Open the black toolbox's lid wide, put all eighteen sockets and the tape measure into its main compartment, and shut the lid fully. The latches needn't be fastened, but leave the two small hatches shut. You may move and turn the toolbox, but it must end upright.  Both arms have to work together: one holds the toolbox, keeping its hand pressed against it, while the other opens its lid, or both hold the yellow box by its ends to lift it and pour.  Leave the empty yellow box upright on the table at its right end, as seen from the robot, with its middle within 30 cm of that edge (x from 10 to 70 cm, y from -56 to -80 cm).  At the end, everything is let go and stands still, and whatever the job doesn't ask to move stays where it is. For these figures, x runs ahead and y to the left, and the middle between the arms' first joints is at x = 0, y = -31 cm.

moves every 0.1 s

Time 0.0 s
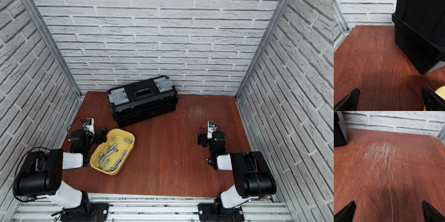C551 R564706378500545589600492503094 L406705382501540591600500499093

R494500498499500501495 L500498495
R489499496498501501495 L500496490
R476498492495502502491 L498488490501504499500
R466494488494504504493 L496480492503508499500
R465491488493506505500 L495477496504511499500
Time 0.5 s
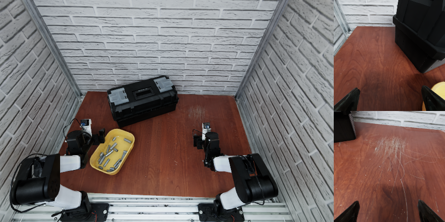C551 R557707375498550587600493506083 L405702380502540592600499498093

R467490489493508505493 L499482513504516499492
R469491489492510505493 L502484530505519498492
R469493488491511505500 L502485541506520498495
R469493487491511505493 L502488542506521498480
R469492486491512504494 L503487541507521498481
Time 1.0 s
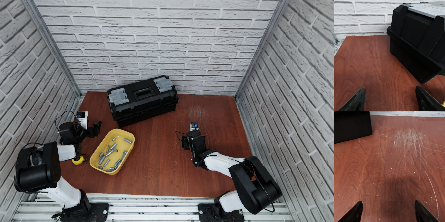C551 R539705370497559581600499504074 L402698390519536592598496482076

R470492485491511504500 L502487541507521499490
R469494485491511504493 L502487541507521498481
R470497484490511503493 L502489540506521498481
R470501484489511502500 L501491538506520498490
R470500483489511502493 L501493537505520498481
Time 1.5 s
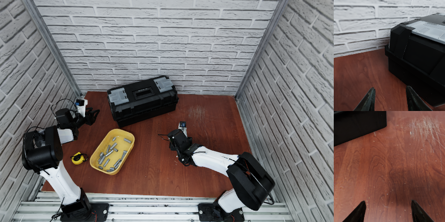C551 R520702365497568573600506498063 L400693411541526587591496458043

R470498483490511502493 L501494536504520498481
R470498483490511502500 L500494536504520497490
R470498483490510502493 L501494535504520497480
R469498483490510502493 L501496535503520497481
R470498483490509502500 L502497534503520497490
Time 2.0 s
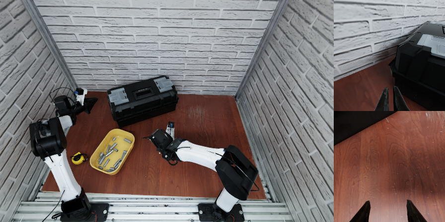C551 R504700359498576565599512490052 L399689429559518578580499440010

R469497482490509501495 L506498533502521496490
R469498482490508501500 L512500531502521496490
R467498480489508501500 L522503528502522496500
R466499479489508502500 L530505524501522495500
R467500479489507502500 L538507521500523495500
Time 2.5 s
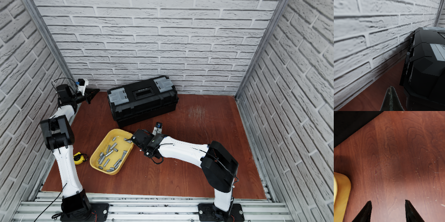C551 R487698354497582557597516482047 L401686445576510564564504424000

R468500479488507501500 L534508512499518496500
R468500478488507501500 L526508505497513496500
R467500478488506501500 L517509499495509496500
R468501477488506500500 L509506499497506497500
R468501477488506500500 L505506498497504498500
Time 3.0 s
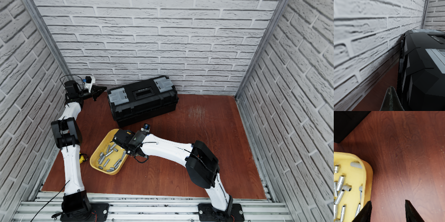C551 R469697349494588547595520475047 L410686448584508554554504416000

R469502478488506500500 L503507498497503498500
R471504478488506499500 L502506498497503498500
R476506479488505498500 L502506498497503499500
R481508481489505497500 L502507498497502499500
R488509482491504496500 L502507498497502499500
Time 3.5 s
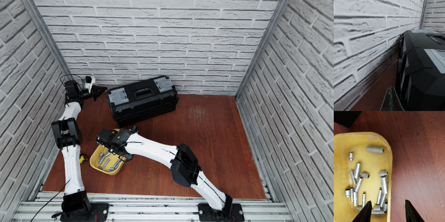C551 R454696345490592538592523468047 L410687448585508553553501415000

R493508484492503496500 L501506499
R498510487494502496500 L500504499
R500511490495502496500
R501513493496502495500 L500498500
R499513494497501496500 L500496500
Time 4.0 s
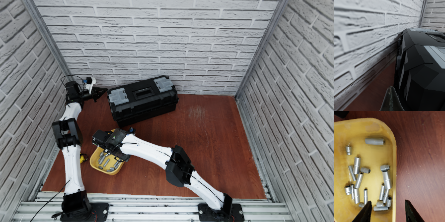C551 R450699343491594533591521464047 L411689447585508551552498414000

R499513495497501496500 L500496501
R499511495497501497500 L500496501
R498510495498501497500 L500496500
R501509495498501497500
R503507495498500496500
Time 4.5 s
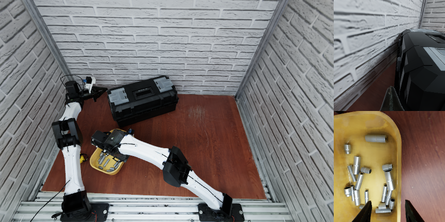C551 R448702343490594532591521463047 L411688447585508551552500414000

R504505495499500496500
R504505495499500496500
R505505495499500496500
R505505495499500496500
R504504495499500497500
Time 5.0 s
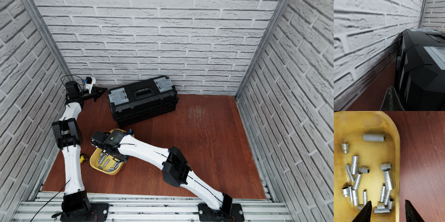C551 R448702342492595530591520463047 L411689447585508551552499414000

R503503497
R501501499 L500498500
L500497501
L500497501
L500497501
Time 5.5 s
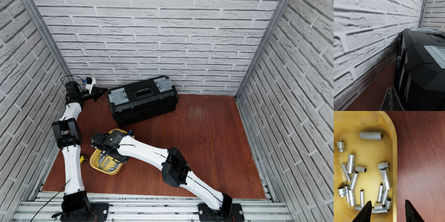C551 R449703341493595530591518463047 L411689447585508551552499414000

L500497501
L499497500
R503505500 L500497501
R505511499501501500500 L500497500
R505518501 L500497500
R500509505502501503500 L500497500
R493499510503501507500 L500497500
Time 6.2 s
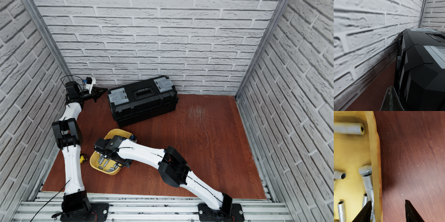C551 R452714340500596527592511462047 L411689447585508551552499414000

R493499512504501507500 L500498500
R495497511503501506500 L499498500
R497496509503500505500 L500498500
R497491508502500505460 L500498500
R498490507502500504460 L500498500
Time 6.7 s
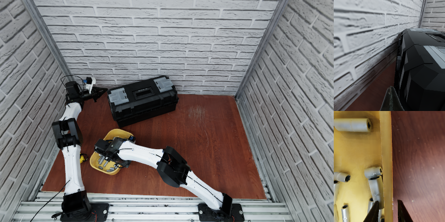C551 R449717341495595529591516463027 L411689447585508551552499414000

R503489505501500502474 L500498500
R504489505501500501495
R503489505
R503489505
R503489505
R504485505
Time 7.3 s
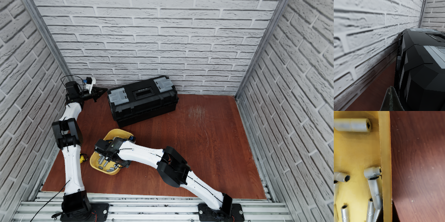C551 R449717341495595529591516463003 L411689447585508551552499414000

R505482505501498501498
R511474504501493501498
R516466504501489502498
R522466504501482502498
R520468505502477505498
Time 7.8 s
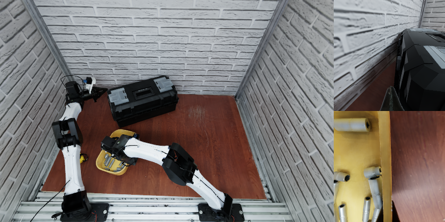C551 R457714342498596527595510471003 L411689447585508551552499414000

R514472506502473508498
R506474506502471510498
R499476506502469512498
R496477506502468513498
R494477504502467513498
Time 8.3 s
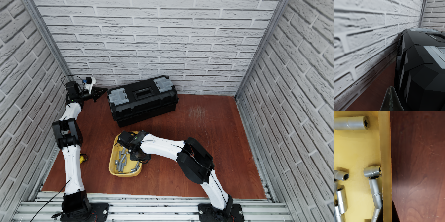C551 R473713344493597521600506503003 L411689447585508551552500414000

R494477504502467513498
R492477503502467513498
R491477502501466513498
R490477501501466513498
R489477500501466513498
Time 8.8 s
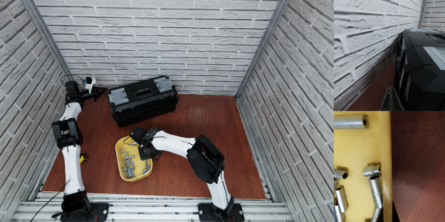C551 R481712346487598514593507536003 L411688447585508551552500414000

R489478498500466514498
R488478497500466514498
R487478496500465514498
R487477495500465514498
R487477492499465514498
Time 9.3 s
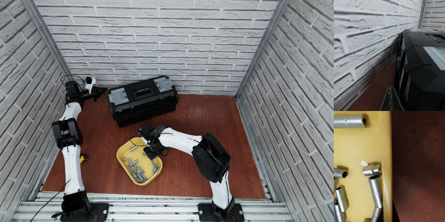C551 R487713346483598506574509566003 L411688447585508551552500414000

R487477490498466514498
R488477488497466514498
R488477486496466514498
R488477484496466514498
R488477482495467514498
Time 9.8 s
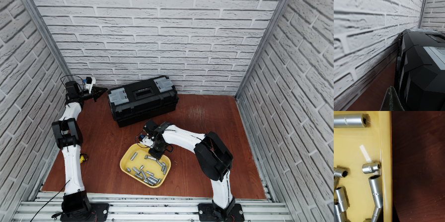C551 R491713346482598497546511588003 L411688447585508551552500414000

R487476480495467513498
R488476479494467513498
R487481478494469513498
R487486478493471513498
R485492481494478513498
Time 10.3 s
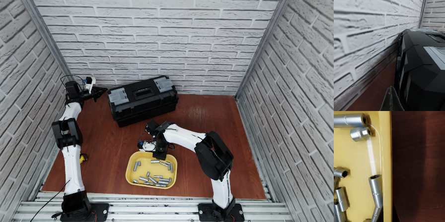C551 R493713343484598490512512599003 L411688447585508551552500414000

R485499482493485513498
R485501483492491511498
R485499485492495510498
R486497487493496508540
R488496486493497507540
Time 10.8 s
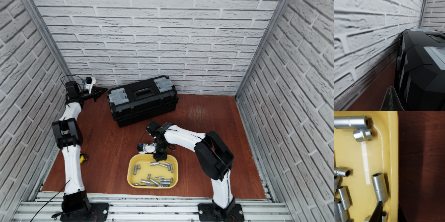C551 R492714341480597487503514599029 L411688447585508551552500414000

R489495487493498506525
R492494490494498505500
R497481496496499506500
R502468502498501507500 L501500501
R503465505499501507500
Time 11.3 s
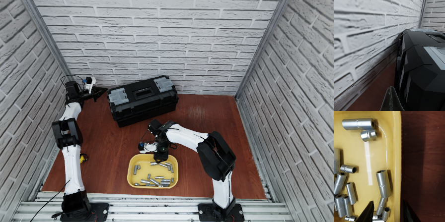C551 R493712341478596485503516599041 L411688447585508551552500414000

R504465514502504512500 L507501502
R504470519503506515500 L513501503501501500500
R507477526505509518500 L522502501500503500500
R507483530507510521500 L529503498500506500500
R504488532509511523493 L530504488499510499500
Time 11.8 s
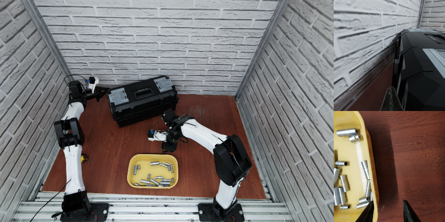C551 R502701352462593499516508598040 L416689448587508549549500413000

R501487535510511524493 L527503480500513499500
R498485539512511526490 L524501471500515500500
R496481542513511527493 L524497465501518500500
R497480543514512527490 L529497457500519499500
R497478544514512527493 L532499452499519497500
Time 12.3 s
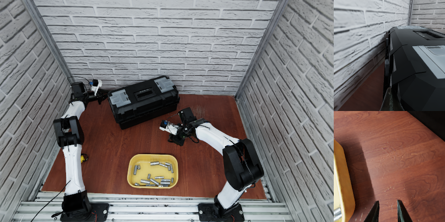C551 R509699365445581520533499594024 L421690440591511540540501409000

R497476544515512527490 L533500453499517496500
R498474545516511527493 L531499457501515496500
R498473545517511528490 L528499462501511496500
R499471546517511528493 L524499466500509496500
R500470546518511527493 L524497466501507497500
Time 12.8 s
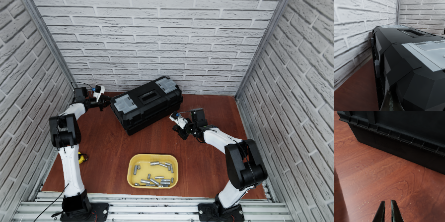C551 R515695380434560545553494585008 L429691426594511532533499405000

R501472547517511527500 L525495467502507497500
R499479544516511526494 L525495466502506497500
R497484540514509524500 L524494471502506497500
R494484531512506520500 L520494478502506497500
R492483527512506518500 L516494486502506498500
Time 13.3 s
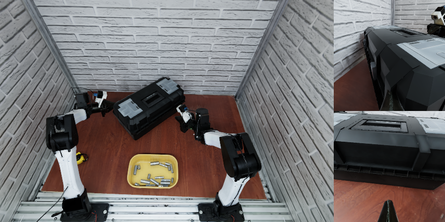C551 R518691394432536564567496574000 L434690416594510531532500405000

R491485523511505516500 L513495490501505498500
R491490520509505514500 L511495491500505498500
R491495516507504511500 L511496491500505497500
R492495514507504510500 L511496492500505497500
R490495512507503509500 L511496492500505497500
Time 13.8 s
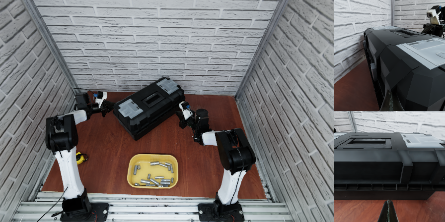C551 R519689401435522572574498567000 L434690416594509532532501405000

R487497511506502509500 L511496492499506498500
R485498510505501508500 L510497493499506498500
R486498508505500507500 L509497493499505498500
R487495506505500506500 L505497496500504498500
R489494505505499505500 L502497498
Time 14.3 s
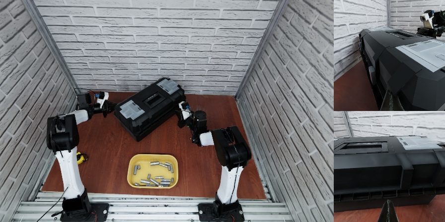C551 R518689403437517576577500564000 L437689414596508527528500404000

R488494504504498504500 L499498500
R488497503503497504500 L498499501
R488498502503497503500 L498499501
R490498502502497503500 L498500501
R494496501502498502500 L498501501
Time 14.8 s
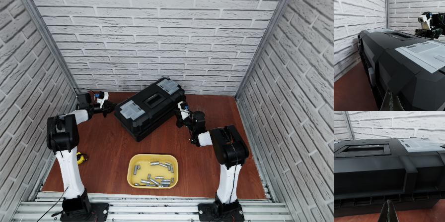C551 R515689404436514575576501565000 L438689413596507526526500404000

R497495501 L498501501
R498497500 L498501501
L498501501
R499502499 L498501501
R499502499 L498501501
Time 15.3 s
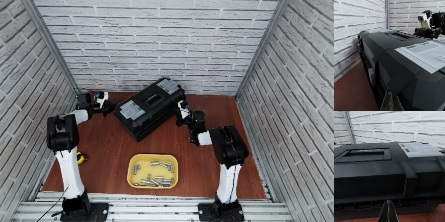C551 R515688404435512575576501565000 L438689413596507526526500403000

R499502499 L498502501
R500502500 L499502501
R500502500 L499501501
R500502500 L499501501
R500502500 L499502501
R500502500 L499502501
R500502500 L499501501
R501502500 L500501500
R501502500 L500501499
R502502501 L502502497
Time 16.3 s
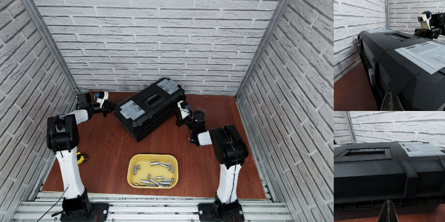C551 R515688404435512575576501565000 L438688413596507526526500403000

R503501502500499500500 L504502495
R504501503 L507503491
R506500503500498500500 L510502488
R508500504500497500500 L514500485
R511500505500497500500 L518499483
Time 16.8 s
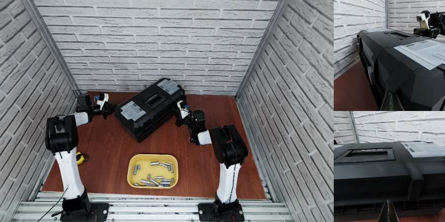C551 R514688405432512572573502568000 L438689410596507527527500404000

R516500508500496499500 L527498476
R518501509500494499500 L535498470
R515501507501494499500 L532497475
R514502506500493499500 L534496476
R513503505500492499500 L533496476503499501500
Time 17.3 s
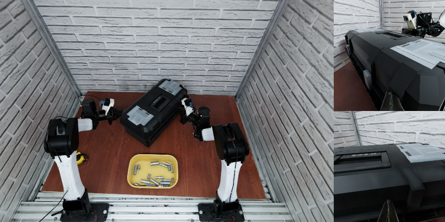C551 R519688408428512568569502572000 L448689400597507525525498403000

R513502506500493499500 L529498476502498501500
R508502510501492499500 L525497478502497501500
R502503513500491499500 L520497480502496501500
R491503519500486499500 L521497474502493501500
R483502522500482499500 L526497467502492501500
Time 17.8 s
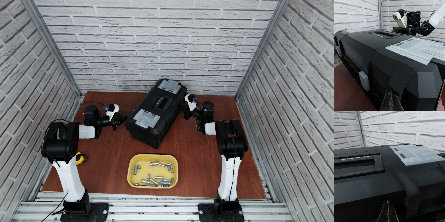C551 R523688416422511561562501579000 L455689390595508530530498405000

R483503514500485499500 L524497472502494500500
R480503509499482499500 L529497474503493500500
R476504506498479499500 L529496476503490500500
R474504506498478499500 L528497477503489500500
R470505503498476499500 L533496477503489500500
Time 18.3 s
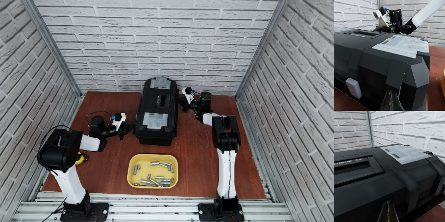C551 R518687427413511547548500588000 L466690378593509536536498407000

R466505500498475499500 L534496481503487500500
R465505497498475500500 L530496485503486500500
R460505495497476500500 L532496489503485500500
R455507493496477500500 L533496493502483500500
R458507491496480500500 L525497498502484500500
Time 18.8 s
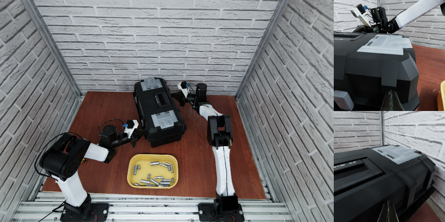C551 R511686434405511530530498595000 L482690369589510544544500410000

R462508486495484500500 L516497502502485500500
R467508483495487500500 L507497507502486500500
R477508482496490500500 L499497508502487500500
R481508482496491500500 L494497508502489500500
R495507474496492500500 L478496501502491500500
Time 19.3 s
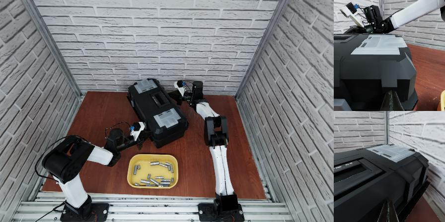C551 R506687435404511525525499597000 L487690368587510549549500413000

R508506466496492500500 L465495494502492499500
R511503466496493500500 L465496492502493499500
R520487468500497499500 L464495504503496499500
R528474471503502498500 L466497514
R535470471503505497500 L463499520502500500500
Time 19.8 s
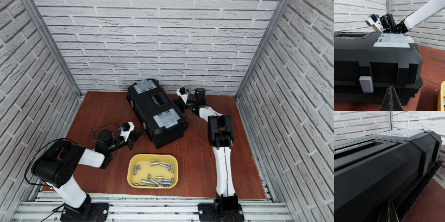C551 R512694424404516522524509597000 L473688368584509553553499416000

R538471474503509496500 L469500526502501501514
R543476478502513494500 L476503531501503502508
R546483480500517492500 L479510534499504502508
R546485482499519491500 L478514534498504503500
R545485482498519490500 L477516534498504503509
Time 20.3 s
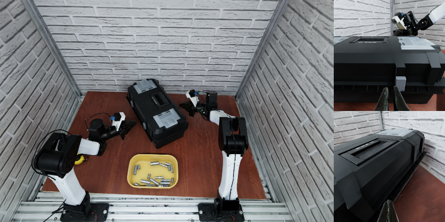C551 R526688414410524537540509591000 L463686382586507550550502414012

R545487481497520490500 L478515534498503503507
R546489480497520489500 L478515535497503502510
R547491479496520489500 L477516535497503502507
R547492479496520489500 L476517535496503502510
R547494478495520489500 L476518535496502502507
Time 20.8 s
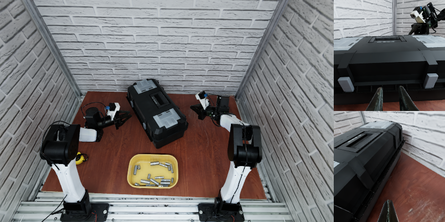C551 R540685408422535553559508581000 L455686396589507546546503411026

R547495476494520490500 L476518535496502502509
R546496476494520490500 L477519534496502502506
R534498481496515492500 L483519523496501502500
R531499482496513492500 L484519520495501502507
R528500483496512493500 L486519518495501502507
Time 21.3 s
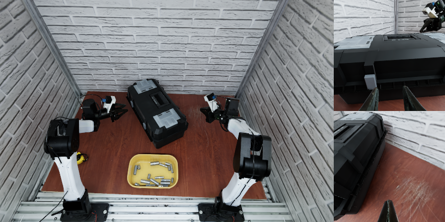C551 R554683401439546565575506566000 L447687408591508541541503409040

R529500482496512494500 L485518522496500502500
R525497484497510494500 L486519518496499501500
R521496486498509495500 L490521514495499501500
R518497486498508495500 L494520513496499501500
R517498486498507496500 L495518513496498501500
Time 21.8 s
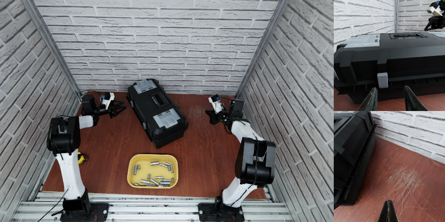C551 R561683398449551569582505557000 L444688414592509539539502408042

R516498487498506496500 L495517513497498502500
R516498488499506497500 L495517512497498502500
R515498487499506497500 L495518512497498501500
R515497487499506497500 L495519512497498501500
R511496489500504497500 L495519509497498501500
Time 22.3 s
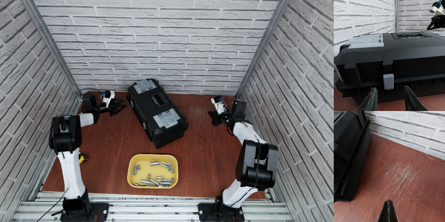C551 R565683396454553571585504553000 L444688417592509538538502408042

R509496491500503497500 L495517507497498501500
R507497491500502498500 L495516505497497501500
R506497491 L495515505497497501500
R506496492 L495516505497497501500
R506496492 L495516505497497501500
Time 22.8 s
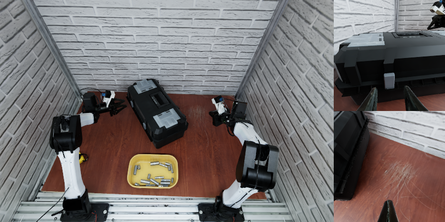C551 R565683395455554571585504552000 L444689418592509537538501407042

R505496494 L496514505498497501500
R503498496 L496509504499497501500
R501501498 L498503503
R500503499 L499500502
R500502499
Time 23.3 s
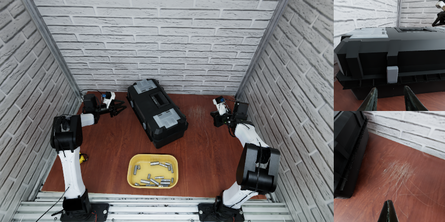C551 R567682394456554572586502551000 L443693419591511539540500408042

hold
hold
hold
hold
L508500500500496500500
L515501501500492500500
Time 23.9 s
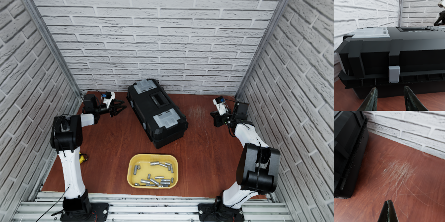C551 R567682394456555572586502551000 L443694419590512542542500409042

L524502504500491500500
L530496508501493500500
L530489512503495500500
L524490513502496499500
L514492512502497499500
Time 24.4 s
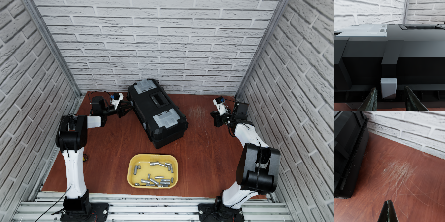C551 R567682394456555572586502551000 L453695421587513547548500412042

L508493510
L504498506
L504500503
L505500502
L505499501
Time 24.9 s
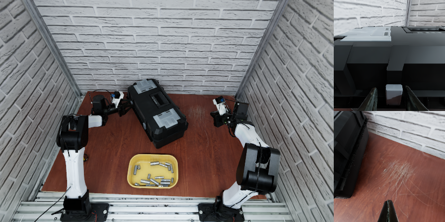C551 R567682394456555572586502551000 L453694423586512549550501413042

L505499501
L505499501
L503498501500501499460
L501499500500500500460
L500499500500500500479
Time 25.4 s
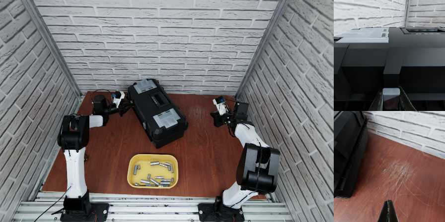C551 R567682394456555572586502551000 L454694423587512548548501412021

L499499501500499500479
L499499501500500500479
hold
L499499500
L499499498500499500490
L499499497500498500490
L498500494499497500490
L498500491500496500490
L497500487499494500490
L497500484498493500490
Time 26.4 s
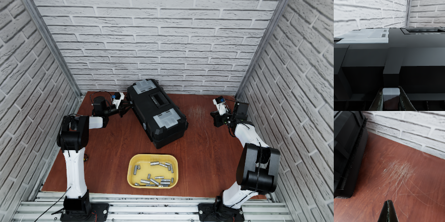C551 R567682394456555572586502551000 L454694421585511551551502414021

L497500482498492500490
L498500480498492500490
L498500477498490500490
L498500475498489500490
L498500467498485500490
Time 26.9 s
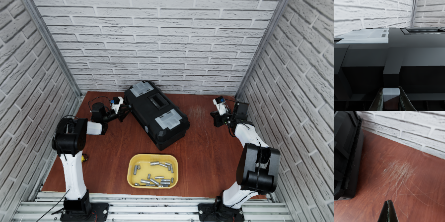C551 R567682394456555572586502551000 L453694414579511560560502420021

L499499460498482500490
L499499467498484500490
L500499470498484500490
L500499471499483500490
L501499465499480500490
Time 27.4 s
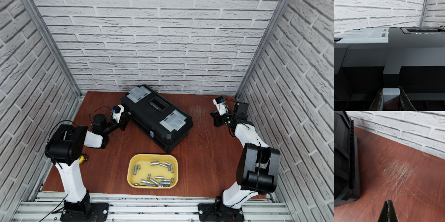C551 R567682394456555572586502551000 L454694400567512574574502433021

L502499464499478499490
L504499465499476499490
L504499467499475499490
L504499468499473500490
L502499469499472500490
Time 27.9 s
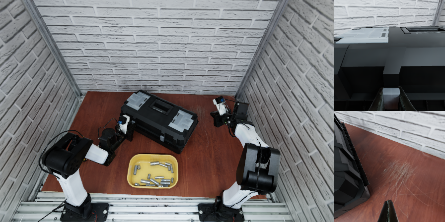C551 R567682394456555572586502551000 L461694386548513587587502452021

L502499471500470500490
L500499473500470500490
L492499483500475500490
L488499486500475500490
L488499488500477500490
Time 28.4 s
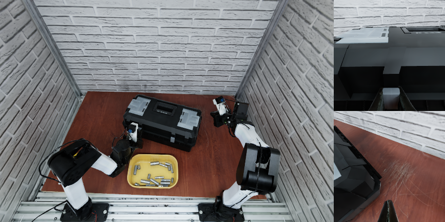C551 R567682394456555572586502551000 L469694377529512595596503470021

L488499488500476501490
L486499492500478501490
L485499495500479501490
L485499497501481501490
L485498498501482501490
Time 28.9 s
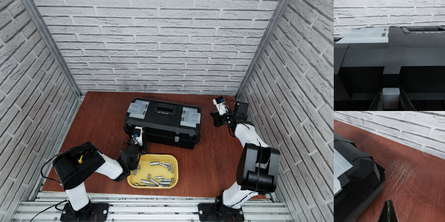C551 R567682394456555572586502551000 L473694372517513598598503483021

L485498498501482501490
L485498498501483501490
L486498497501483501490
L484498498501484501490
L482498500501486501490
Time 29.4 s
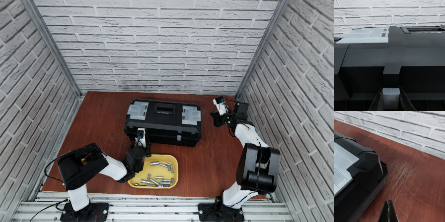C551 R567682394456554572586502551000 L475694370509513599600503491021

L481498501501488501490
L480498502501489501490
L480498502501489501490
L480498502501489501490
L480498502501489501490
L481498502501489501490
L482498502501490501490
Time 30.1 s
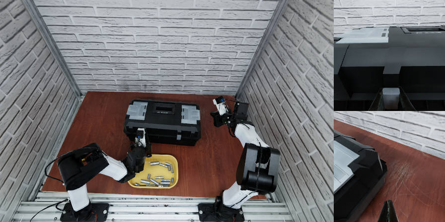C551 R567682394456554572586502551000 L474694370506513599600503493021

L483498502501491501490
L487498501501493501490
L491498501501495501490
L494498501
L498498501
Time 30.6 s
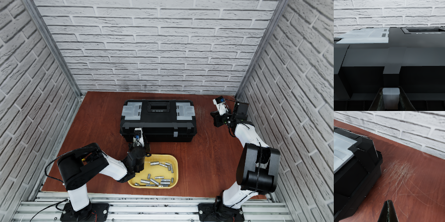C551 R567682394456554572586502551000 L470694371498512599600503502021

hold
L503499500
L503499499
L503499499
L503499499
L503500499
L503500499
L503500499
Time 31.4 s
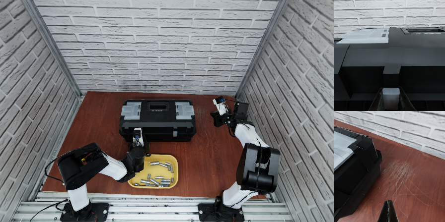C551 R567682394456554572586502551000 L469694371497512599600503503021

L503500500
L503500500
R500500500500500500508 L504494501499502501508
L503488501
L503474504
L504461507
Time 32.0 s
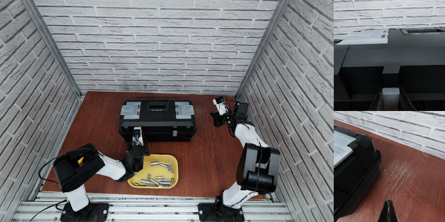C551 R567682394456554572586502551000 L469691371497513599600505502021

L505453510499502500500
L506448515499501498508
L506447518499502497500
L507449519499502496500
L508452521498503496500
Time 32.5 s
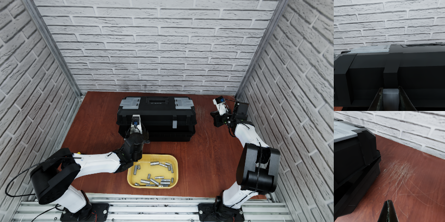C551 R567682394456554572586502551000 L468674377495514599600507504022

L508454523498504496500
L509455524498504496500
L509456526498505495500
L510457528498506495500
L511458530498506494500
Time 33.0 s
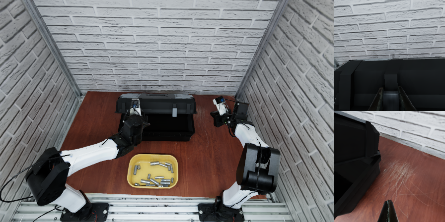C551 R567682394456554572586502551000 L467660387494516598599509505022

L511461533499505494500
L511465536499505494500
L511467536499505494500
R498501497499501500500 L512471538498506494500
R495501494497501500500 L511473540499505493500
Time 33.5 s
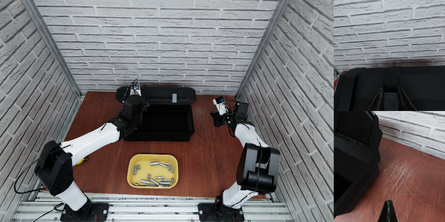C551 R567682394456554572586502551000 L467649402493518598599511505022

R493502491496502499500 L511475541499505492500
R487505481490504499500 L511478542499505491500
R482511472484506498500 L511481543499505491500
R475515463479506498500 L511484544499505491500
R475518459476508498500 L510487544499505491500
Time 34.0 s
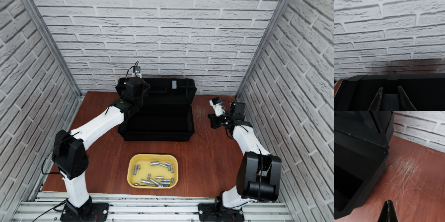C551 R560680387459561568587505549000 L467643419493521598599512505022

R478522456474509497500 L510491544499505491500
R479524454473510497500 L510493543499505491500
R480525453472511496514 L510497540499505491500
R481524452472511496508 L510499538499505491500
R481522452472511495506 L510501534500504490500
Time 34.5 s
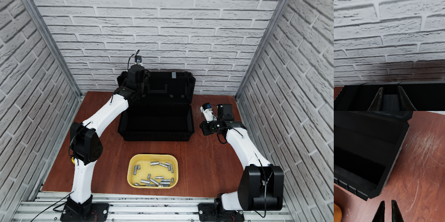C551 R549684373464578552590515540009 L467643436494523597599512504022

R482519453473511495500 L509503531500504490500
R483515454474511495508 L509503523500504490500
R483510456476511494506 L510503517500504491500
R483507457477511494509 L510501510500503491515
R483507456478511494507 L510501506500503491515
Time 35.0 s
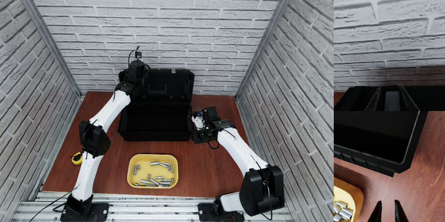C551 R539689357470591530593522529020 L466642444493521597599511505032

R484507456477511494510 L511502502499504491509
R484508456477511493506 L517510501497506492500
R483507457477511493509 L519511494496506492500
R483510456476511492506 L519510488496506492500
R484513456475510492509 L517509475496507494500
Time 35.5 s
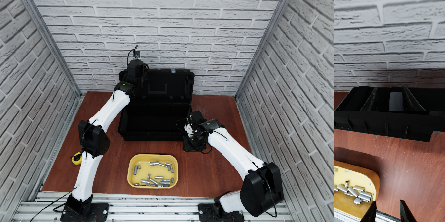C551 R529691343474596510596524516035 L465644444492522597599509506036

R484514456475510492506 L513502462496506494500
R484517457477510492510 L506493453497507494500
R483519459478509493508 L500492451496508495500
R484521461479508493500 L496494455497508495500
R491521469483507494500 L492499460495509495500
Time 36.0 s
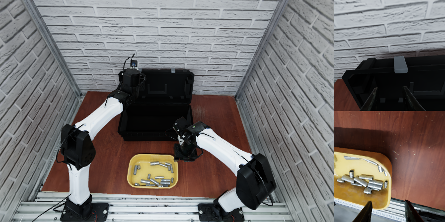C551 R519696331477597491597524503046 L461647428495530595599512502037

R498520475487505494500 L489505465494511495500
R502518482491503494500 L486511467492512496500
R502513487494502495500 L486515467490513497500
R503511490495501495500 L489516466489515498500
R504509491495500495500 L491517465488515498500
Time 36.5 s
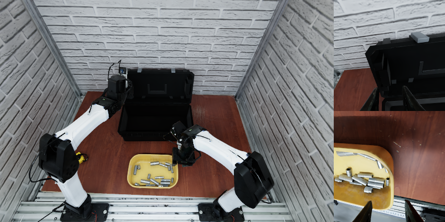C551 R518699327477596487597523498046 L449652416499538592599514495037

R505508491495500494500 L490521464487516499505
R505508491495499494500 L490523463486516499505
R505508491495499494500 L490525462486515499500
R505507492496499495500 L490525462485515498506
R505504494497500496500 L491526461485515498506
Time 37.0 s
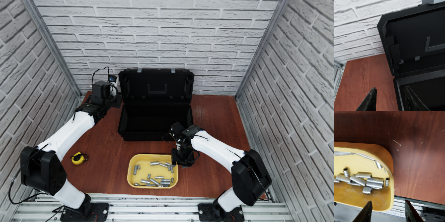C551 R518701326479596484598521498046 L437659405505550587597518484045

R505502495498500497500 L491526461485515498500
R505501497 L491527459485515498505
R503501498 L491527459484516498505
R502501499 L491527459484516498500
L492527459484515498506
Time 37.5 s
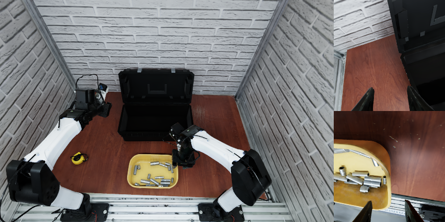C551 R519701325481597482598519497046 L424666394509562578594520473053

L493528457484515497506
L494528457484515497500
L493527457484515497506
L493526457484515496506
L494526457484515496500
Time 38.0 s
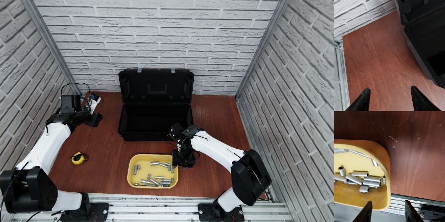C551 R519701325481597482598519497046 L412675382512573567590521462062

L494527456484515496506
L495527455484515495506
L495526455485515495500
L495524455485514494506
L496523456485514494506
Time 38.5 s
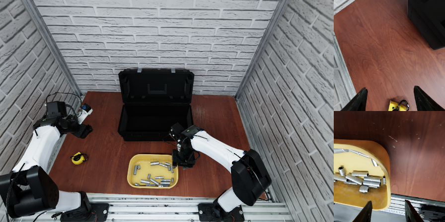C551 R519701325481597482598519497046 L400684370512584554585519450072

L498522457485514494500
L498524458485514493506
L498526458484513493506
L497528458484512492500
L498529458484512492506
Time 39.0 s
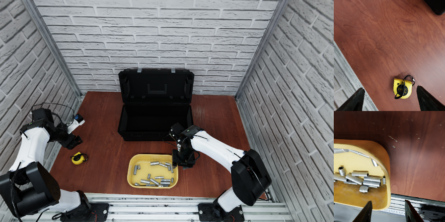C551 R519701325481597482598519497046 L388690358511591540578517439081

L497529458484511492506
L498527460485511492500
L506521470488508491500
L510521474489507491500
L512521478490506491500
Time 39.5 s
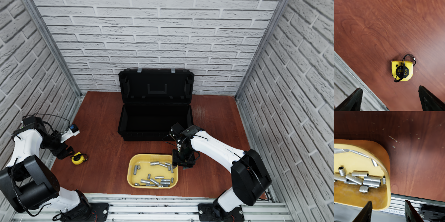C551 R519701325481597482598519497046 L380698348511595528571512430085

L510523478490504491500
L510521479491503490500
L512518482492502490500
L513514486494502491500
L516512488495501490500
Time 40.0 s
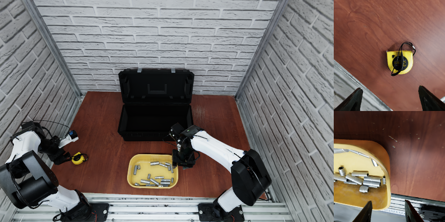C551 R519701325481597482598519497046 L376704343511597521567508426085

L518512491496500490500
L519513492496499489500
L520514494496499489500
L520514494496499489500
L520510494497498489500
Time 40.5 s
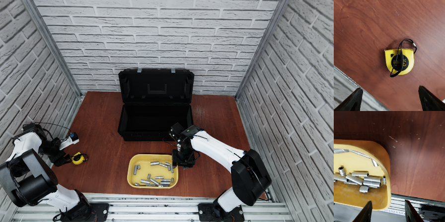C551 R519701325481597482598519497046 L376707342511598519566507425085

L520507495497498489500
L520505495497498489500
L521504494497498489500
L521504494497498489500
L521504494497498489500
L520503495498498490500
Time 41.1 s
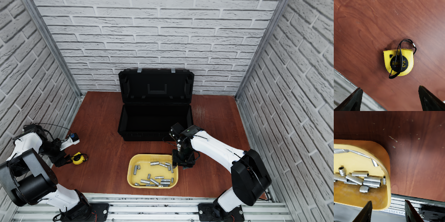C551 R519701325481597482598519497046 L377708342512598518566506425085

L517502496498498491500
L513501498499498493500
L508500500500499496500
L504499501
hold
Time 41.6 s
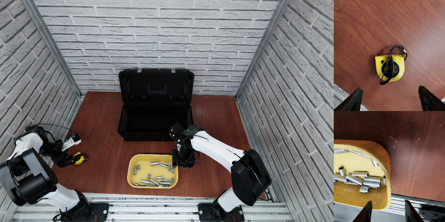C551 R519701325481597482598519497046 L381709341519597517568500426085

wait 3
L500505501
L501510502500499501500
L502518503
L501522506
L499525508501498502500
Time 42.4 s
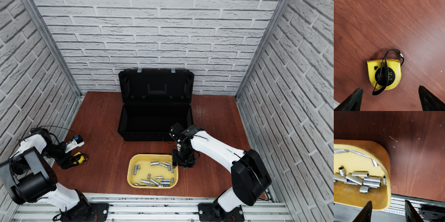C551 R519701325481597482598519497046 L383713340521597516568497427085

L498526510502497502500
L497524511503497503500
L496522511503497503500
L495514510503498503500
L494508509503498503500
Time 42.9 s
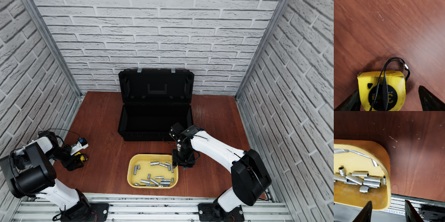C551 R519701325481597482598519497046 L385722342521597516570497428085

L494503507503499503492
L495502506502499503492
L496501504501500502484
L496501503501500502484
L495501503501500502484
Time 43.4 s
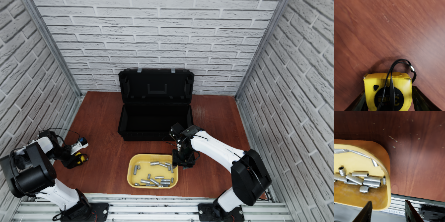C551 R519701325481597482598519497046 L384723343519597517570499429061

L496501502501500502484
L497501501500500501484
L497501500500500501484
L498501500500500501492
L498501500500500501492
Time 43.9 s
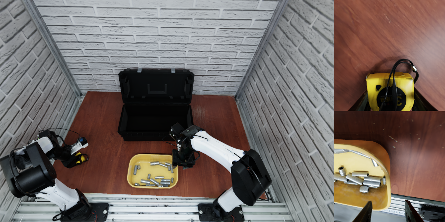C551 R519701325481597482598519497046 L384723343519597518570499429057

L498495499499500501492
L498488499
L496469497
L494449496
L494449498
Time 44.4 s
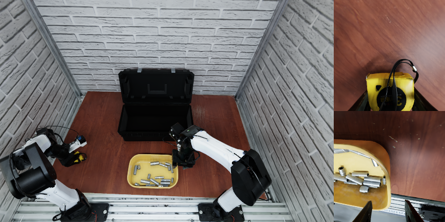C551 R519701325481597482598519497046 L383716343518597516570499429057

L497459496
L502478493
L504488492
L502488496
L500488499
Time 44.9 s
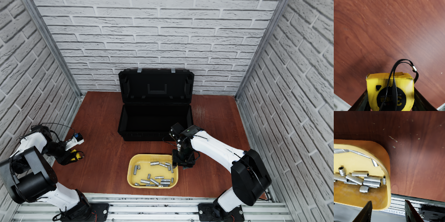C551 R519701325481597482598519497046 L383711342519597515570497429057

L499488500
L498488501503500501490
L498489502503500501490
L498491503503500501490
L500495502
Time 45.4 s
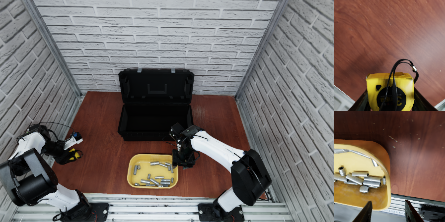C551 R519701325481597482598519497046 L382709342518597517570500429057

hold
hold
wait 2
L512495509501502499490
L524490517501503499490
L525488519
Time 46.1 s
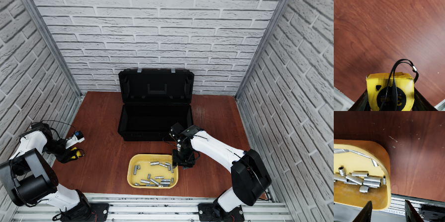C551 R519701325481597482598519497046 L386707344518597517568500426057

L529486521500502500490
L530486521499500499490
L532486522499500499490
L534487523499500500490
L533489523498500500490
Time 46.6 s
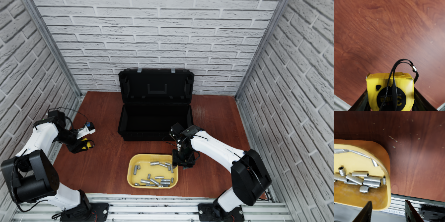C551 R519701325481597482598519497046 L399700354520596518562502422057

L532491522497499500490
L532493524496499500490
L531496524496499501490
L531498523496499501490
L531499523496499502490
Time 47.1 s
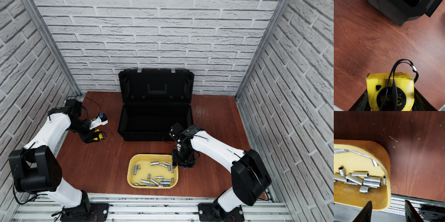C551 R519701325481597482598519497046 L413694363522596517558501419057

L531499525496499502490
L530500526497500502490
L531501526497500502490
L532502525497500502490
L532503525497500503490
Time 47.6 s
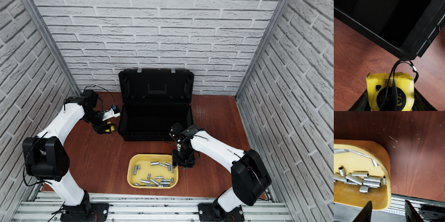C551 R519701325481597482598519497046 L426691373523596515554500416057

L532504526497500503490
L532506526497500503490
L532507526497500503490
L533509526497501503490
L533509526497501503490
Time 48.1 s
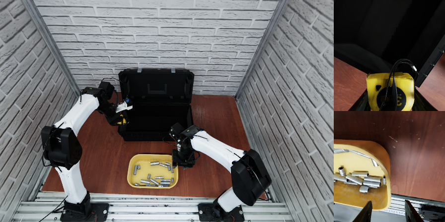C551 R519701325481597482598519497046 L442689385524596514549500413057

L533510525497501503490
L531520523497500503490
L530530521497500504490
L526536518497500504490
L520544516498499504490
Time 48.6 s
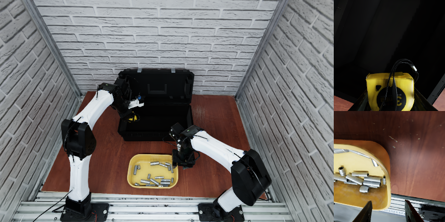C551 R519701325481597482598519497046 L454694392524596510546498411057

L515548514499498503490
L512550514501498503490
L512556514501498503490
L513561514501498503490
L512557513501498502490
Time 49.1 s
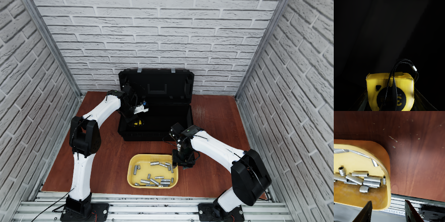C551 R519701325481597482598519497046 L459709395524597509546497411057

L510549512502498502490
L508540511502498502490
L507533510503498502490
L507530508502498502490
L505526504501499503515
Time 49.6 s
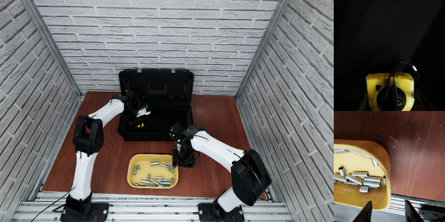C551 R519701325481597482598519497046 L461717397524596511546498411059

L503523503500499503515
L502521501499499503511
L501521500499499503500
L499516499499499503500
L498511498499499504500
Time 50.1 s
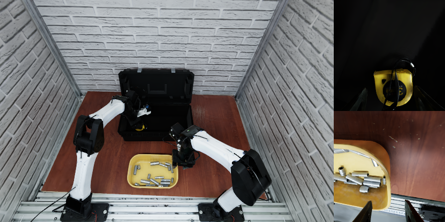C551 R519701325481597482598519497046 L461717398525596512546500411071

L493490495498499503500
L489470492498499503500
L485450490499499503500
L484434491
L481429480499495502500
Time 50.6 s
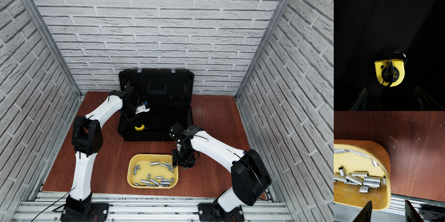C551 R519701325481597482598519497046 L459705396524597511547498412071

L480432469497491503500
L484454455492486504496
L489473450489482504500
L493490449488479504494
L496500448487478505500
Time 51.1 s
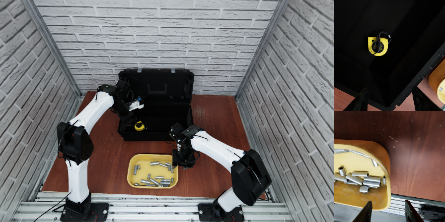C551 R519701325481597482598519497046 L455689381521598506561492421065

L498502451488478504495
L498499453490477504500
L497499455491476504500
L498499455492476504500
L498502456491476504494
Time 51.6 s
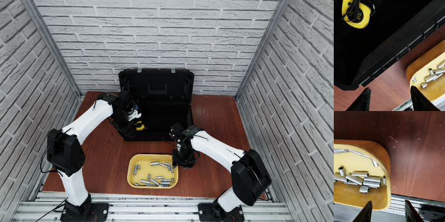C551 R519701325481597482598519497046 L456690362517598497579484440060

L498505456491476504494
L498508457491476504494
L499509456491476504500
L500510457492476503500
L501511458492476503500
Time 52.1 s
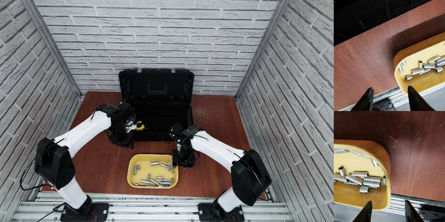C551 R519701325481597482598519497046 L455693345514598489591482462053

L501513461492477502494
L502514465493479502494
L502512474494483502500
L503513481496487501500
L503514486498489501500
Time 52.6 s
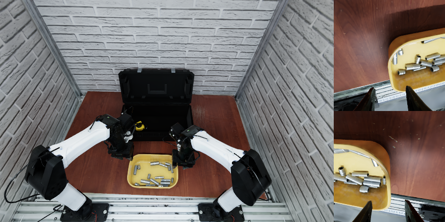C551 R519701325481597482598519497046 L456698331516597482597482486047

L501515487498492501500
L501513489499493501500
L502510492500495501500
L501509493500496501500
L501508493500496501500
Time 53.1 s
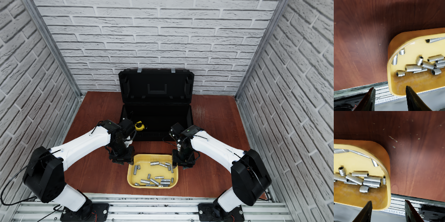C551 R519701325481597482598519497046 L457702328517597481598482492047

L500509492499496501500
L499508493500497501500
L499507494
L499505496
L499503497
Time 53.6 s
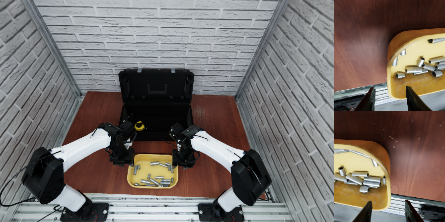C551 R519701325481597482598519497046 L457704327517597481598481495047

L498503497
L498503497
L498503496
L498502497
L498501499
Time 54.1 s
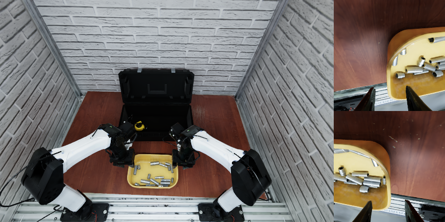C551 R519701325481597482598519497046 L458704326517597481598482495047

L498500500
L498501500
hold
R499504499 L499505499
R498509498 L501508499
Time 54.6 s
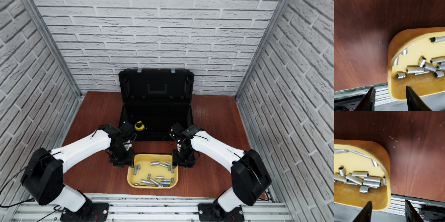C551 R519702325481597482598519497046 L457705325517597481598482496047

R497516497 L502514497
R495520497 L504518497
R494515498 L504514499
R493515500 L504513501
R493514500 L505513502
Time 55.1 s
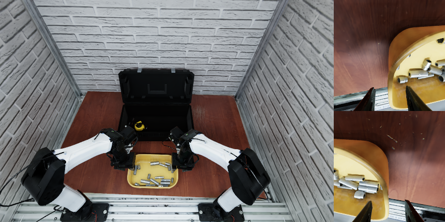C551 R519707324481597482598519498046 L458709324517597481598482495047

R493515499 L503515500
R495512499 L503513500
R495510499 L502512500
R495510499 L503513500
R495511498 L502514498
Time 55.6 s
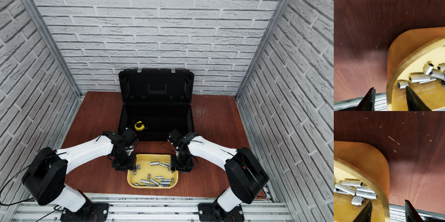C551 R518711323481597483598519498046 L459713323518597483598481495047

R495511498 L502514498
R496509499 L501511499
R497507499 L501509500
R497505499 L501507500
R497504499 L500507499
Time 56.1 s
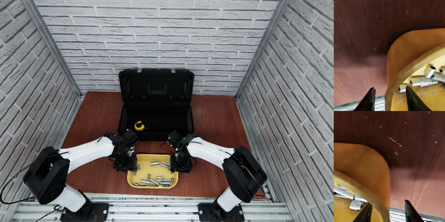C551 R517713323480597483598520498046 L460715323518597483598481495047

R498504499499501499460 L499507499498500502460
R498503498499501499460 L499507499497500502460
R499503498499501499474 L499505499498500502473
R498502499499501499495 L500502500499500501494
R499502499
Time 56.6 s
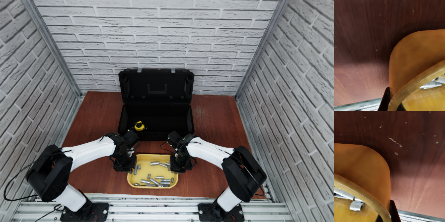C551 R517713323481597483598519498004 L459716323516597482598483495004

R499502499
R498502499
R499502499
R499502499
R499502499
R499502499
R499502499
R499502499
R499502499
R499502499
R499502499
R499502499
R499502499
R499502499
R499502499
R499497499 L501495500
R499492499 L501491500
R499474502502501500496 L501472502502499499496
R499455504503500500496 L501453504504499499496
R499436511507500500496 L501435511507499499496
R498423517511500501496 L501423517511499498496
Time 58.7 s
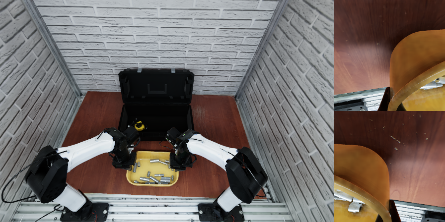C551 R517704324484597484599516498005 L459707325513598482599486495004

R499425530514500502496 L502425529514499497496
R501432539515499502496 L502432537515499497496
R501448545514498503496 L502449542515499497496
R501462546513498502496 L503463543513499497496
R500473544511498503496 L503473541511499497496
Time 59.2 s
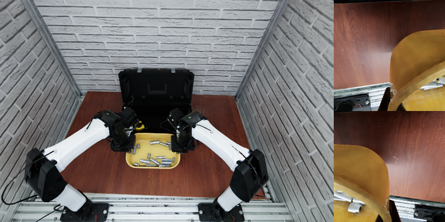C551 R518685339484599498599516501005 L460688339514599497599486494004

R500475545511498503496 L503474543512500497496
R499472548513498503496 L503472545513499497496
R499471549514498503496 L503471546514499497496
R499471550515498503496 L503471547516500497496
R499471550516498503496 L503471547517500497496
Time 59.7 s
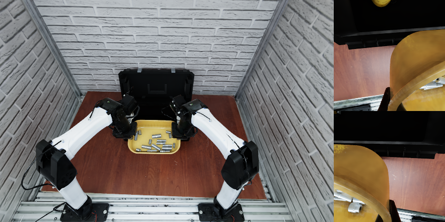C551 R518680355484598508599516503005 L461683355513599507599487493004

R499471549517497503496 L502471548517500497496
R499470552519498503496 L502470551520500497496
R499469555521498503496 L503470554522500497496
R498469556523498503496 L502469554523501497496
R497469558525498503496 L501468557526501497496
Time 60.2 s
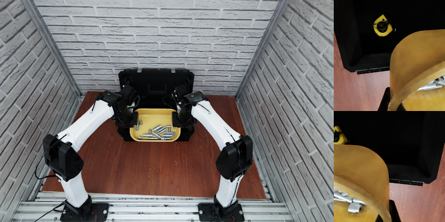C551 R519676369484597519599515506005 L461679368514597519599488493004

R497468559527498503496 L501467559528502497496
R496468562529498503496 L501467561530501497496
R497467565531498503496 L501466564532502498496
R497469568534498503496 L502468567535502498496
R497472569536498503496 L501470568537502498496
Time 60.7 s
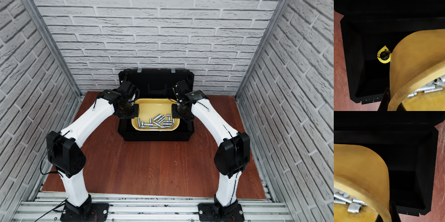C551 R519675387484590541599513510005 L461679387514590541599489490004

R497479566538498502496 L501477565539502498496
R497482563540498502496 L501480562540502498496
R497479556543498502496 L502477556543502499496
R497470552546497502496 L502467551547502499496
R499458544549498502496 L502456543550502498496
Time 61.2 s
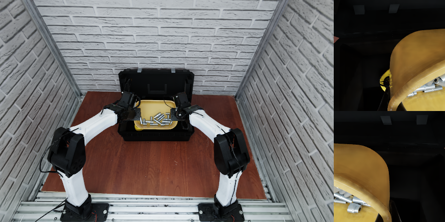C551 R518692398483578561598511513005 L461695399514579560599493487004

R499446537551498501496 L502445537552502498496
R499431532546498501496 L501429532546502499496
R499421531539498501496 L500418531540501499496
R498416530533498501496 L500413529534501499496
R499420524529498501496 L500418524530501499496
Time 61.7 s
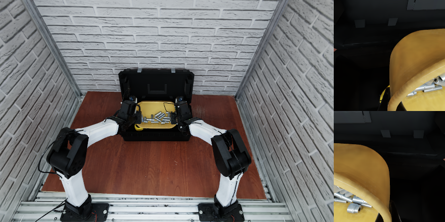C551 R519694402483563576598508516004 L461697404515564576599495485004

R498429519525498501496 L499427518526501499496
R498436515529498501496 L499434514530501499496
R498444511533498501496 L499441510534501499496
R499456505534498501496 L500453505535501500496
R499466503532499501496 L501463502533501500496
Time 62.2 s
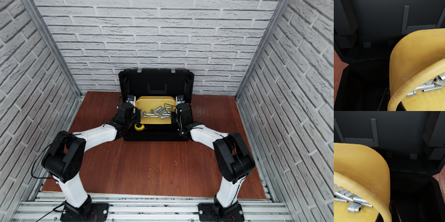C551 R519687403482545587598505518004 L461690405515546587599498484004

R499466502531499501496 L501462501532501500496
R499460502531500501496 L501457502532501500496
R499458502531500501496 L501455501532501500496
R500461500530500501496 L501458499531501501496
R500465498529500501496 L501462497530501501496
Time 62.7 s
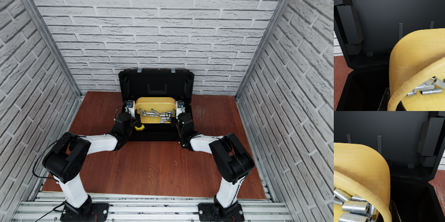C551 R518684400481523595598500519004 L461686403516524596599502484004

R500470496528500501496 L501466496529501501496
R499474495527499501496 L501470494528501501496
R499476494525499501496 L501472492526501501496
R499476495521499501496 L501473493522501501496
R499476494520499501496 L501473493521501501496
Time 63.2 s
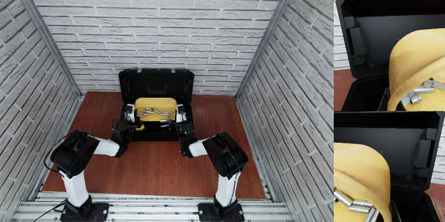C551 R519680398481502598598496519004 L461682401515502599599505484004

R499479492520500501496 L501476491520501501496
R499487492516500501496 L501483491517501501496
R499492492513499501496 L501489491514501501496
R500493493511499501496 L502490491512501501496
R500498494508499501496 L502494493509501502496
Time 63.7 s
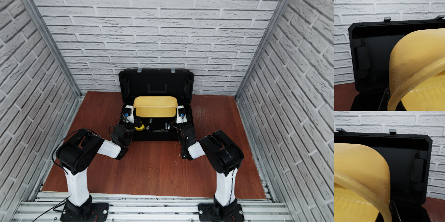C551 R519674396481485597598493518004 L461675399515486598599507485004

R499504496504499501496 L501500494505501502496
R499508497 L501505496
R499511498 L501508497
R499513499 L502509498
R499514499 L502511498
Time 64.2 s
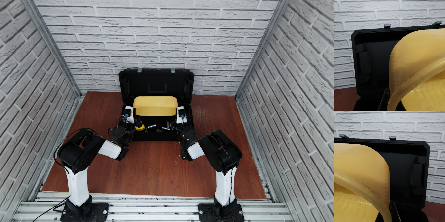C551 R518672395481480596598492518004 L461673399515481597599509486004

R499513499 L502510498
R499509499 L502506498
R499504500 L501503499
R499503501
R500502501
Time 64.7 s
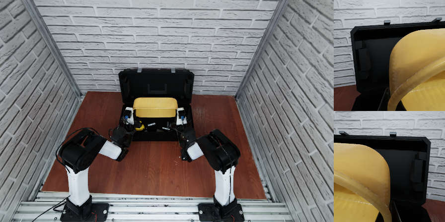C551 R518675395481481596598493518004 L461675398515482597599509486004

R500502501
hold
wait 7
L502500500500501501538
L502500500500501501538
L500500500499500499525
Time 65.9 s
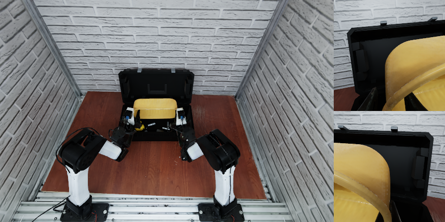C551 R518677395480485597598492519004 L462675398518481597598512484041

R500494499 L497501499498498498500
R500491498503500502496 L495502491496498498500
R501491498503500502496 L493503484494497498500
R502489500501500502496 L491501471491497498500
R503487502499500502496 L490494463490496497500
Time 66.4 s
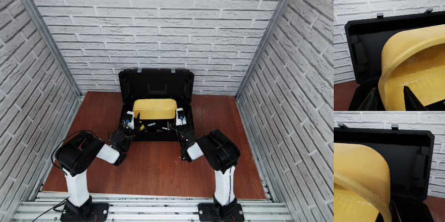C551 R518678396480486597598491519004 L462679391520489597597514482041

R502487502 L489492470492496497500
R502480505494500502496 L491495485494495496500
R505473508490500503496 L492502498495495497500
R507466513484501503496 L493506501495495498500
R509462518480501504496 L493503501497496497500
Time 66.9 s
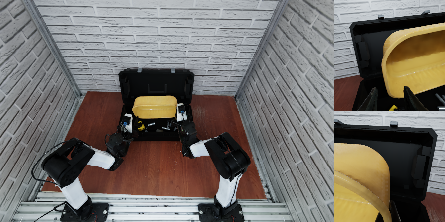C551 R519672398480497598598492520004 L461677385519493598597513482041

R512470515475501503496 L494500500498496497500
R515482510470500502496 L494499500498497497500
R523496496467499500496 L495499500499497497500
R529501484466499500496 L497497500499498498500
R534502473468499500496 L498496500
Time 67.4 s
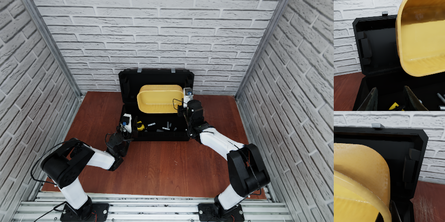C551 R528663401482526595598499519004 L459678385516495599598511485041

R535497468471499501496 L499496500
R535493465474499502496 L500497500
R534492464475499502496 L501500500
R533492462476499503496 L501498500
R531493460476499503496 L501497500
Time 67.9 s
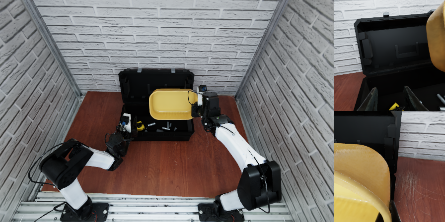C551 R543661392484554583599505516004 L459677385516495599598510485041

R530496457477498503496 L501485502500499499500
R529499455478498502496 L502474503499498499500
R527500454480497502496 L502464506498497498500
R525501453481496501496 L503459512498497498500
R524501452483496502496 L504465518495496500500
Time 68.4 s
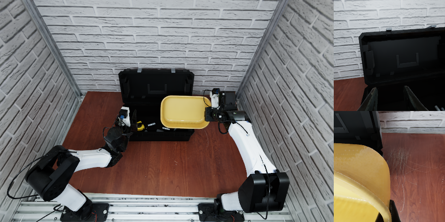C551 R558664380485573567599510511004 L459663387513493599599507487041

R522501453484496502496 L504472521492496501500
R521501452485495502496 L505478527491495502500
R520500453485495502496 L505481531491495501500
R519500453485495502496 L505483534492495501500
R519500453485495502496 L506491539491495502500
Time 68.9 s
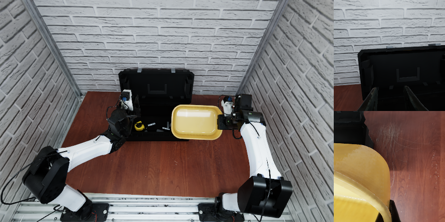C551 R571668367486585551599512507004 L463648396509496600600503492041

R518501452485494503496 L505500544490495503500
R516502451485494503496 L505503545490495502500
R515503451484494504496 L505502545491495502500
R514505451483494504496 L505500545492495501500
R513505452483494504496 L505499544493496501500
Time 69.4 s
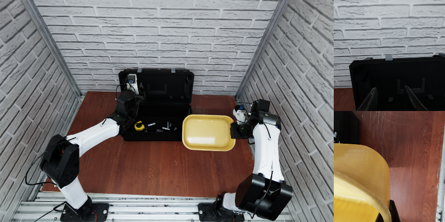C551 R583671353487592537599512504004 L467642413503503600600503496041

R512512453481495505496 L503503543493496501500
R511517453480495506496 L501507542494497502500
R511519454479495506496 L500510540494498502500
R509525456478495505496 L499513530495499502500
R506531457476495505496 L498513519496499502500
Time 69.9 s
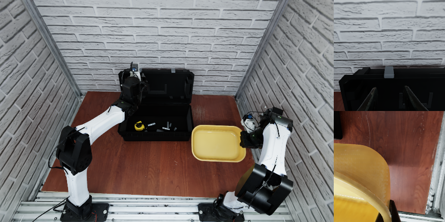C551 R593678343486597520599514502004 L467641425499507600600503501041

R504535458475495506496 L499511512497500501500
R503538459474496506496 L501508510
R502539461474497506496 L501506510
R500537464476497505496 L500507509
R499538468479498505496 L500508509
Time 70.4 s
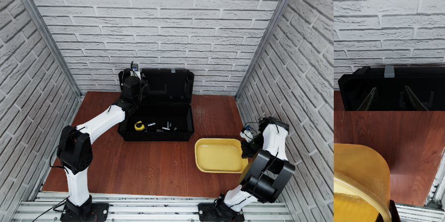C551 R598693335485599498599515500004 L467642426499508600600503501041

R498539471482498504496 L500507509
R496530475486498504496 L500507509
R493525479489498505496 L500507507
R492521483492498505496 L500504504
R490521483493498505496
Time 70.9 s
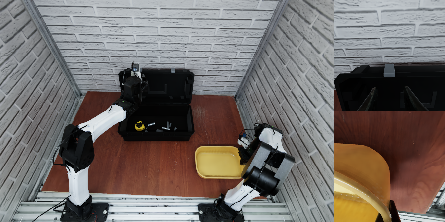C551 R601706332486598489599514499004 L467644428499510600600503501041

R489520482492498506496 L501498500
R489515483492498506496 L500498500
R489512483492498506496
R489508483493498505538
R490505484493498505538
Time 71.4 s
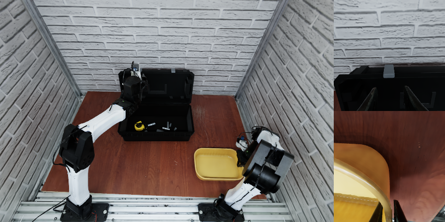C551 R600713332485598489599515499028 L467644428499509600600503500041

R490502484493498505525
R490500482492498505500
R489498481492498506500
R488497481491498506500
R489490484493499506500
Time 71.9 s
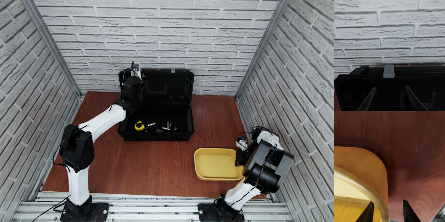C551 R601713333486598490599514500041 L467644428499509600600503500041

R491482488495500506500
R493475492498500506540
R495470497500500505540
R493470497501500505521
R490471495501500506500
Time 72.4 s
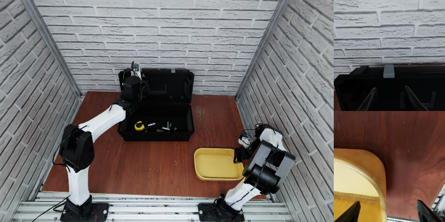C551 R603708335486599493599514499081 L467644428499509600600503500041

R489473493500500506500
R489476492500500506500
R489479492499500505500
R489480492499499505500
R490479492499499505512
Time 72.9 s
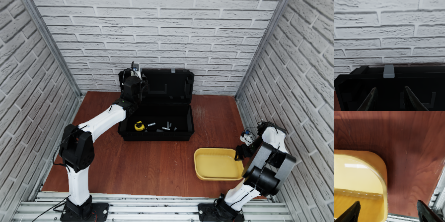C551 R603704336485599496599515499083 L467644428499509600600503500041

R490479493500500505512
R490481492499500505507
R489484490499500504500
R489486490498499504500
R489487489498499504500
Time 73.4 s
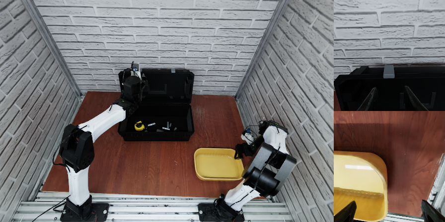C551 R603702337485599498599515499092 L467643428499509600600503500041

R489488489497499505500
R489488489497499505500
R490489490497500504500
R492492491498500503500
R494496493498500503500
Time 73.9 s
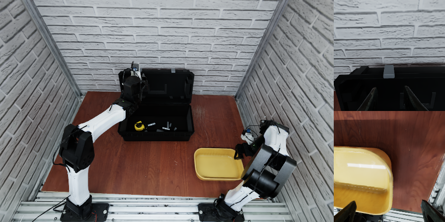C551 R601699335482598497598518500092 L467643428499509600600503500041

R496499496
R498501498
hold
hold
R501501501
R501501501
R501501501
R501502501
R501502501
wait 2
L500500506
L499501512
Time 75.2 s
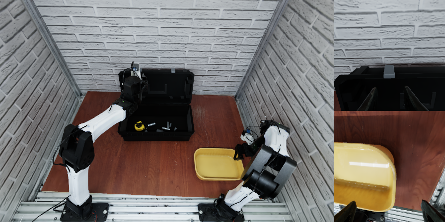C551 R600698334480598496598520499092 L467644429499509600600503501041

L499501521
L500500528
L501500529
L502502529
L503504522498502502500
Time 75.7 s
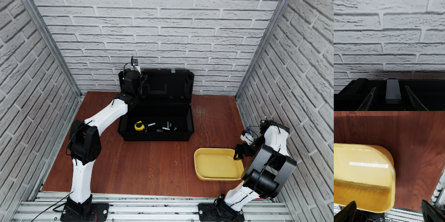C551 R601698334481598496598519499092 L466643439498507600600502502041

L504505517497502502500
L504505509497502502495
L504503505498502502495
L503502502498501502495
L503502502498501501495
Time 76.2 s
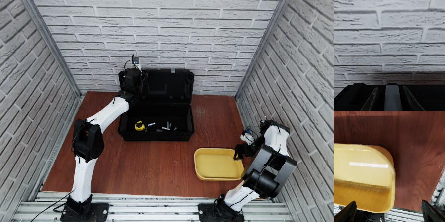C551 R601698335481598496598519499092 L466644442498508600600502501036

L503502502498501501495
L503502502499501501495
L502503501499501501495
L502503500499501501495
L501501500499500501495
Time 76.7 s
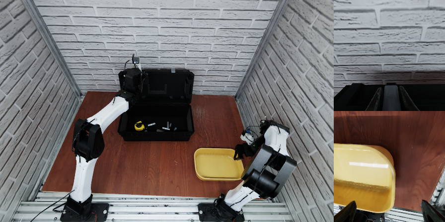C551 R601698335481598496598519499092 L466644443499509600600503501025

L501500500500500501495
L500499500500500500495
L500499500500500500495
L500499500500500500495
L500499500500500500495
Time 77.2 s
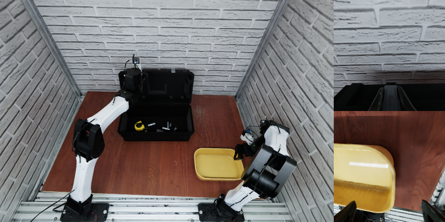C551 R601698335481598496598519499092 L467644443499510600600503500021

L500499500500500500495
L500498497500500500508
L500498494
L500496486
L500494479
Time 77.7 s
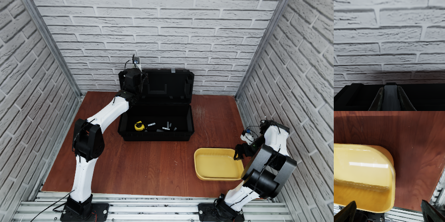C551 R601698335481598496598519499092 L467644442500509600600503500021

L499492465
L499491454
L499492452
L499496451
L499500451
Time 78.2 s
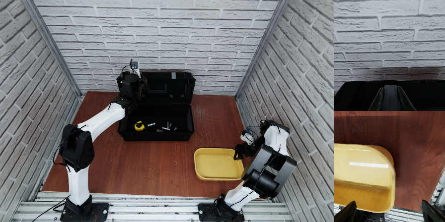C551 R601698335481598496598519499092 L467641428500508600600503500021

L499502450
L499506449
L499510450
L499512450
L499516451
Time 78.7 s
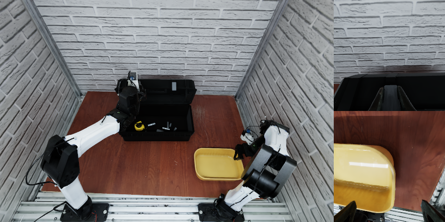C551 R601698335481598496598519499092 L467641411500508600600503500021

L499519452
L499521454
L499525455
L498528457
L498529458
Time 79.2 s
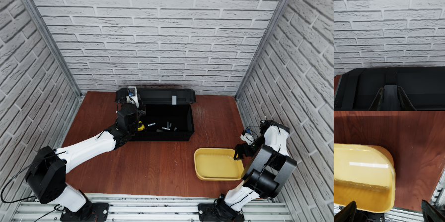C551 R601698335481598496598519499093 L467649393499508600600503500021

L499533461
L499536463
L498537465
L498540467
L499542469
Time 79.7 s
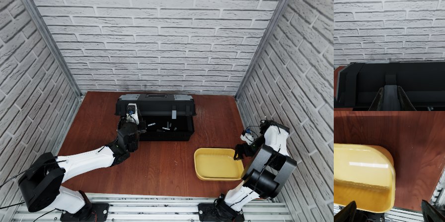C551 R601698335481598496598519499093 L467661379499508600600503501021

L498541473
L498538478
L498533482
L498529485
L498527487
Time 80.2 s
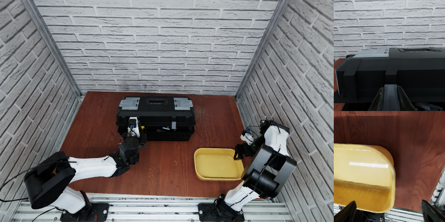C551 R601698335481598496598519499093 L467674372499509600600503501021

L498525489
L498524490
L498525490
L498525490
L497524491
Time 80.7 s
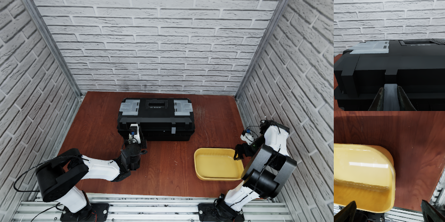C551 R601698335481598496598519499093 L467683369498509600600504501021

L497521492
L497517492
L497514493
L497507494
L497505494
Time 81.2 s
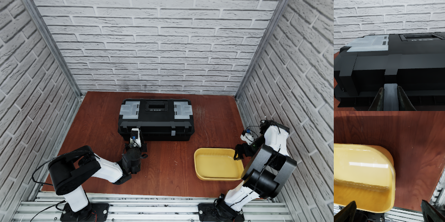C551 R601698335481598496598519499093 L467689368498509600600505501021

L497505494501500499521
L497505494500500499521
L497504494500500499512
L497502494
L497499490
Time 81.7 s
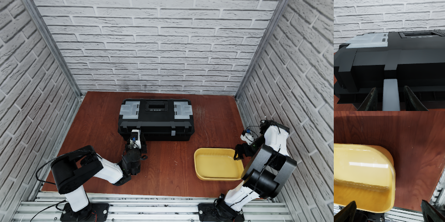C551 R601698335481598496598519499093 L467691367499509600600505500041

L498496488
L498491478501500498531
L497486473501499498531
L495485472501498498516
L494489477500497499500
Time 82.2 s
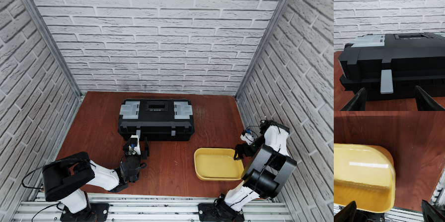C551 R601698335481598496598519499093 L469687358503507600600503497072

L492496483499496501500
L492499486499496502521
L492499488499496502521
L493498489499496501511
L493497490499497500500
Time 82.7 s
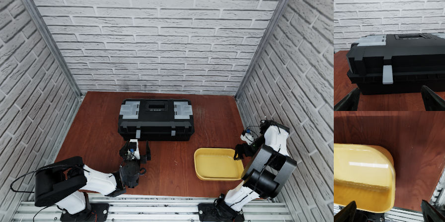C551 R601698335481598496598519499093 L468686352502507600600503498092

L493498491499497501500
L493499491499497501500
L494499492499497501500
L494500494
L494500497
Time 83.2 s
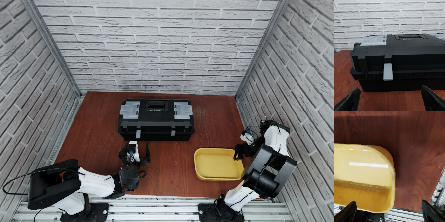C551 R601698335481598496598519499093 L468685350501508600600503499092

L494500499
L495500499
L495500499
L495500499
L496500499
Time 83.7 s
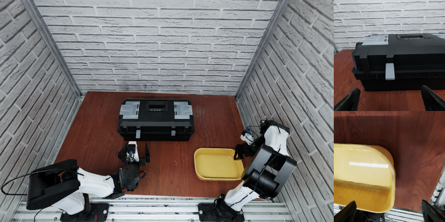C551 R601698335481598496598519499093 L467685349500508600600503500092

L498500499
hold
hold
hold
hold
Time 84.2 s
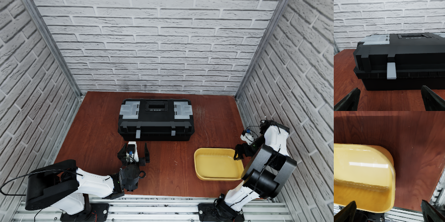C551 R601698335481598496598519499093 L466685349499508600600504501092

hold
hold
hold
hold
hold
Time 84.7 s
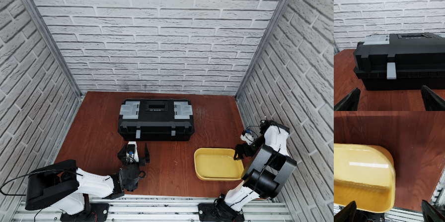C551 R601698335481598496598519499093 L466685349499508600600504501092

hold
hold
hold
hold
hold
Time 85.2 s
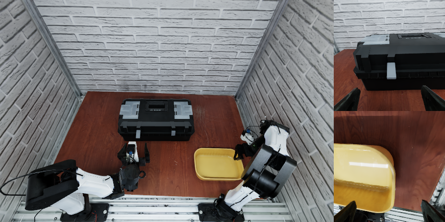C551 R601698335481598496598519499093 L466685349499508600600504501092

done
